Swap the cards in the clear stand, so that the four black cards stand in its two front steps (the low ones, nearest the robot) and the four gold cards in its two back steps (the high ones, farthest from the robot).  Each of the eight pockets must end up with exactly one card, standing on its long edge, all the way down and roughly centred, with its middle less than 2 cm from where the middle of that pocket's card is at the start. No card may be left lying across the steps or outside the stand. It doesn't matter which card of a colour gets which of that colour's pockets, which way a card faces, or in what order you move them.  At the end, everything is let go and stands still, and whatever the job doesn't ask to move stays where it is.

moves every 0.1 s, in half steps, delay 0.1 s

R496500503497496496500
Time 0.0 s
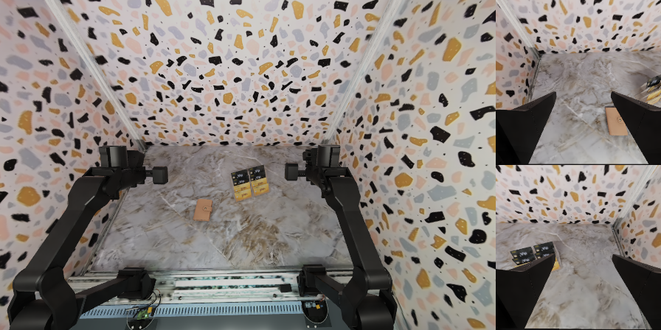C550 R559627359500561579600498501086 L410633356502567574600499498086

R492502507496492494500
R481502515494482486493
R474508521488474479493
R469508523487470476493
R469510523489470477500
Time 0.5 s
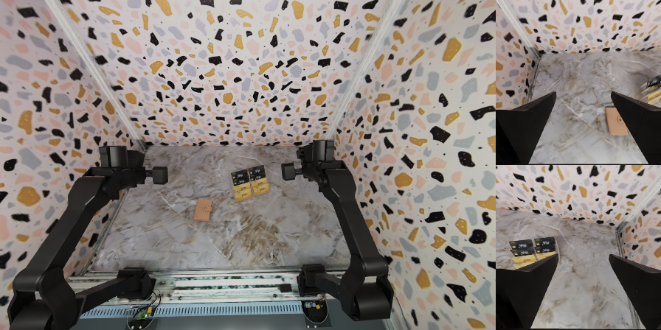C550 R555628362497566575598488515077 L410633356502567574600499498086

R470512521488468479491
R468512520488468479500
R468514520490468480492
R466516519490468480500
R469518518490468480493
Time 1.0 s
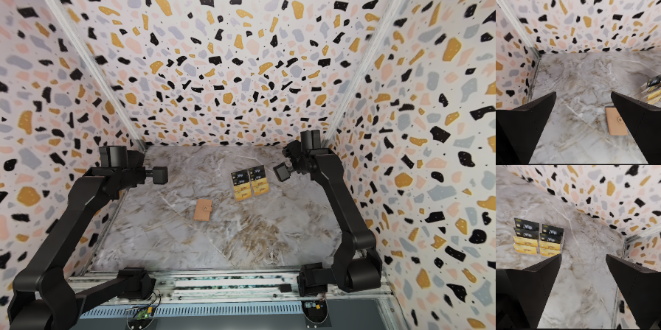C550 R547632367490574566587474543065 L410633356502567574600499498086

R465520516490466480500
R468522516492466480492
R466522515492466480500
R465526512491466482492
R465526512491466482500
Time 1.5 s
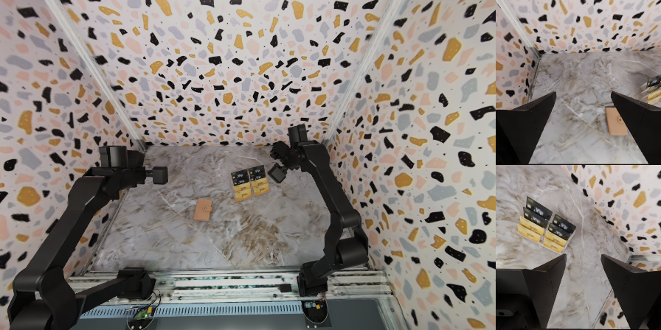C550 R538638371486582556565465568052 L410633356502567574600499498086

R465528512491466482493
R465528512493464483500
R463530511492464485492
R464532509492464485500
R465534507494464486492
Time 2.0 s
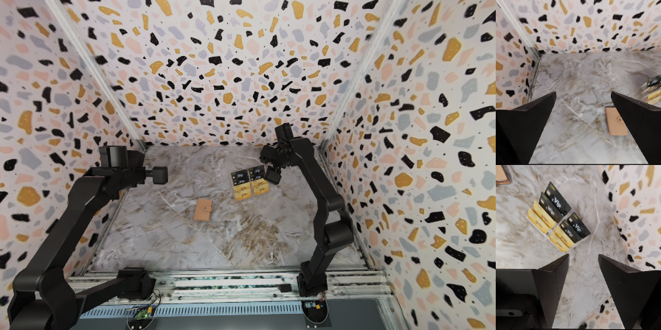C550 R530645373482588544536464586041 L410633356502567574600499498086

R466536506494464486500
R464538505491462487493
R464538505493462488500
R463538502493462488492
R464540500493464488500
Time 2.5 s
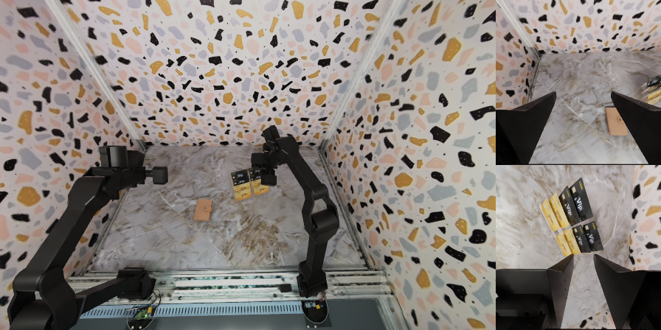C550 R521655374481593532502468595029 L410633356502567574600499498086

R465542499492464489492
R463544498494462490500
R471532499496470494500
R483522498496482494500
R491508500499492497500
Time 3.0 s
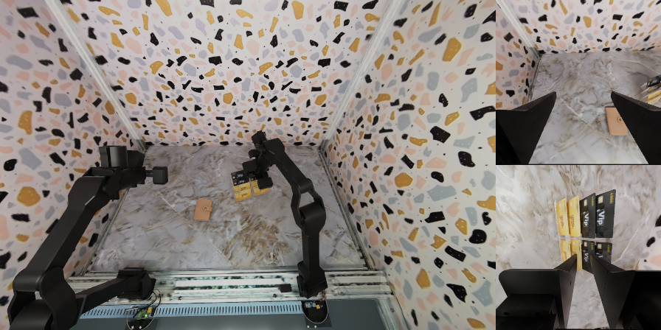C550 R513665373481596520473475593020 L410633356502567574600499498086

hold
hold
hold
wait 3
R496502500500496500500
R488504501500492500500
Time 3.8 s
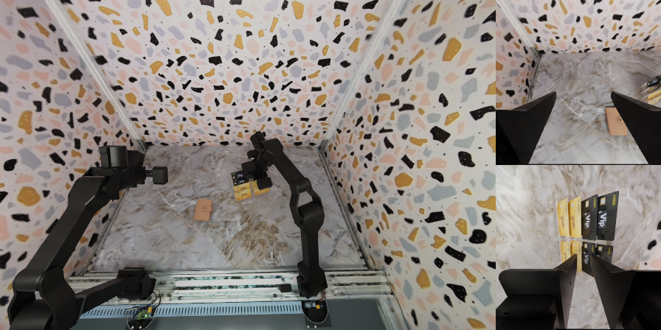C550 R512665373481596520470475592020 L410633356502567574600499498086

R474512503499492502500
R463518507
R459520507498500504500
R459520507497500505500
R459518507
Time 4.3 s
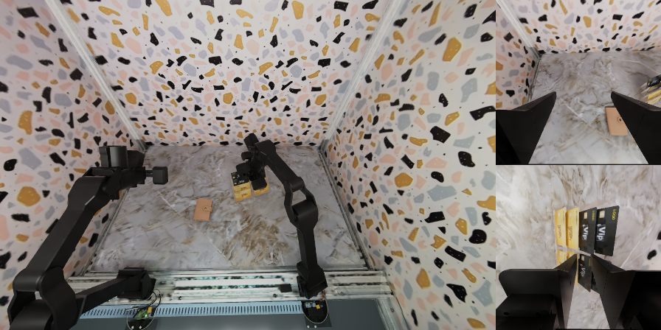C550 R505669374479596518467476591020 L410633356502567574600499498086

R459522507498498504500
R466516506498498504500
R471514504
R485514504497500501500
R494520504496500500500
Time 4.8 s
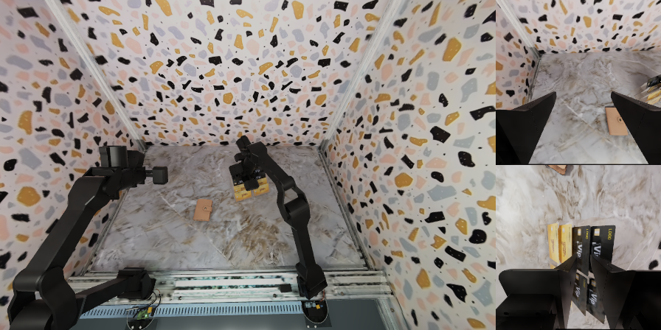C550 R497674375476596516466476591020 L410633356502567574600499498086

R498518504496500500500
R502512501
R504498491496500498500
R506488483
R506488478494500499492
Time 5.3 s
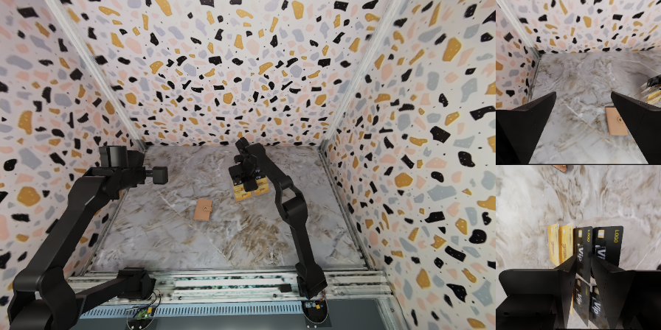C550 R497676375477596513466480592020 L410633356502567574600499498086

R509492478494502499492
R503498488496500498492
R499506502
R498504508500500500489
R499500506
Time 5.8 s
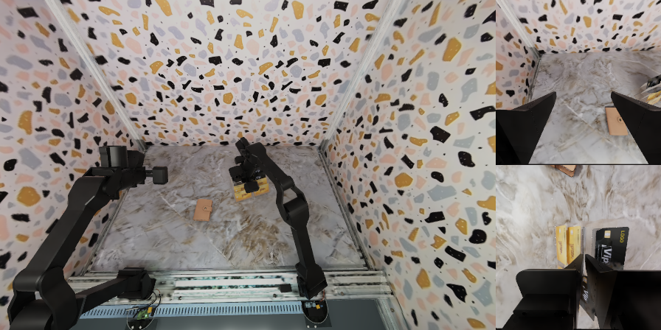C550 R497675372478597510466483593002 L410633356502567574600499498086

R499496502
hold
R503488499
R504476495
R504456493505500503500
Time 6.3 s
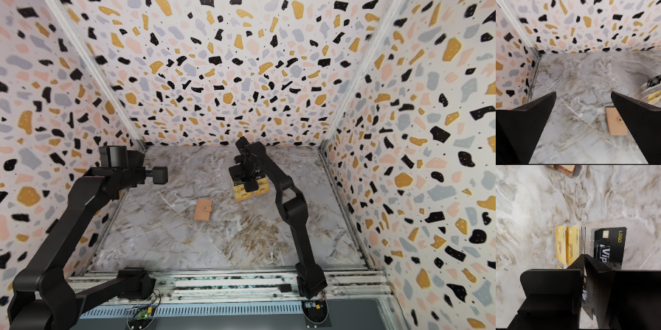C550 R497674372478597510467483593000 L410633356502567574600499498086

R503448490509500504500
R504454493512500503500
R503464495510500503500
R502482496
R503494499
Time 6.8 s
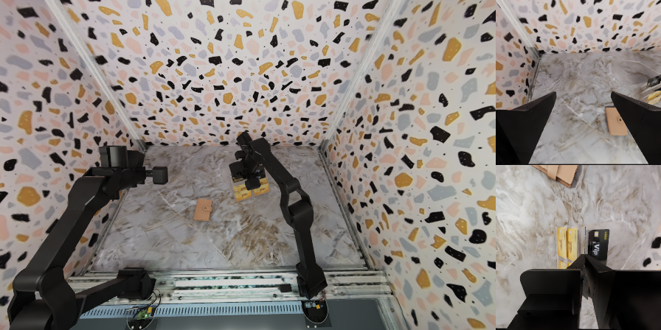C550 R498664371476596517467476591000 L410633356502567574600499498086

hold
hold
hold
hold
R513504500498500499500
R527506500496502498500
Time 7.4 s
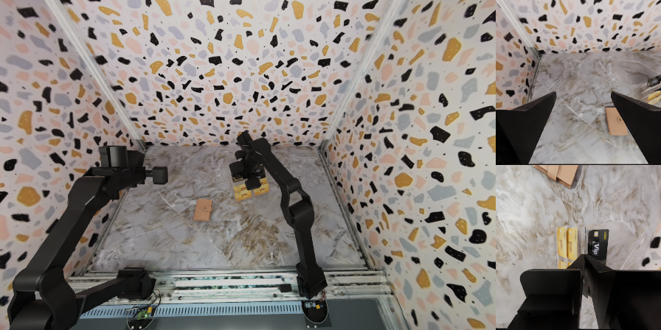C550 R498664370476596517467476591000 L410633356502567574600499498086

R557520497491500496500
R581532497487500494500
R596544496486500493500
R596548496485500495500
R569538496488500497500
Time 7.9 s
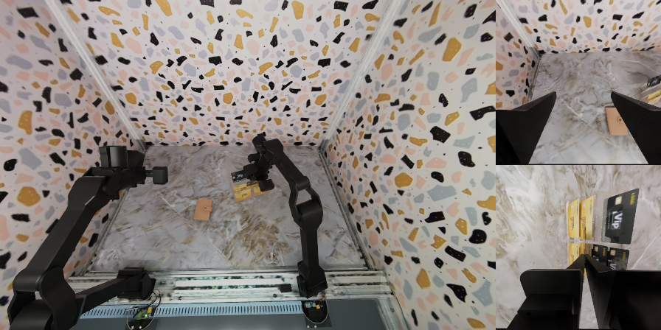C550 R516670370480598508467486593000 L410633356502567574600499498086

R546528498495500497500
R517526497
R508532497
R503536495
R501538494
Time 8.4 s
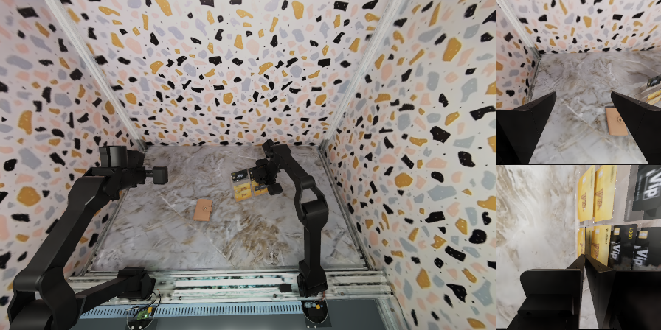C550 R524679369481598504466490594000 L410633356502567574600499498086

R501534498
R501528503
R498520504
R498516504
R498508504500500500514
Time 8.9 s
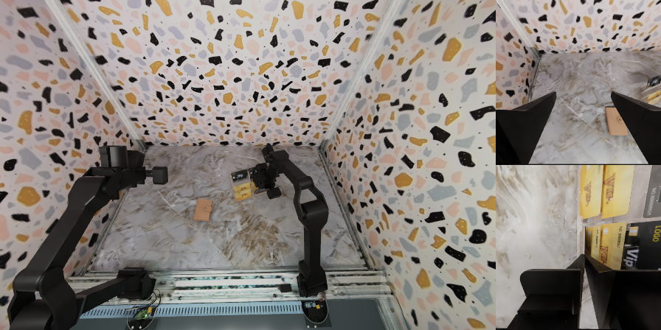C550 R524686369481598504466489593000 L410633356502567574600499498086

R501504503500500500507
R502500496500500500509
R502502492
R504502487500500500506
R507504486
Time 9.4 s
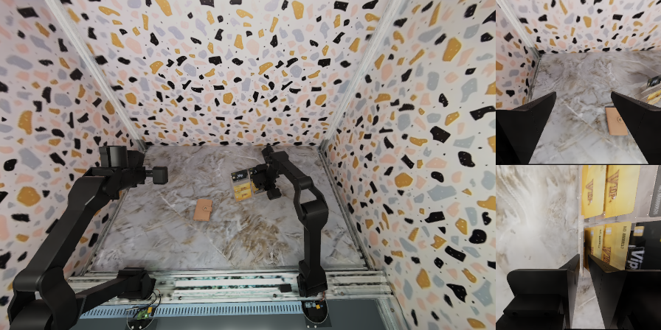C550 R524686368481598504466490594011 L410633356502567574600499498086

R503498488
R500492496
R498474504505500503500
R499462506510500503500
R477464506510500507500
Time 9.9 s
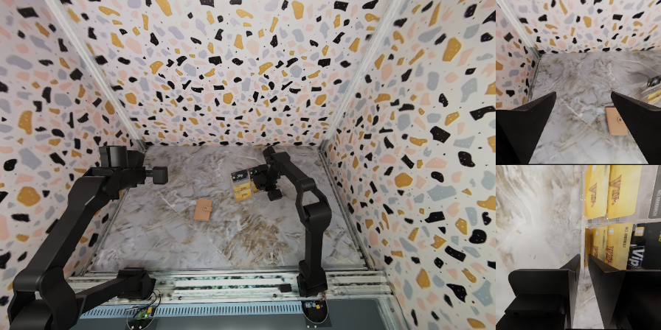C550 R525684366480598506466487593011 L410633356502567574600499498086

R457472506506498510500
R431478504504498515505
R417478506503498517505
R410484507504496520507
R409488509505496518500
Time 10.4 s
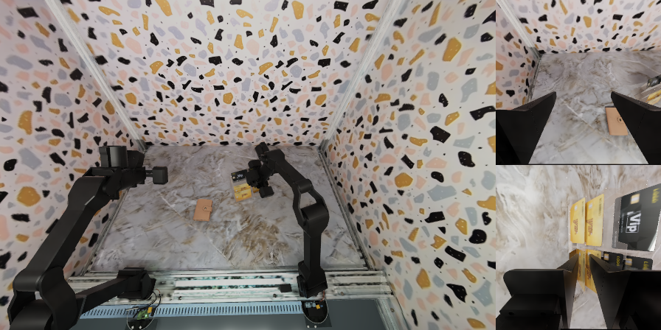C550 R510677368469595510467479592015 L410633356502567574600499498086

R432496507505498513500
R458500504502500510500
R483502503
R493500501
R498500499
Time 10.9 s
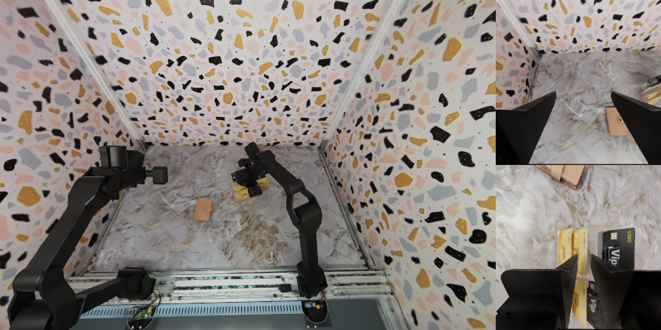C550 R498677369461591512468474591018 L410633356502567574600499498086

hold
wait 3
R497512505495498496500
R493522510488498492500
R494526508488498492500
R496524505491500496500
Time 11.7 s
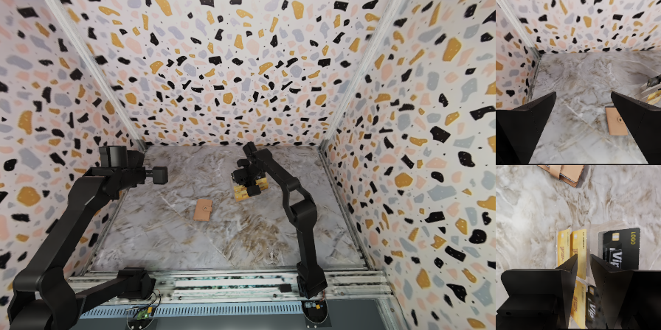C550 R497679370464593507466480592018 L410633356502567574600499498086

R499518502495500497500
R501514498495500497500
R506500487495500497500
R508490479
R508488475494500499494
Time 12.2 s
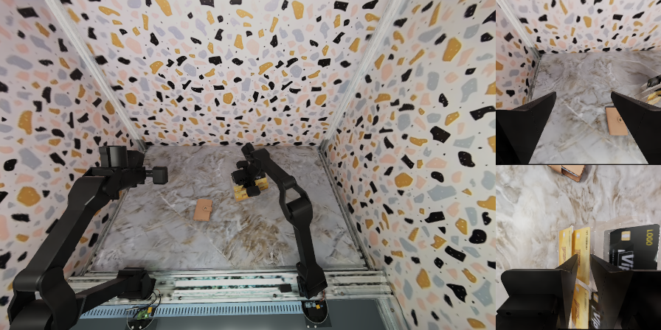C550 R497682369466594503466485593018 L410633356502567574600499498086

R507494477494500499494
R505502489496500498492
R501508503
R497504505500500500489
R497502505
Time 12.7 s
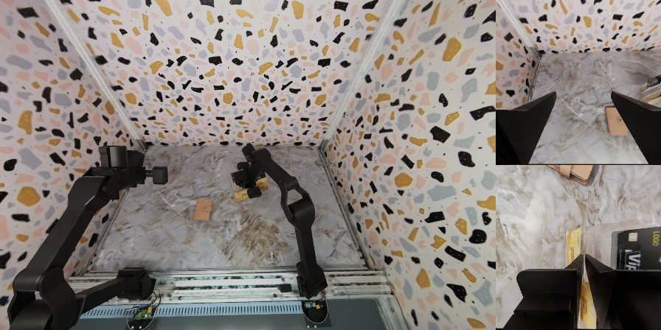C550 R498681366467594500466487593001 L410633356502567574600499498086

R499500502
hold
R501488498
R503476495
R503460495
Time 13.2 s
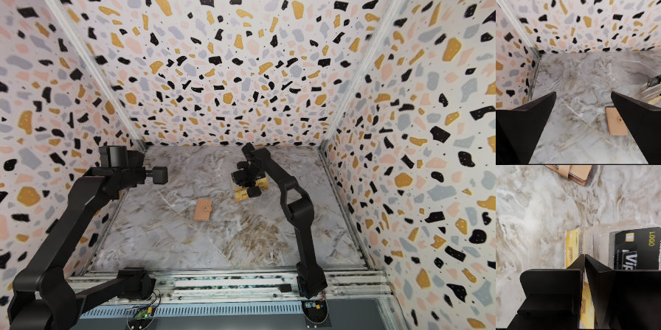C550 R498680367467594500466488593000 L410633356502567574600499498086

R503450495
R503454495
R501464498
R500482500
R500494500
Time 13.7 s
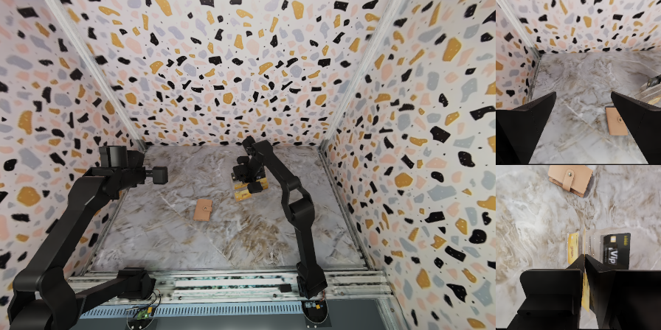C550 R498670366467594501466487593000 L410633356502567574600499498086

hold
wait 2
R494482522513500504500
R488460543529498510500
R490480535519498507500
R495512515500500500500
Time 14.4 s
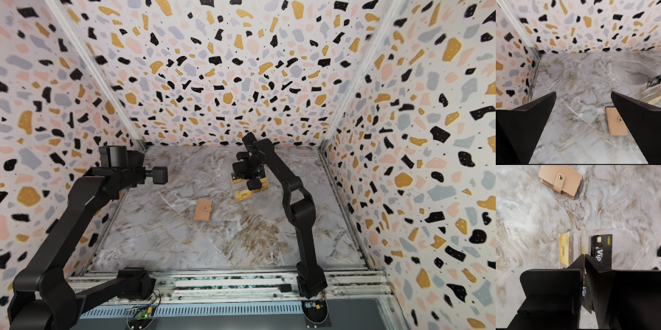C550 R497665371463592510466476591000 L410633356502567574600499498086

R500536504488500497500
R500540504488500497500
R498534504492500498500
R499530502491500496500
R499518502495500497500
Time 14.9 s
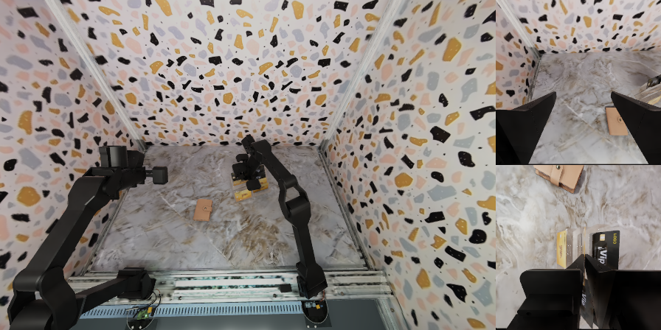C550 R497673372465594504465484592000 L410633356502567574600499498086

R499510502
R499506502498500499514
R499504502498500499514
R495498511507500504512
R493496519515500505500
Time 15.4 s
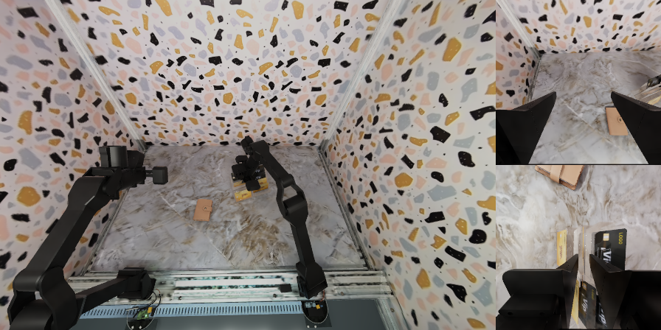C550 R496676373466594502465486593015 L410633356502567574600499498086

R491496522519500507500
R491494522519500507500
R497478510511500505500
R504460497
R497458519510500503511
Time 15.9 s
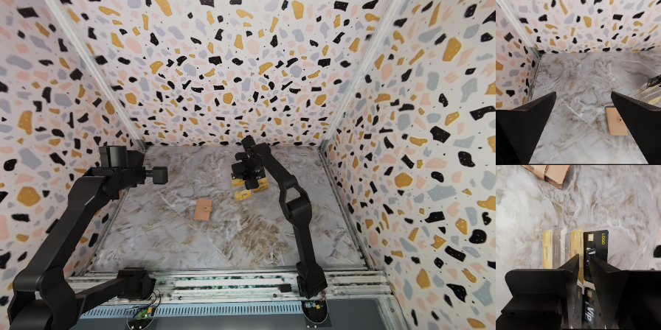C550 R495673377462591513466473590014 L410633356502567574600499498086

R492470543515500505511
R494484535513500504506
R499496511
hold
hold
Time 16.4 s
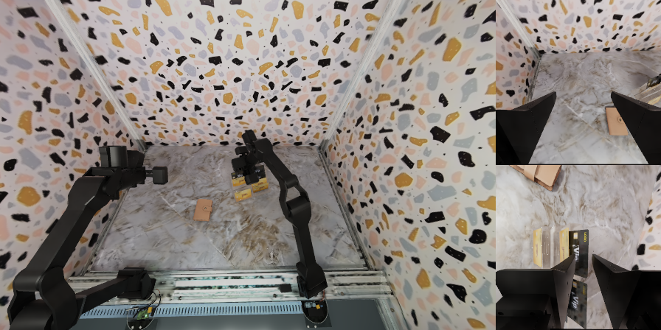C550 R494668382460589519467466588025 L410633356502567574600499498086

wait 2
R498510504
R496520509498502499500
R496524509
R498522508
R497518505
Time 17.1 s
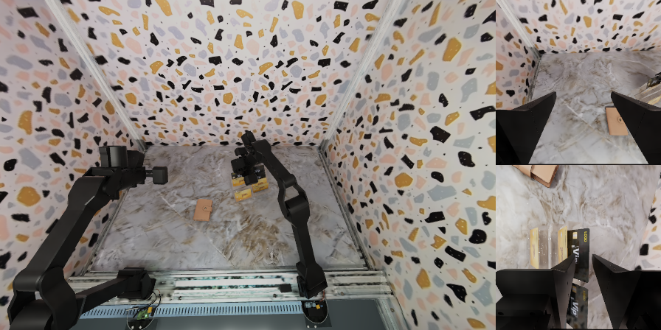C550 R493671383460590519467467588025 L410633356502567574600499498086

R498514504
R505498489498500499500
R510486476496500498500
R510482476495500497487
R506482483495500497487
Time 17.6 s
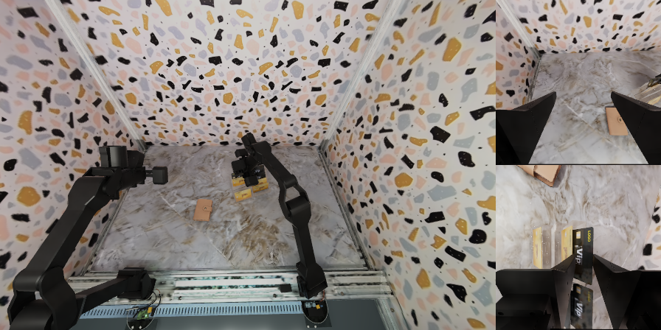C550 R494672381461590518467468589020 L410633356502567574600499498086

R507490481492500498500
R510494476492500498500
R504502487
R499506502
R496504507500500500488
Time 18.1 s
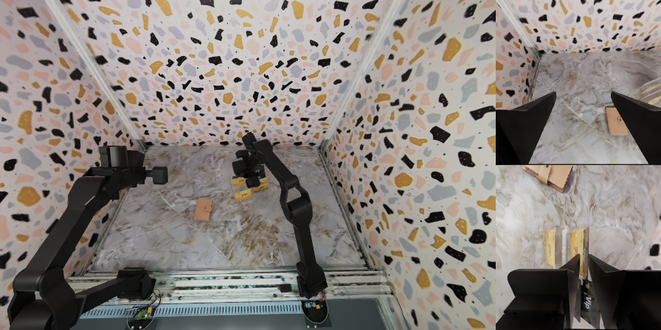C550 R496670377462592513466473590011 L410633356502567574600499498086

R497500505500500500488
hold
R500498500
R504488497
R504474493
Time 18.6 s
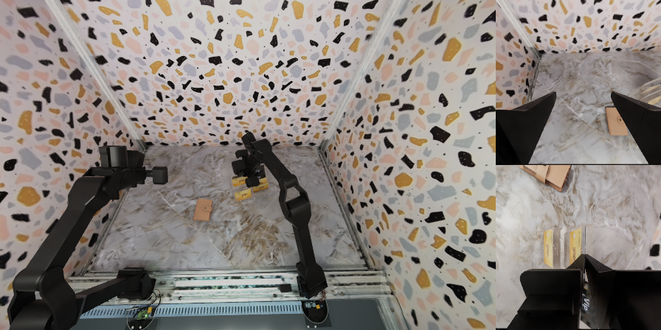C550 R495670378462592513466473590000 L410633356502567574600499498086

R503456488504502502500
R505448485507502504500
R505454489508500502500
R504466493506500501500
R501482498
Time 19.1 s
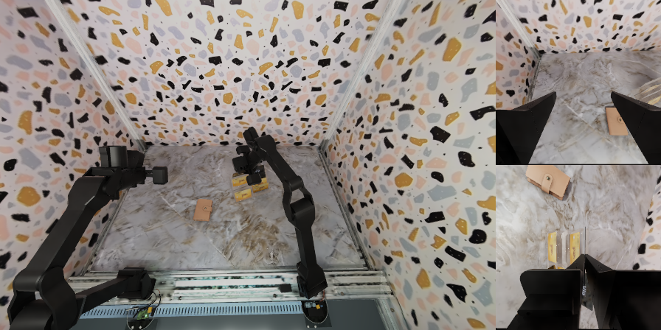C550 R496660375461591517467469589000 L410633356502567574600499498086

R500492500
hold
hold
hold
R503518484490500497500
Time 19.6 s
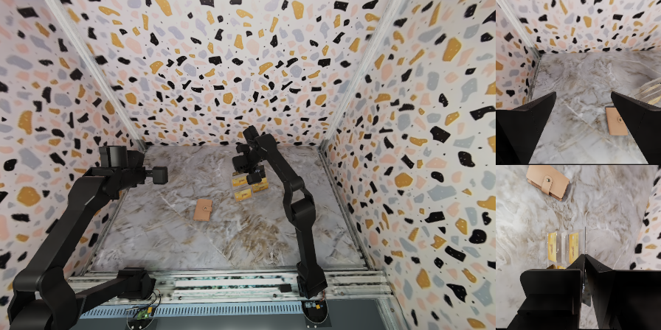C550 R496659375461590518467468589000 L410633356502567574600499498086

R509536469478502494500
R509556460473500491500
R509564460473500491500
R506556478481500493500
R501540494487500496500
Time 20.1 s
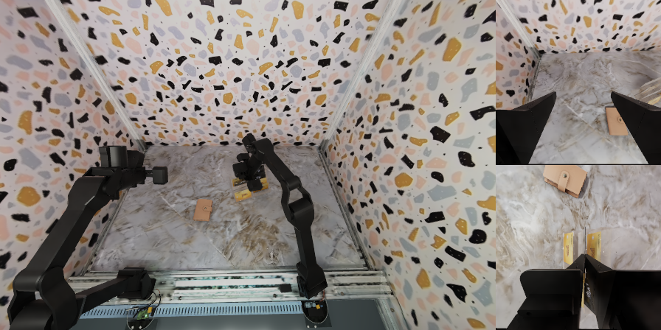C550 R498669368467594502466486593000 L410633356502567574600499498086

R499536502490500497500
R500538500488500497500
R501536498488500497500
R498530499490500497500
R499520502
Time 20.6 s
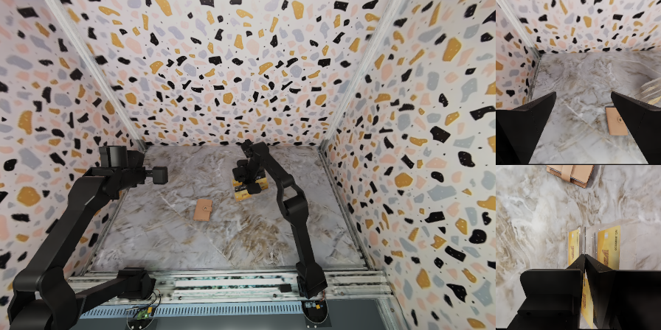C550 R498679367470595493466497594000 L410633356502567574600499498086

R499512502
R499506502498500499514
R499504502498500499514
R496500507506500501512
R494498513513500504500
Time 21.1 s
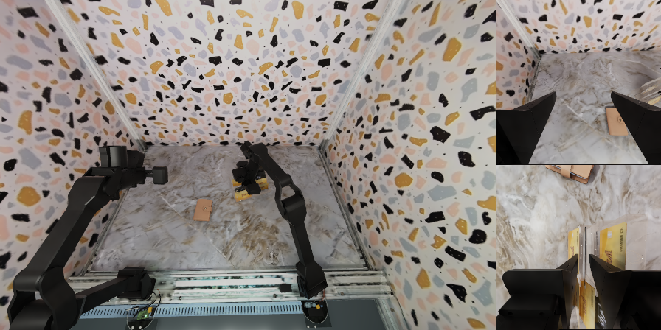C550 R498681367470595491466499594015 L410633356502567574600499498086

R495498515517500506500
R495498515517500506500
R499480506509500504500
R502460496
R505480476511502492500
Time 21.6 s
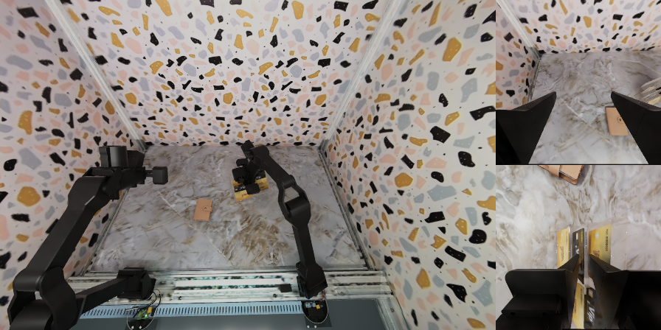C550 R497679370466594502467486593014 L410633356502567574600499498086

R509510464521504484500
R508538466522506482506
R507540472518504486506
R505524485510502494500
R501508494
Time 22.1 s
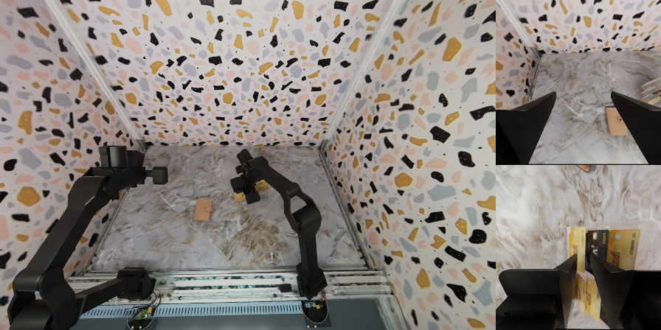C550 R499682363477596516467477592019 L410633356502567574600499498086

R499496502
hold
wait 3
R498510504496500498500
R496518507495500497500
R496524505493500496500
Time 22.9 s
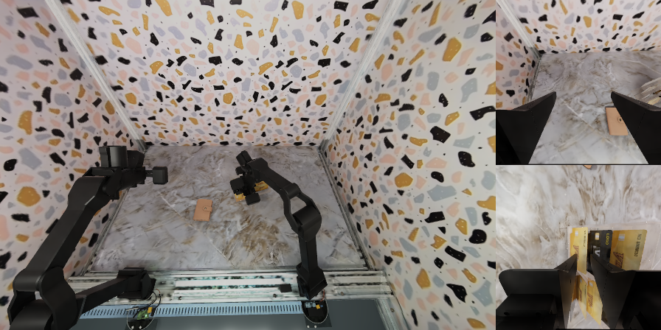C550 R499684363478596516467478592019 L410633356502567574600499498086

R497522505493500496500
R497516501494500499500
R500512500
R502502492496500498500
R505492485495500497500
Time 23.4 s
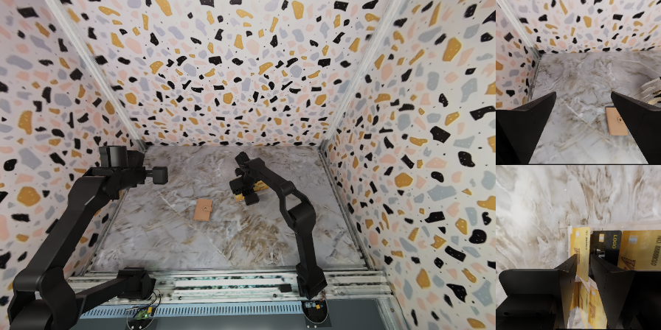C550 R498688364480597511466482593019 L410633356502567574600499498086

R506488478492500498492
R509492478492500498492
R503500490494500499494
R499506502
R496506507500500500489
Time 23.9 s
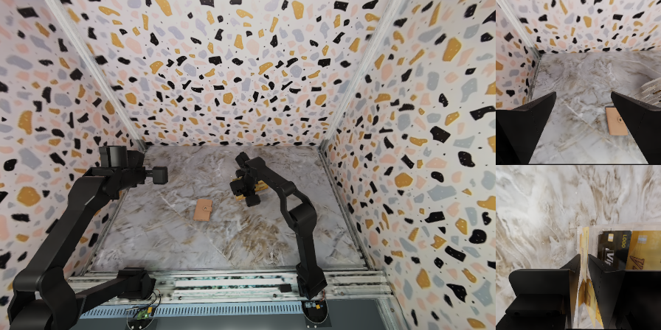C550 R500686360481598506466488593007 L410633356502567574600499498086

R497500505
hold
R500498500
R501488498
R502474496
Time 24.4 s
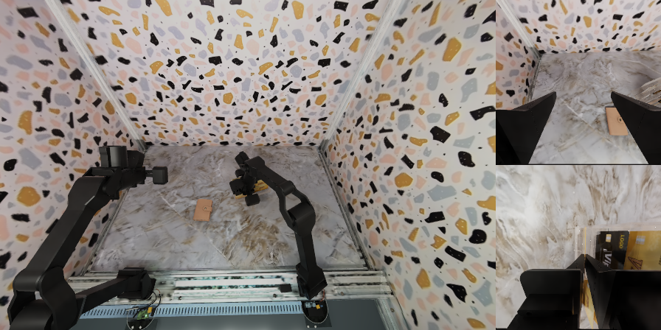C550 R499686361481598506466488593000 L410633356502567574600499498086

R503458495
R503450495
R502454496
R501464498
R500482500
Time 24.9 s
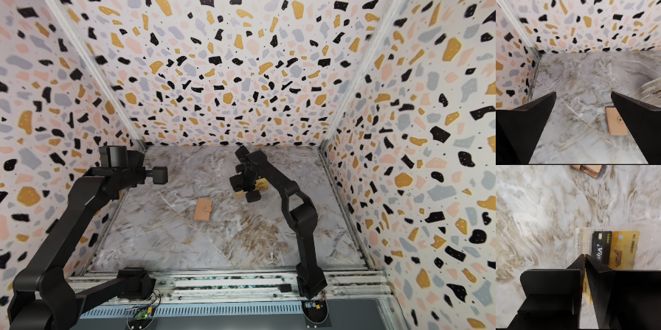C550 R500676360481598506466488593000 L410633356502567574600499498086

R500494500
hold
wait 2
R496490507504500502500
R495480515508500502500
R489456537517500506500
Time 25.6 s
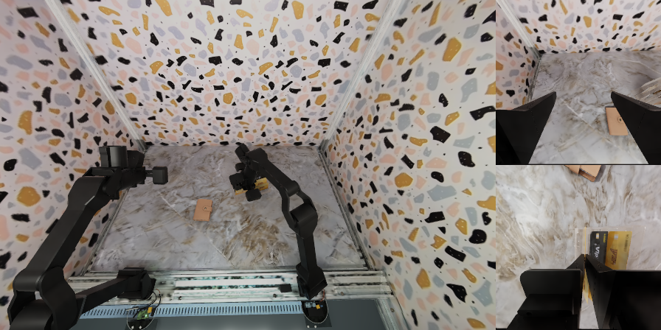C550 R500674361481598507466487593000 L410633356502567574600499498086

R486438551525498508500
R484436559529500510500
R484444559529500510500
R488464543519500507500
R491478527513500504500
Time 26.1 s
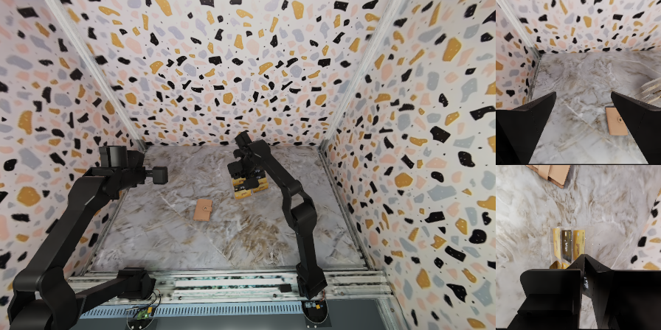C550 R496661373474593527467466588000 L410633356502567574600499498086

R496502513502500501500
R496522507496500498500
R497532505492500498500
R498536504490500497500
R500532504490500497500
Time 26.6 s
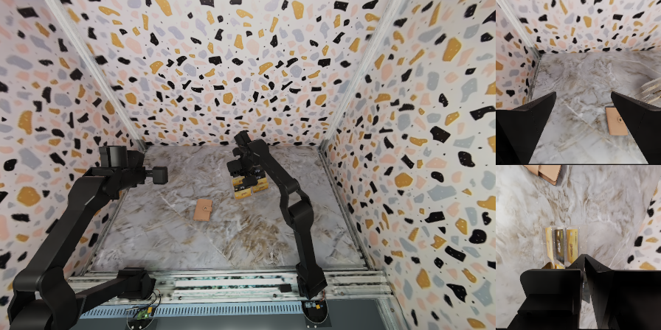C550 R495664376474593527468466588000 L410633356502567574600499498086

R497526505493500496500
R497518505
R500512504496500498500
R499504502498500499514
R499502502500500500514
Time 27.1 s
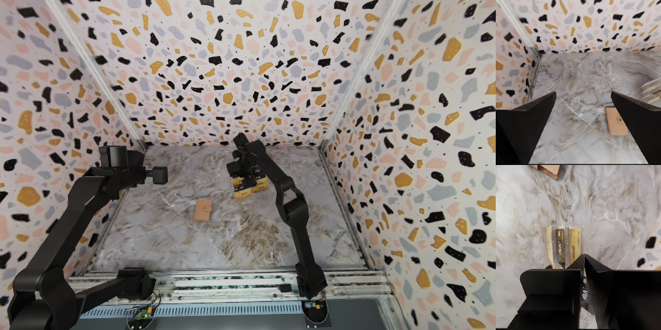C550 R495669377476595522467471590000 L410633356502567574600499498086

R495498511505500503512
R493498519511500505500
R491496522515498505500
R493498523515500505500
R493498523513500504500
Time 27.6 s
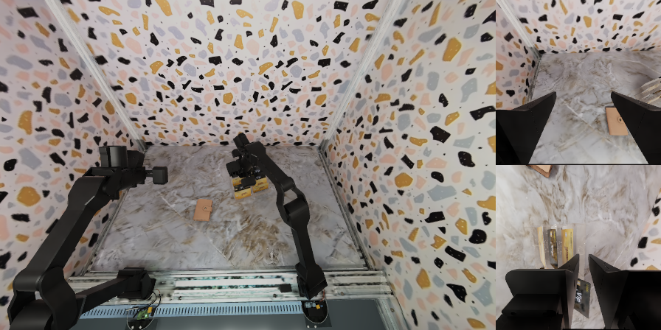C550 R493669381473592528467464587013 L410633356502567574600499498086

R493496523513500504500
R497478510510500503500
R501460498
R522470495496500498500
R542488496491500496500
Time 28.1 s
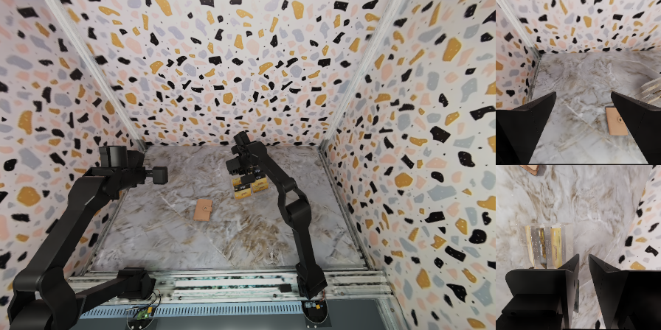C550 R493665384472589535468457584013 L410633356502567574600499498086

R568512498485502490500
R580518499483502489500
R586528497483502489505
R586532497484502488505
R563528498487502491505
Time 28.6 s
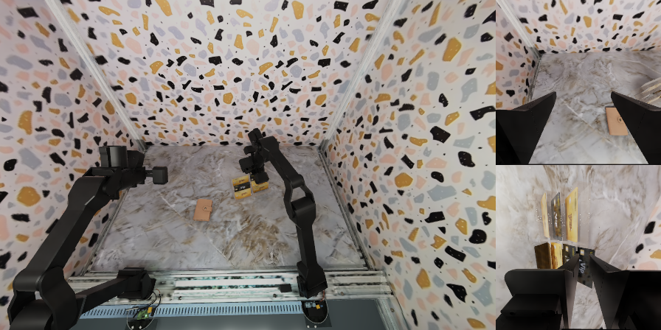C550 R511668383479595524467471590016 L410633356502567574600499498086

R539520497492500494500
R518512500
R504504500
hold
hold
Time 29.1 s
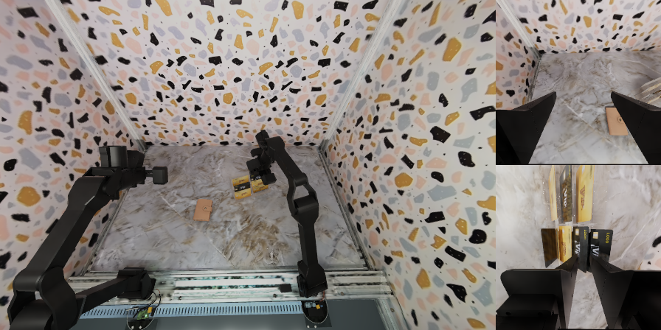C550 R518672383483597519466477591018 L410633356502567574600499498086

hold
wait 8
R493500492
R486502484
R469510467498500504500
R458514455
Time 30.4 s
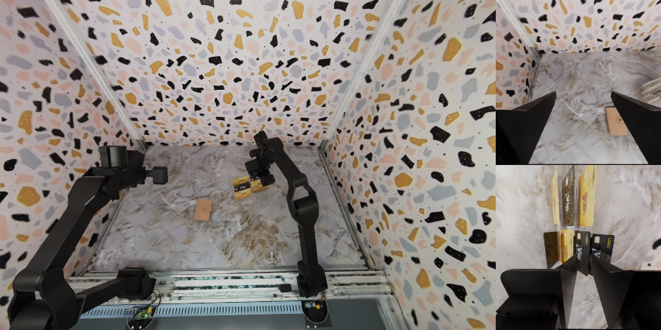C550 R516672380483597518466477591018 L410633356502567574600499498086

R452520448497500505500
R452526448
R451534449500498504500
R449540449500498504500
R464532460
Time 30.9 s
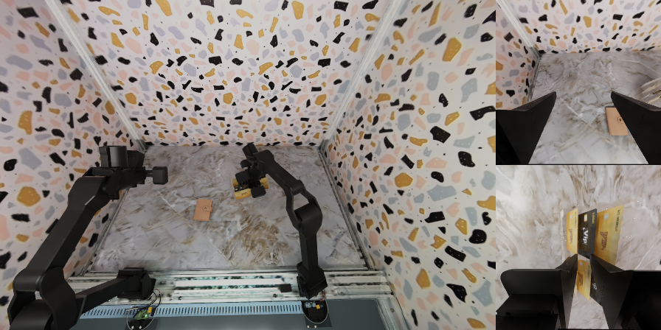C550 R504678368479596517466476591018 L410633356502567574600499498086

R477520475
R491510491
R497504496
hold
hold
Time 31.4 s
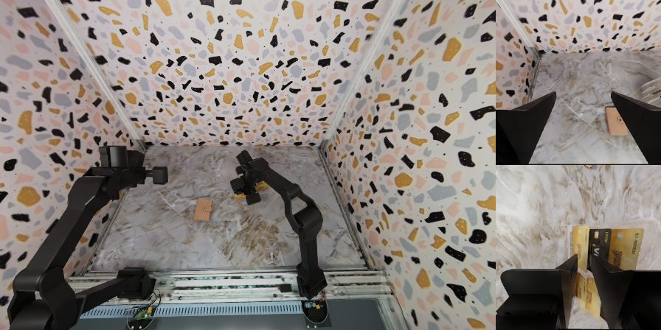C550 R500682363478596517466476591018 L410633356502567574600499498086

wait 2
R496510503496500500500
R490518506489500499500
R490522506488500497500
R496520505490500497500
R499518502493500496500
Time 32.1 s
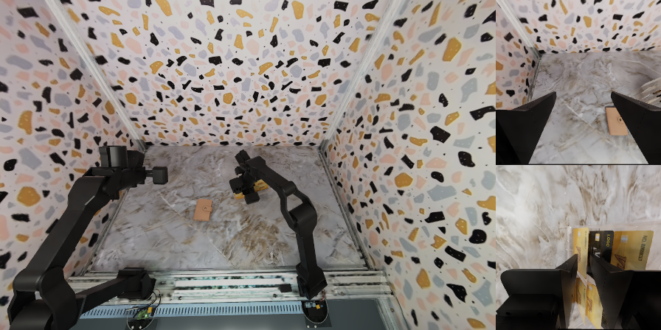C550 R498685364479597512466482592018 L410633356502567574600499498086

R500512500
R502502492496500498500
R506494483
R507492477496500500493
R508496475494500499493
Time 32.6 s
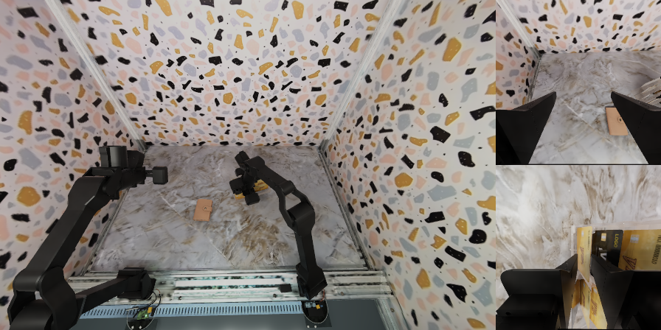C550 R499686362481598508466486593017 L410633356502567574600499498086

R503504488495500497492
R499510502
R497506505500500500490
R498502504
hold
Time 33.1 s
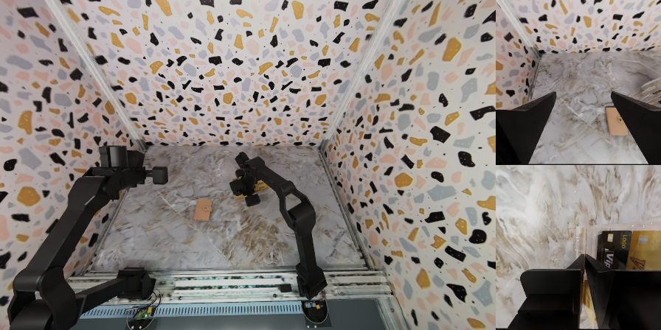C550 R500687360482598506466488593000 L410633356502567574600499498086

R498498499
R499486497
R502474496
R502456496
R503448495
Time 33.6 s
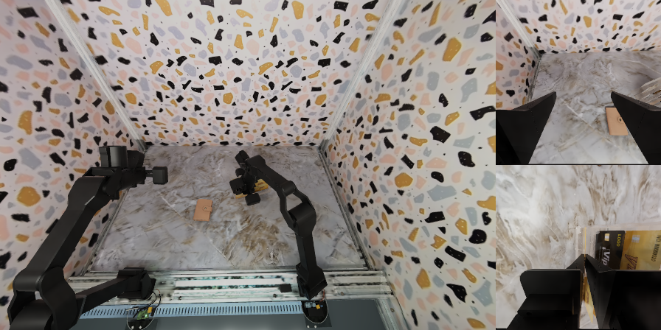C550 R500683360482598506466488593000 L410633356502567574600499498086

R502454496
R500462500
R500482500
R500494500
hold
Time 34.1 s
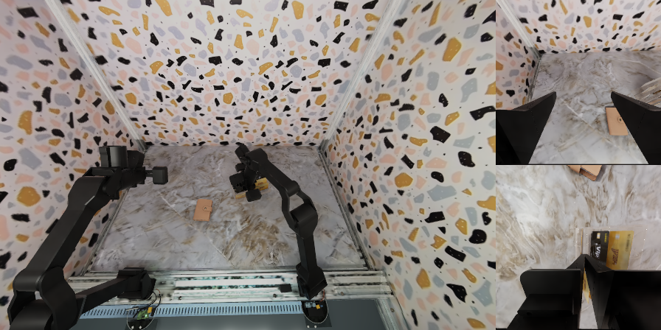C550 R500675360482598506466488593000 L410633356502567574600499498086

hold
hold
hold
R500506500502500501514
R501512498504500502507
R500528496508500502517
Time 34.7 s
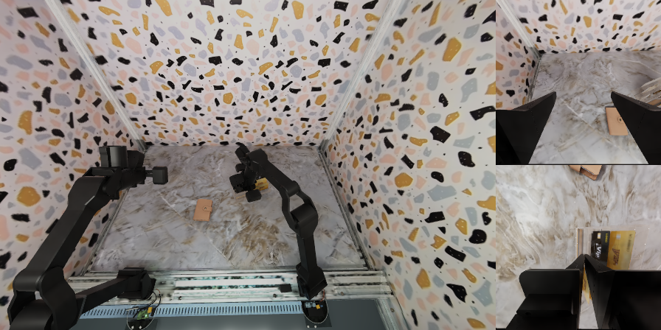C550 R500676360481598506466487593006 L410633356502567574600499498086

R501540494510500503507
R501538494510500503517
R503532495507500504505
R500522500500500500505
R498524504495500497500
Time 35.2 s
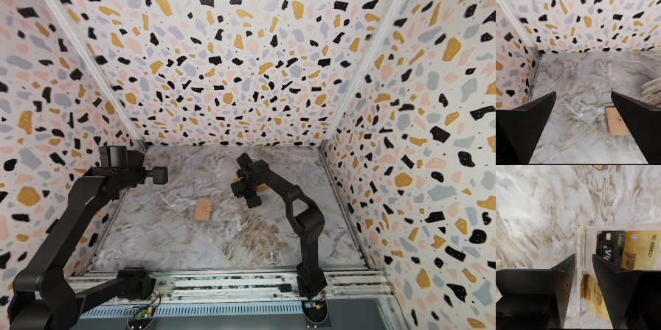C550 R500684359479597513466480592025 L410633356502567574600499498086

R496516505494500499500
R497512501494500499500
R497504505496498498490
R496500507496500498490
R498498508496500498490
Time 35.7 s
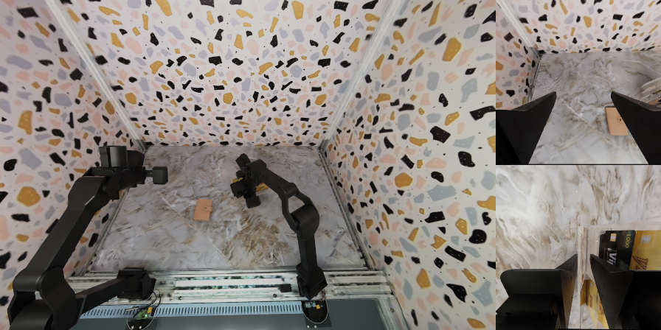C550 R500687359481598508466485593015 L410633356502567574600499498086

R497500505496500498500
R498500504496500498489
R498500504
hold
R499498502
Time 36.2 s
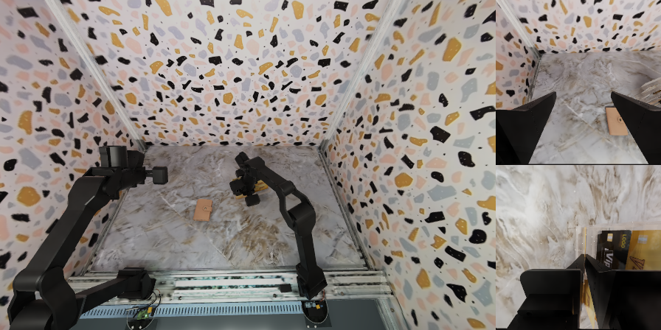C550 R500687361482598506466488593000 L410633356502567574600499498086

R501486498
R502474496
R501458494
R500448496
R501452498
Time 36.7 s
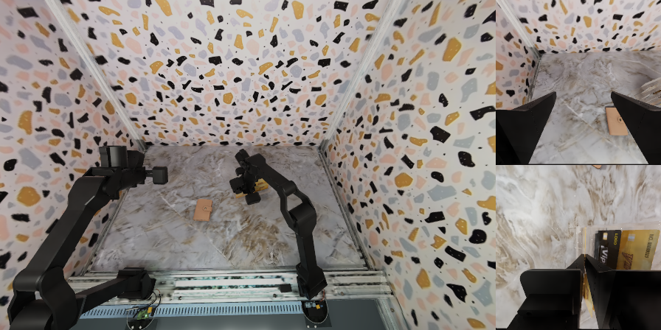C550 R500681360482598506466488593000 L410633356502567574600499498086

R501464498
R499482497
R499494497
hold
hold
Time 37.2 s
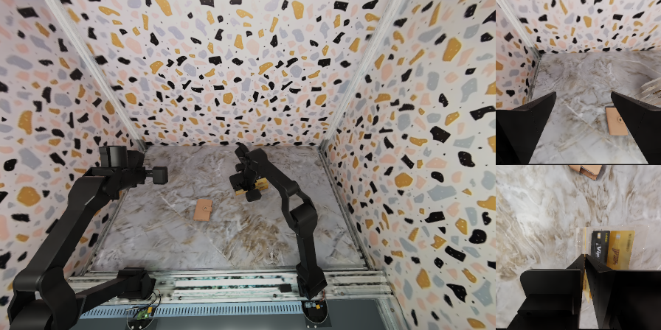C550 R500675360482598506466488593000 L410633356502567574600499498086

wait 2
R498488508504500502500
R494478517507500504500
R489456537517500506500
R484440550525498508500
R484436559529500510500
R483444558529500510500
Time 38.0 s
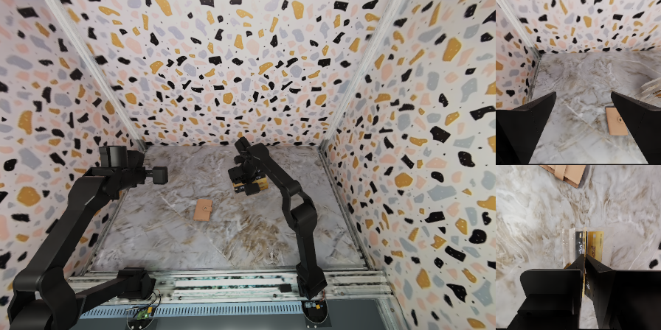C550 R497666368477596518467475591000 L410633356502567574600499498086

R488462543521500508500
R490478529513498504500
R496504513502500501500
R496520507496500498500
R499532506493500496500
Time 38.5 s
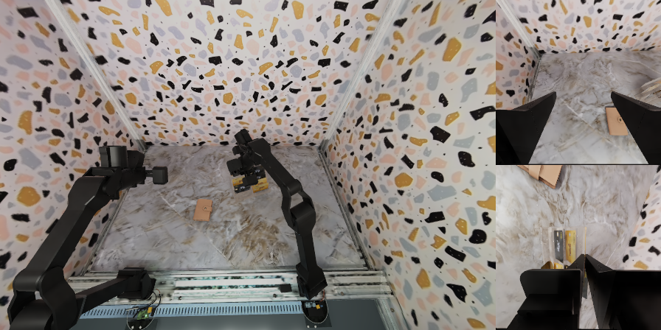C550 R495660376473592529467463587000 L410633356502567574600499498086

R497536505491500496500
R499532506490500497500
R497528505492500498500
R500518504495500497500
R498512504
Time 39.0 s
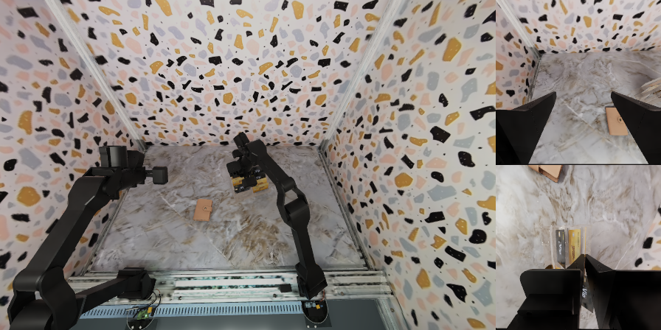C550 R495668377475594522467470589000 L410633356502567574600499498086

R499506502498500499514
R499504502500500500514
R497500512505500503512
R493500519512500503500
R491500522513500504500
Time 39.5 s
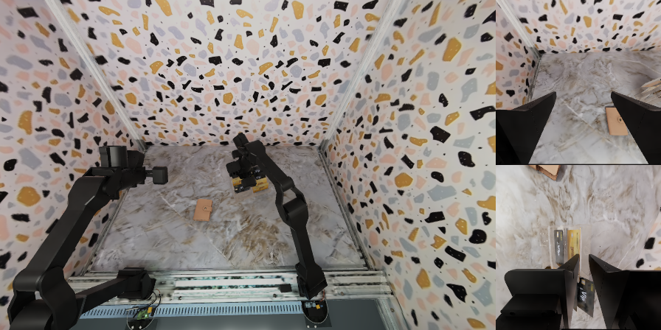C550 R494669378475594524467469589014 L410633356502567574600499498086

R493498523513500504500
R493496523513500504500
R491496522515500505500
R497480510510500503500
R502462496
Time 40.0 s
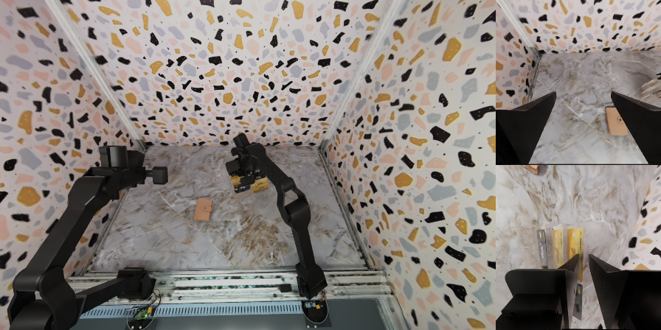C550 R492668384471589535469457585014 L410633356502567574600499498086

R522468495496500498500
R542492496491502496500
R567512499487502491500
R579518498484502488500
R586528497482502487505
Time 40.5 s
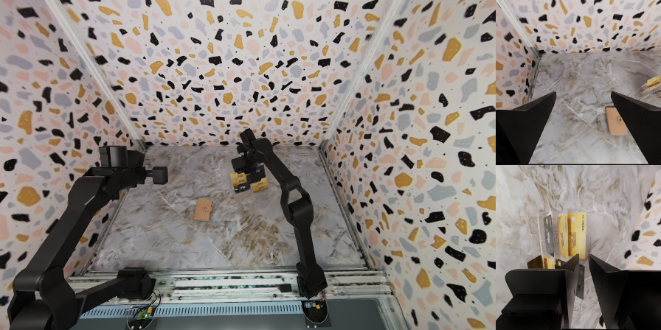C550 R501665383475592529468464587014 L410633356502567574600499498086

R586534497484502488505
R563532498487502491505
R543524499489500495500
R516510499
R504502500
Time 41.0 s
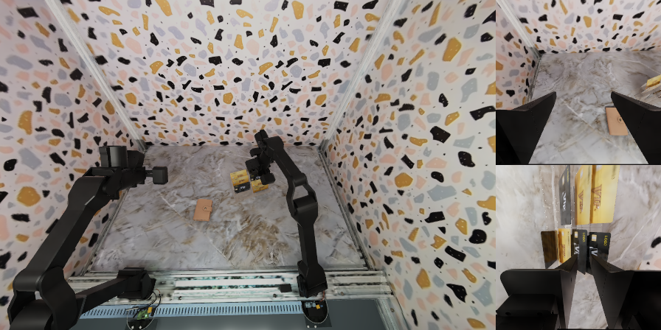C550 R517671383483597518467477591018 L410633356502567574600499498086

hold
hold
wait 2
R500512504
R498522508499502497500
R498526508
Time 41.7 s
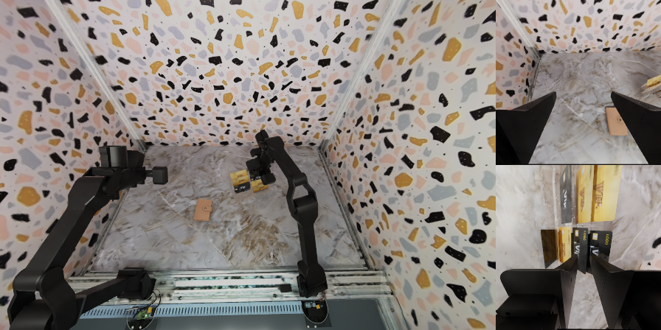C550 R518673383483597518466477591018 L410633356502567574600499498086

R497524505496500498500
R498516504
R500514500
R503500490496500498500
R504490482
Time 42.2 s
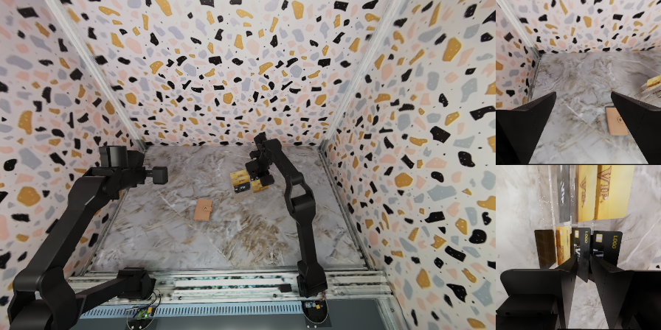C550 R517677384484597516466479592018 L410633356502567574600499498086

R507486477496500498493
R510492476495500497493
R505500489496500498492
R499506502
R497506505500500500489
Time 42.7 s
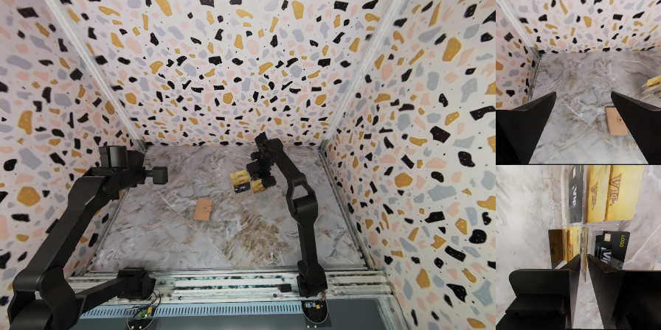C550 R519675380486598513466483592006 L410633356502567574600499498086

R498502504
hold
R500498500
R503486499
R502474496
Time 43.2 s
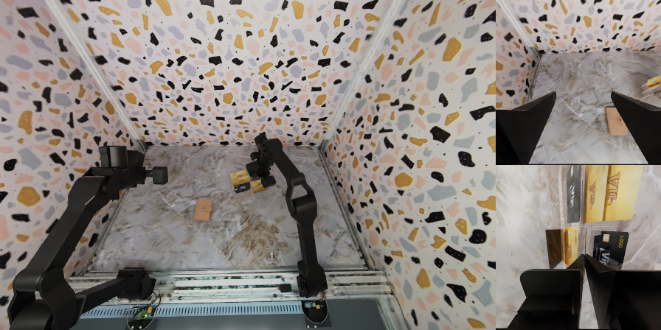C550 R519675380486598513466483592000 L410633356502567574600499498086

R502458492504500502500
R503450488507500504500
R505456489509500504500
R504464493509500504500
R501484498
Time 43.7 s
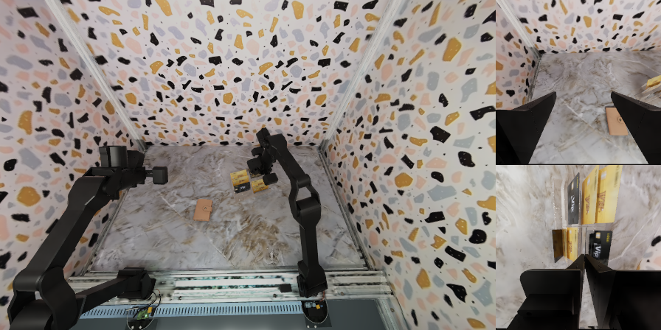C550 R519666378484597518467478592000 L410633356502567574600499498086

R498494499
hold
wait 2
R491504491496500498500
R480508481495502497500
R457520461488502497500
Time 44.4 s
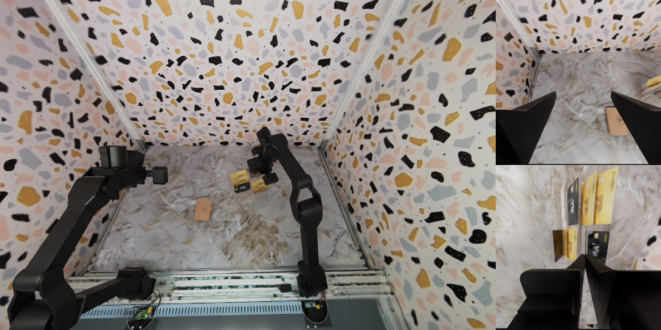C550 R518664377483597518467477591000 L410633356502567574600499498086

R437532447485500495500
R428542438483500494500
R428550438483500494500
R449540455487500496500
R466526470492500498500
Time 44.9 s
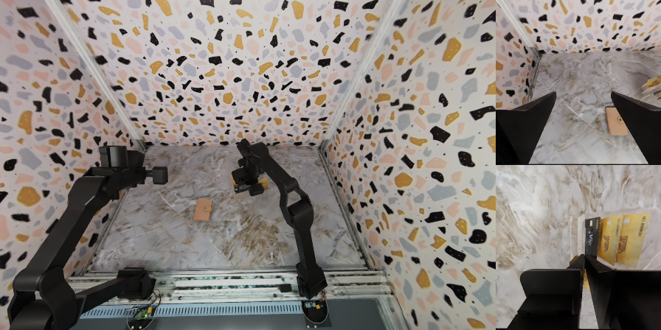C550 R503673364488599506466490594000 L410633356502567574600499498086

R486524489
R495532496
R499538497
R500542496
R500536496
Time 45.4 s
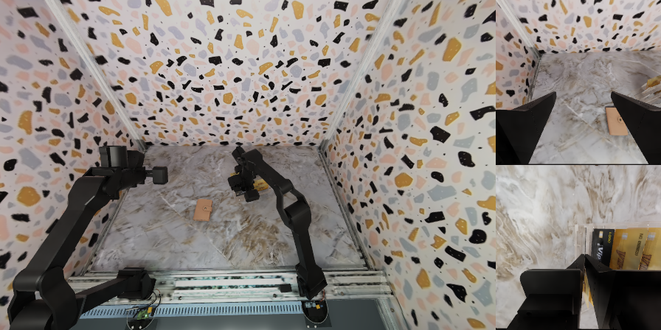C550 R500681361488599504466492594000 L410633356502567574600499498086

R501530498
R500520500
R500514500
R500508500500500500514
R500504500500500500514
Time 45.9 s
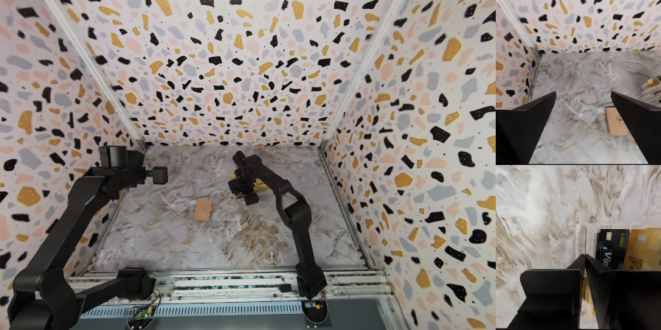C550 R500686361488599504466492594000 L410633356502567574600499498086

R496502507503500499512
R495500515
R493498519504500502500
R493498519505500503500
R498480508
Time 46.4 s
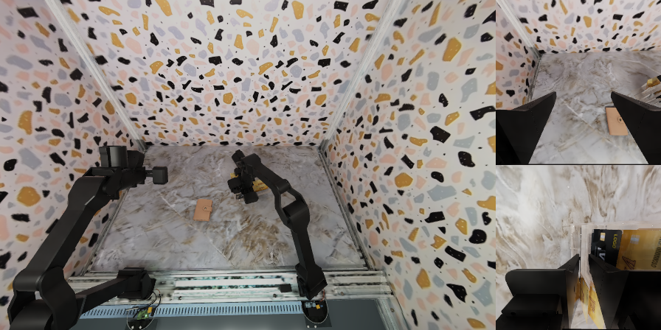C550 R499687364488599506467490594013 L410633356502567574600499498086

R502462496
R520462505501500503500
R535472519503498508500
R553480533506498514500
R565480541507496517500
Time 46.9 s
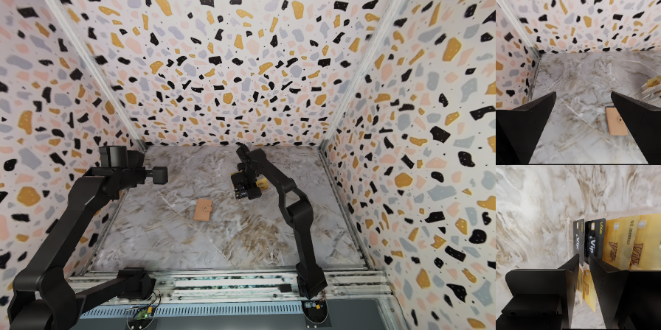C550 R503680367484598508467487593013 L410633356502567574600499498086

R570486543507496517505
R568492542507496517505
R549498531506498514505
R532500520505498509500
R513500509
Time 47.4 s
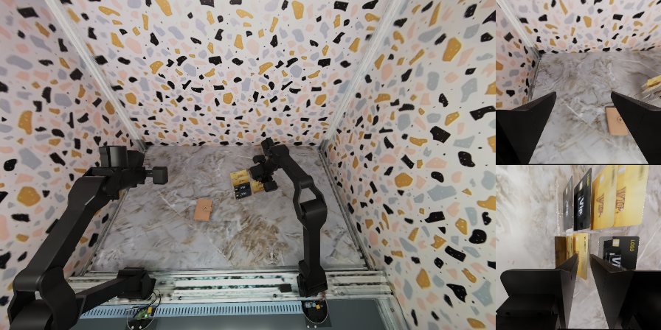C550 R518677376470595513467477592018 L410633356502567574600499498086

R504500502
hold
hold
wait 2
R499510502494500499500
R498520508487500496500
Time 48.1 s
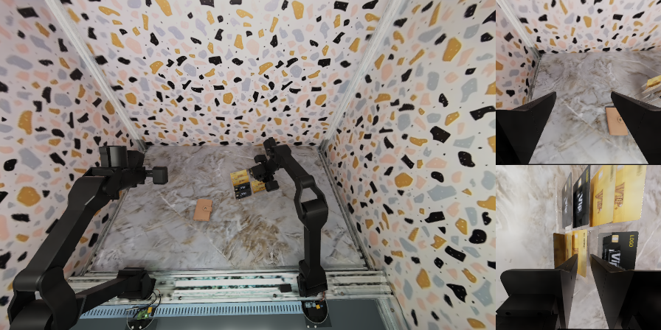C550 R519678377469594513467477592018 L410633356502567574600499498086

R499522506485500495500
R498522504487500496500
R499518502491500496500
R500512500493500496500
R503498488
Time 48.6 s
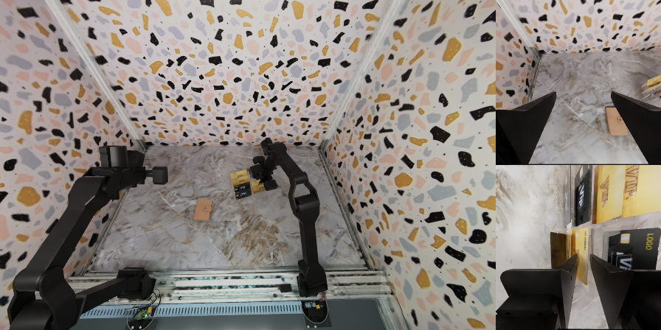C550 R519683378473596503466487593018 L410633356502567574600499498086

R508490479
R509488478500500500493
R508492479502500501493
R503500490500500500492
R499506502
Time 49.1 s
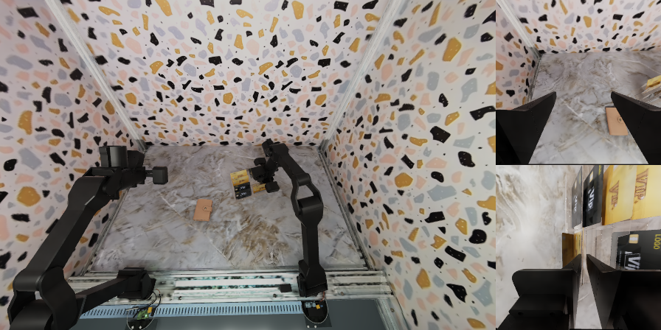C550 R521681373473596502467488594008 L410633356502567574600499498086

R496504507500500500490
R500502504
hold
R500500500
R501488498
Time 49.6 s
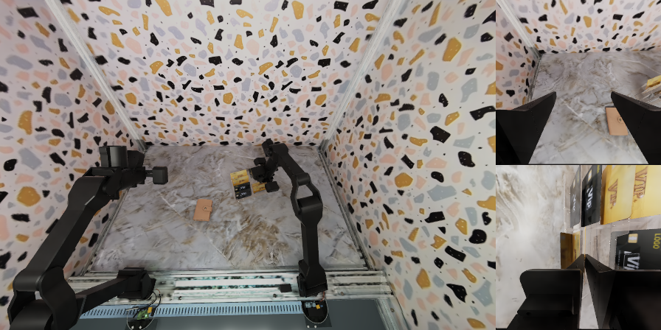C550 R520681374473596502467488594000 L410633356502567574600499498086

R502476496
R502458496
R503448495
R501452494
R499464497
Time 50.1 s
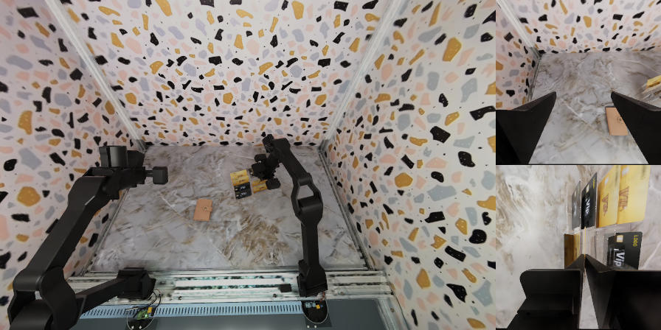C550 R521673373473596502467489594000 L410633356502567574600499498086

R500480500
R500494500
hold
hold
hold
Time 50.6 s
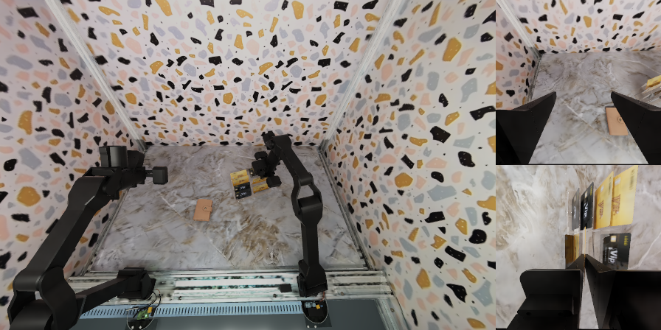C550 R521670373473596502467489594000 L410633356502567574600499498086

hold
R496480522515500505500
R491458545531500510500
R494480535519500507500
R497512514500498500500
R500536504491500496500
R498538504491500496500
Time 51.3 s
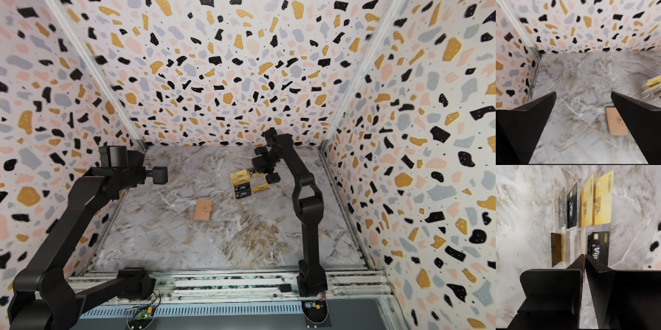C550 R520668379470595512467478592000 L410633356502567574600499498086

R496536503492500498500
R496530503492500498500
R499520502
R499512502
R499506502498500499514
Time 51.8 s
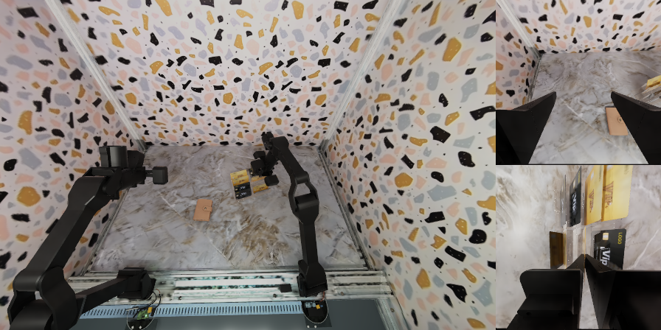C550 R519675380472596506466485593000 L410633356502567574600499498086

R499502502498500499514
R495498511507500504512
R493496519514500507500
R491496522517500506500
R491496522515500505500
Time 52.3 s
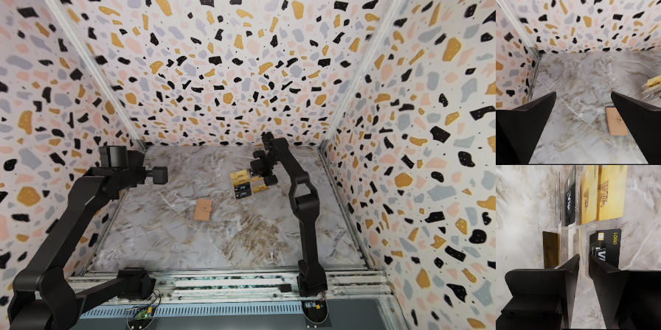C550 R518676382470595511467479592014 L410633356502567574600499498086

R495478511510500503500
R501460498
R496460518512502493511
R489472541523506485511
R490488533517506488506
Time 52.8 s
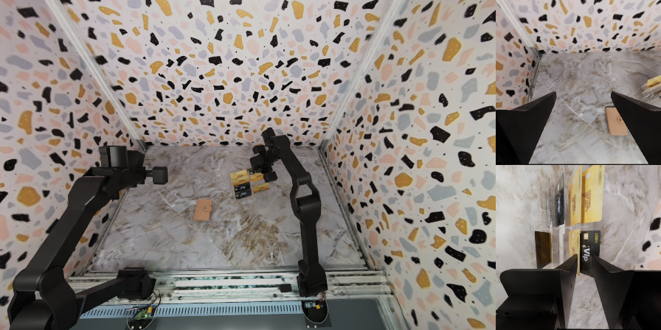C550 R517669387471593521467470589022 L410633356502567574600499498086

R497496510504502495500
hold
hold
hold
hold
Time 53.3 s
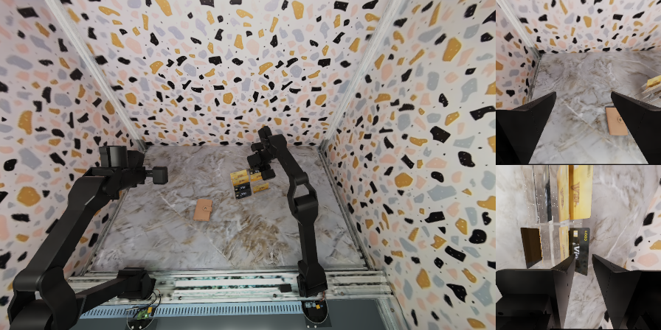C550 R517668390476594526468467589025 L410633356502567574600499498086

R498510504
R500518509
R498524508
R498524508
R497518505
R498514504
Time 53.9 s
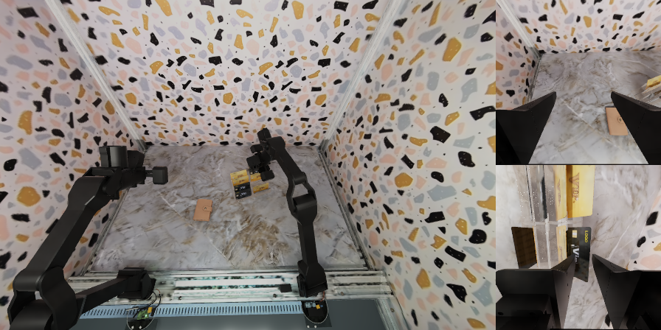C550 R516673391476593526468467589025 L410633356502567574600499498086

R504498487498502499500
R510488474496502498500
R510482476495500497487
R507486481493500496487
R507488481493500496500
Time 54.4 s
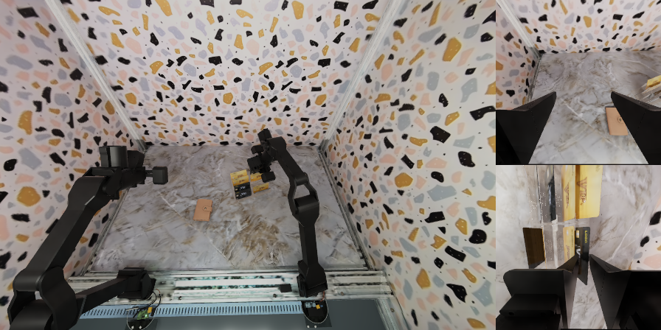C550 R517671388477594524468469590012 L410633356502567574600499498086

R510496476492500498500
R504504487
R499504502
R497504505500500500487
R498500504500500500487
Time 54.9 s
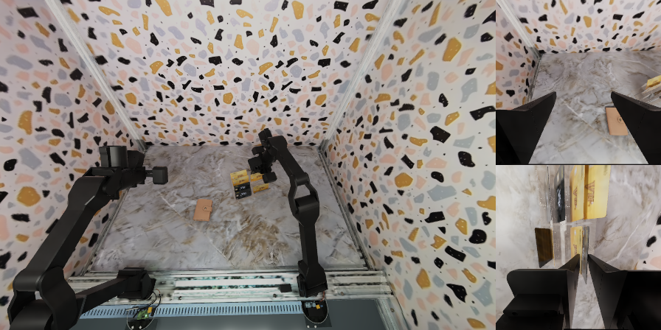C550 R518671385478595520467474591006 L410633356502567574600499498086

hold
hold
R502486496
R504474493
R506458487506500501500
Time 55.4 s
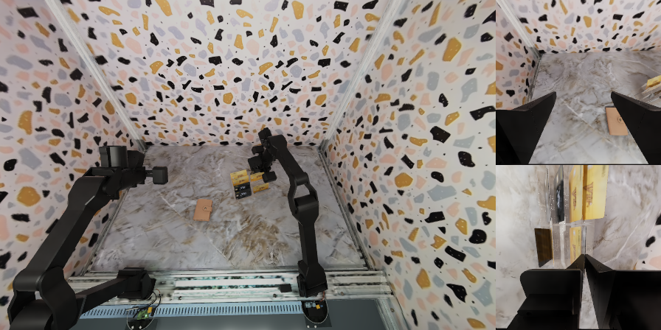C550 R518669385478596520467474591000 L410633356502567574600499498086

R506450483510500503500
R504456487510500503500
R502464492507500504500
R502484496
R500494500
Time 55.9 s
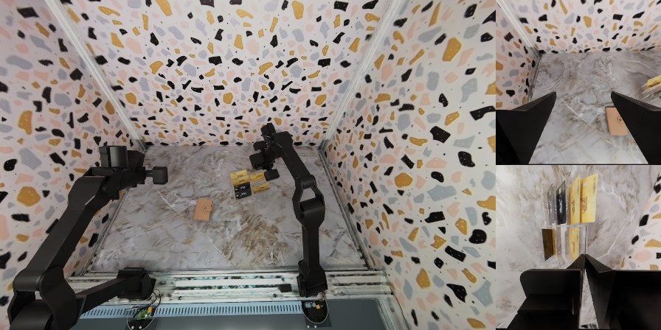C550 R519659382476594526468467589000 L410633356502567574600499498086

hold
hold
hold
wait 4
R505518485489500495500
R509536469478500491500
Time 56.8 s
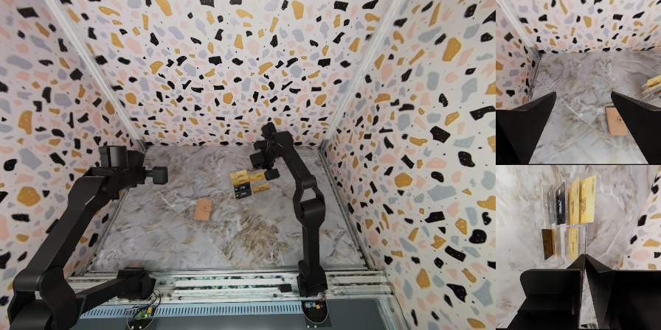C550 R519659382476594526468468589000 L410633356502567574600499498086

R510556461471500490500
R509566462471502490500
R505556480479502492500
R502540496487500496500
R499536502488500497500
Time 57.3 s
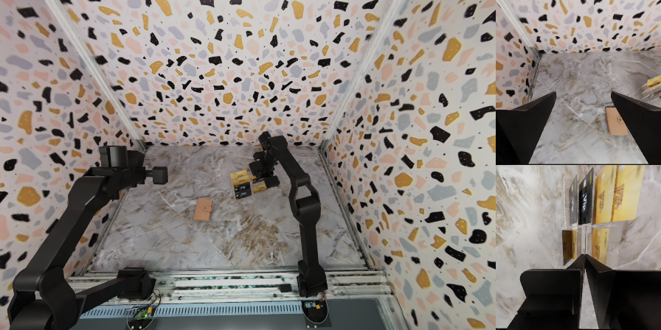C550 R521672375483598506467489594000 L410633356502567574600499498086

R502540501489500495500
R501536498489500495500
R501532498491500496500
R500520500494500499500
R502512501
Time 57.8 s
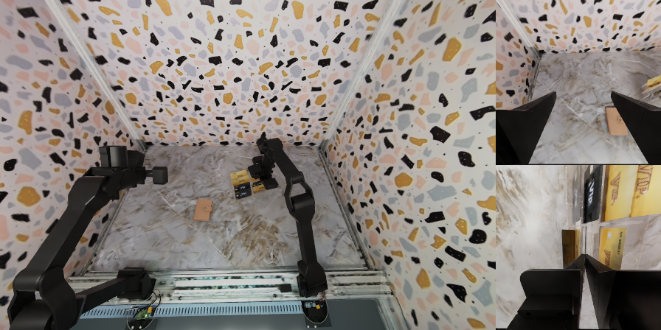C550 R521680375486599497466498594000 L410633356502567574600499498086

R499506502498500499514
R497504501498500499514
R496500507506500501512
R496500513513500504500
R495500515517500506500
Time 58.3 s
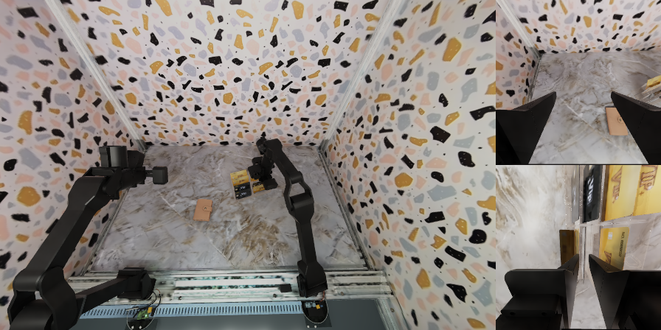C550 R521681376486599499466496594014 L410633356502567574600499498086

R495498515517500506500
R499480506510500503500
R502460496
R506478478511500492500
R510506469523502485500
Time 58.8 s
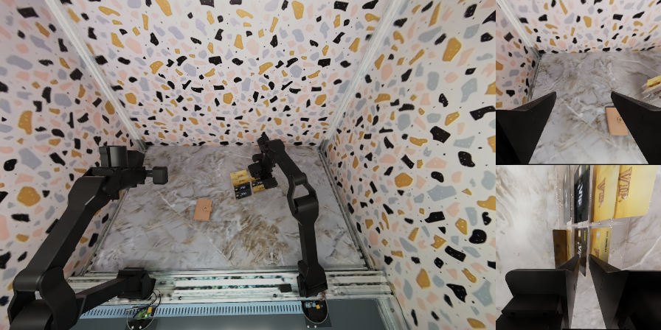C550 R520676377483598509467486593013 L410633356502567574600499498086

R512532470522504482500
R511536477518504486500
R506522487510504494500
R501508494
hold
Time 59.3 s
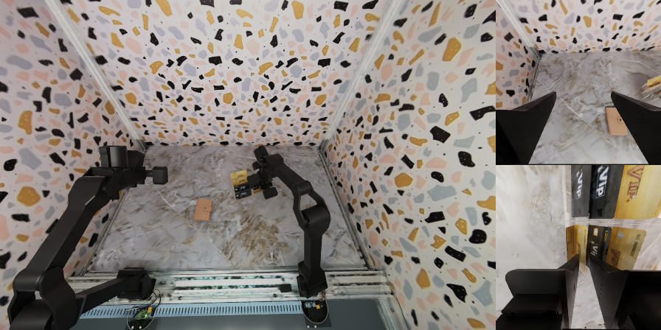C550 R522682372494597523467476591013 L410633356502567574600499498086

hold
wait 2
R499510506491500496500
R495520511483500494500
R496522509481500493500
R499524502480500495500
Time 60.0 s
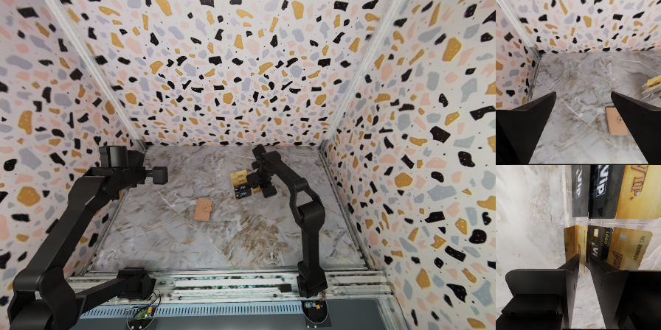C550 R522684373497599516467484593013 L410633356502567574600499498086

R500516500487500496500
R503512499490500497500
R504504493495500497500
R505500485
R504500487496500498495
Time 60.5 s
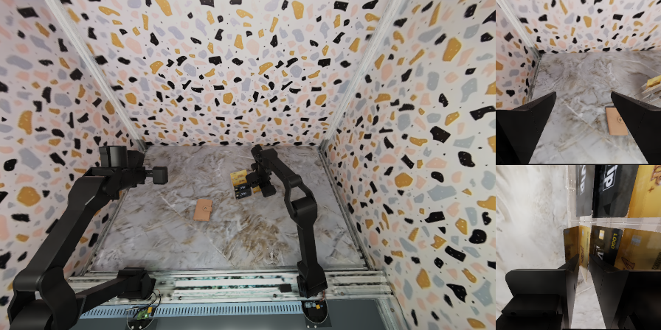C550 R522687372499600506467494594013 L410633356502567574600499498086

R501500494496500498495
R501500498498500499491
R500500500500500500494
R500498500
hold
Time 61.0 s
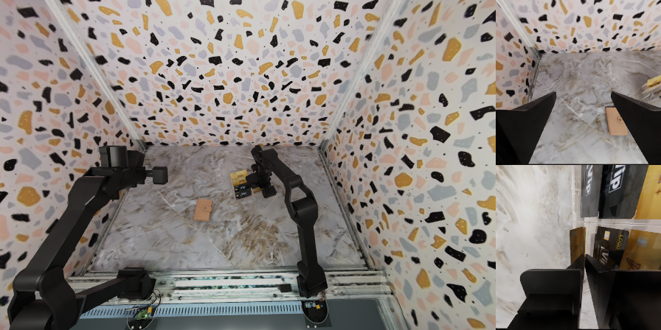C550 R523687371500600505466495594000 L410633356502567574600499498086

R501486498
R501474498
R502450496
R501434498
R502436496
R502450496
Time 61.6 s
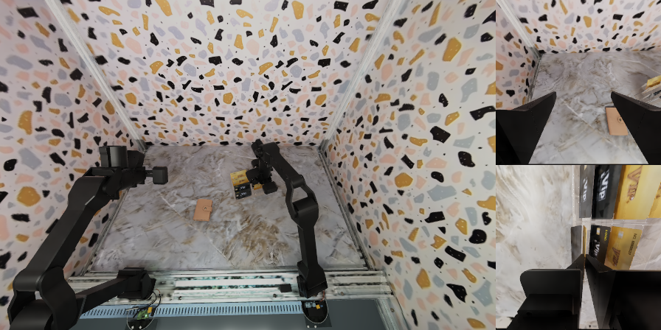C550 R523677370500600505466495594000 L410633356502567574600499498086

R500476500
R500492500
hold
hold
hold
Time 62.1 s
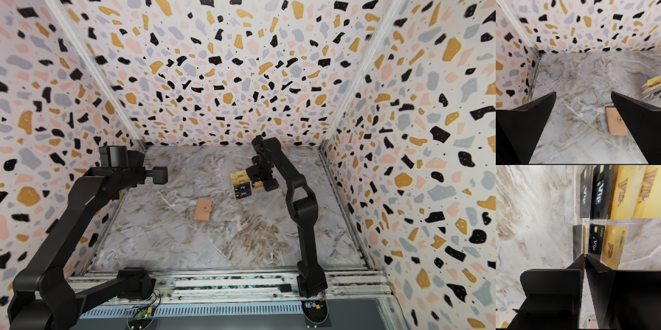C550 R523672370500600505466495594000 L410633356502567574600499498086

R507502481
R515502461
R513512464
R508520479
R502520496
R496516507
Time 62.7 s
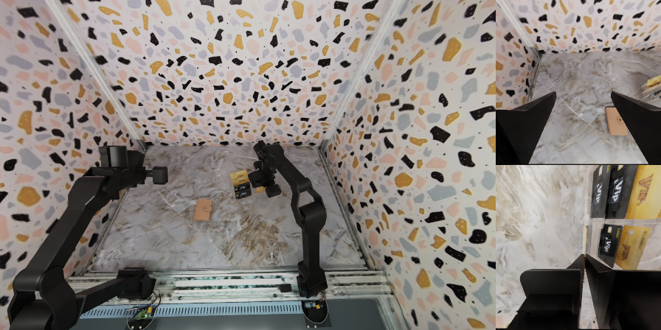C550 R525675364500600505466495594000 L410633356502567574600499498086

R491506522
R490498531
R489492532
R490494531
R494480517
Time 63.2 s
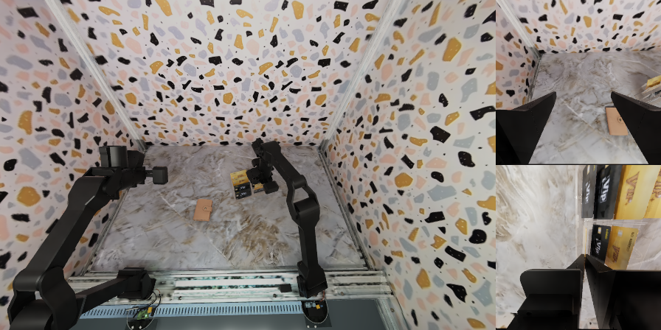C550 R523675370500600505466495594000 L410633356502567574600499498086

R501468503
R500468504504500502500
R497474512507500504500
R491464527519500507500
R486452538529498510500
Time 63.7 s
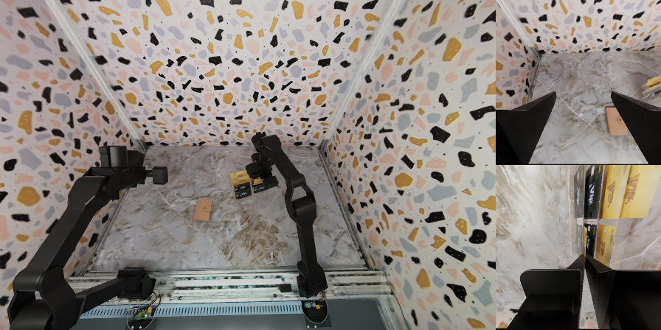C550 R522669373498600509467491594000 L410633356502567574600499498086

R484452546535498510500
R485460544532498511500
R489474532522500509500
R492484521515500505500
R497506510504500502500
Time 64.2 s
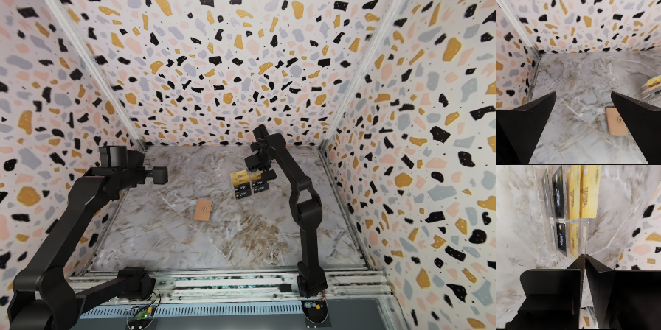C550 R519660383490594533468466588000 L410633356502567574600499498086

R499522506496500498500
R498534504491500496500
R497538505491500496500
R498534504492500498500
R498526504492500498500
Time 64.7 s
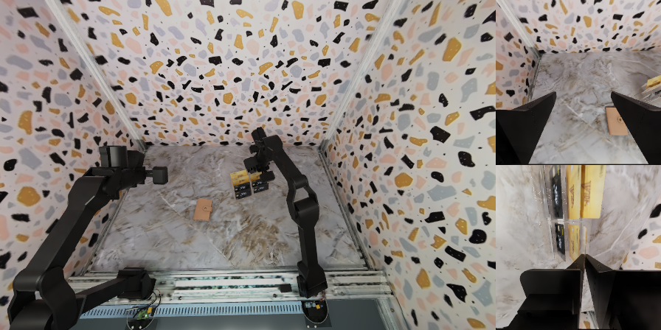C550 R518666384492595529467470589000 L410633356502567574600499498086

R498518504495500497500
R498512504
R499508502498500499514
R499504502498500499514
R497500510505500503512
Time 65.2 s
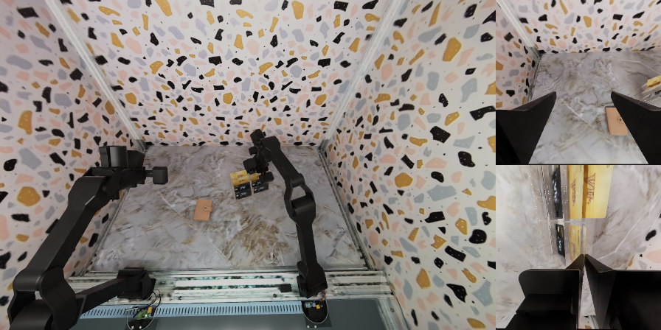C550 R517670385493596526467473590008 L410633356502567574600499498086

R494498517511500505500
R494498522513500504500
R494496522513500504500
R494496522513500504500
R493496523515500505500
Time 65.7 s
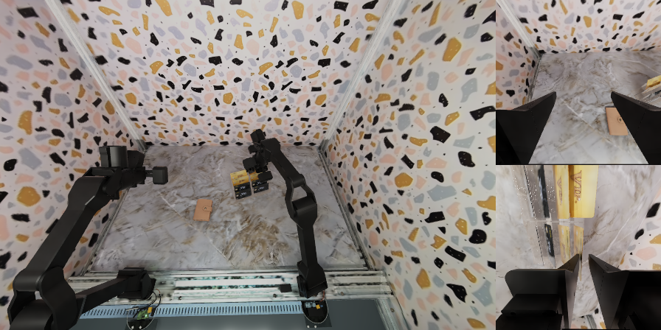C550 R516670390489593535468464588014 L410633356502567574600499498086

R496478509510498503500
R502462496
R506450478498498504500
R508456466496496507500
R511456450497494512540
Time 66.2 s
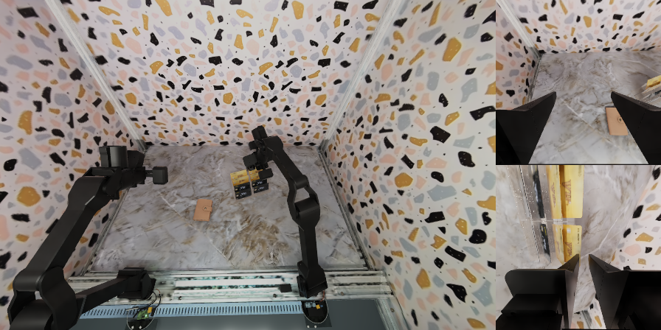C550 R516662389486591539468459585014 L410633356502567574600499498086

R515456438496494513540
R515466432495494515540
R515478432493492514537
R513490451495494511523
R509496469497496505506
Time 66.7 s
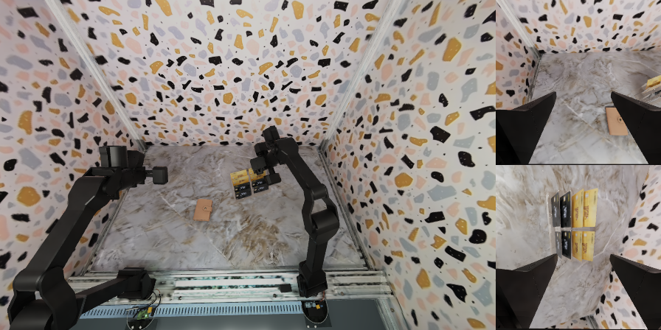C550 R519654375474590534469459586083 L410633356502567574600499498086

R503502484
R501500494
hold
hold
hold
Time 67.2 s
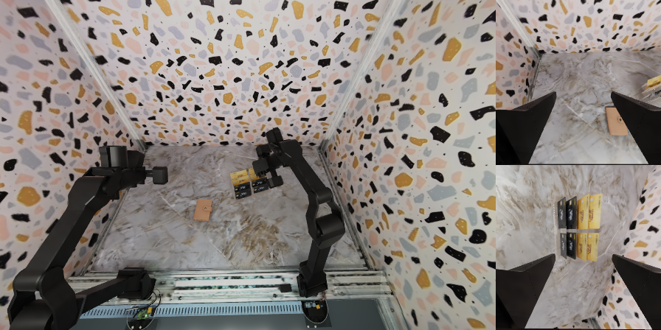C550 R520653372472590533468459585086 L410633356502567574600499498086

hold
hold
hold
hold
hold
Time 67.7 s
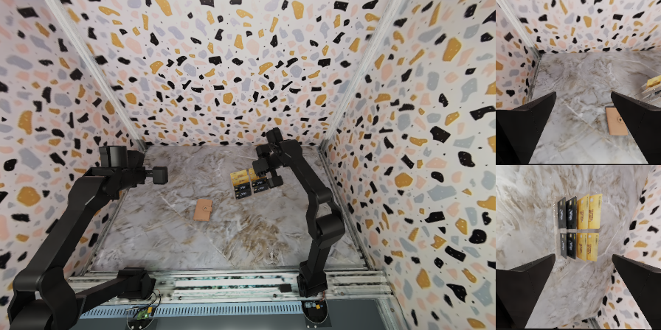C550 R520653372472590533468459585086 L410633356502567574600499498086

hold
hold
hold
hold
hold
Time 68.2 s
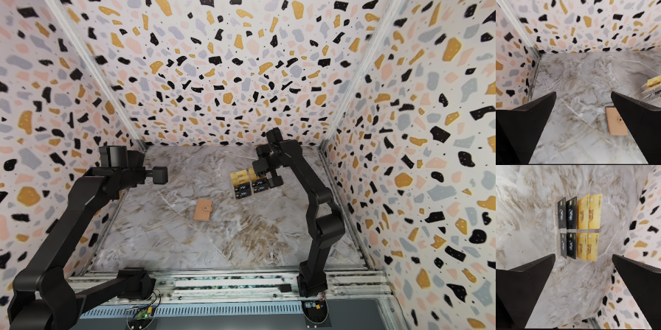C550 R520653372472590533468459585086 L410633356502567574600499498086

done
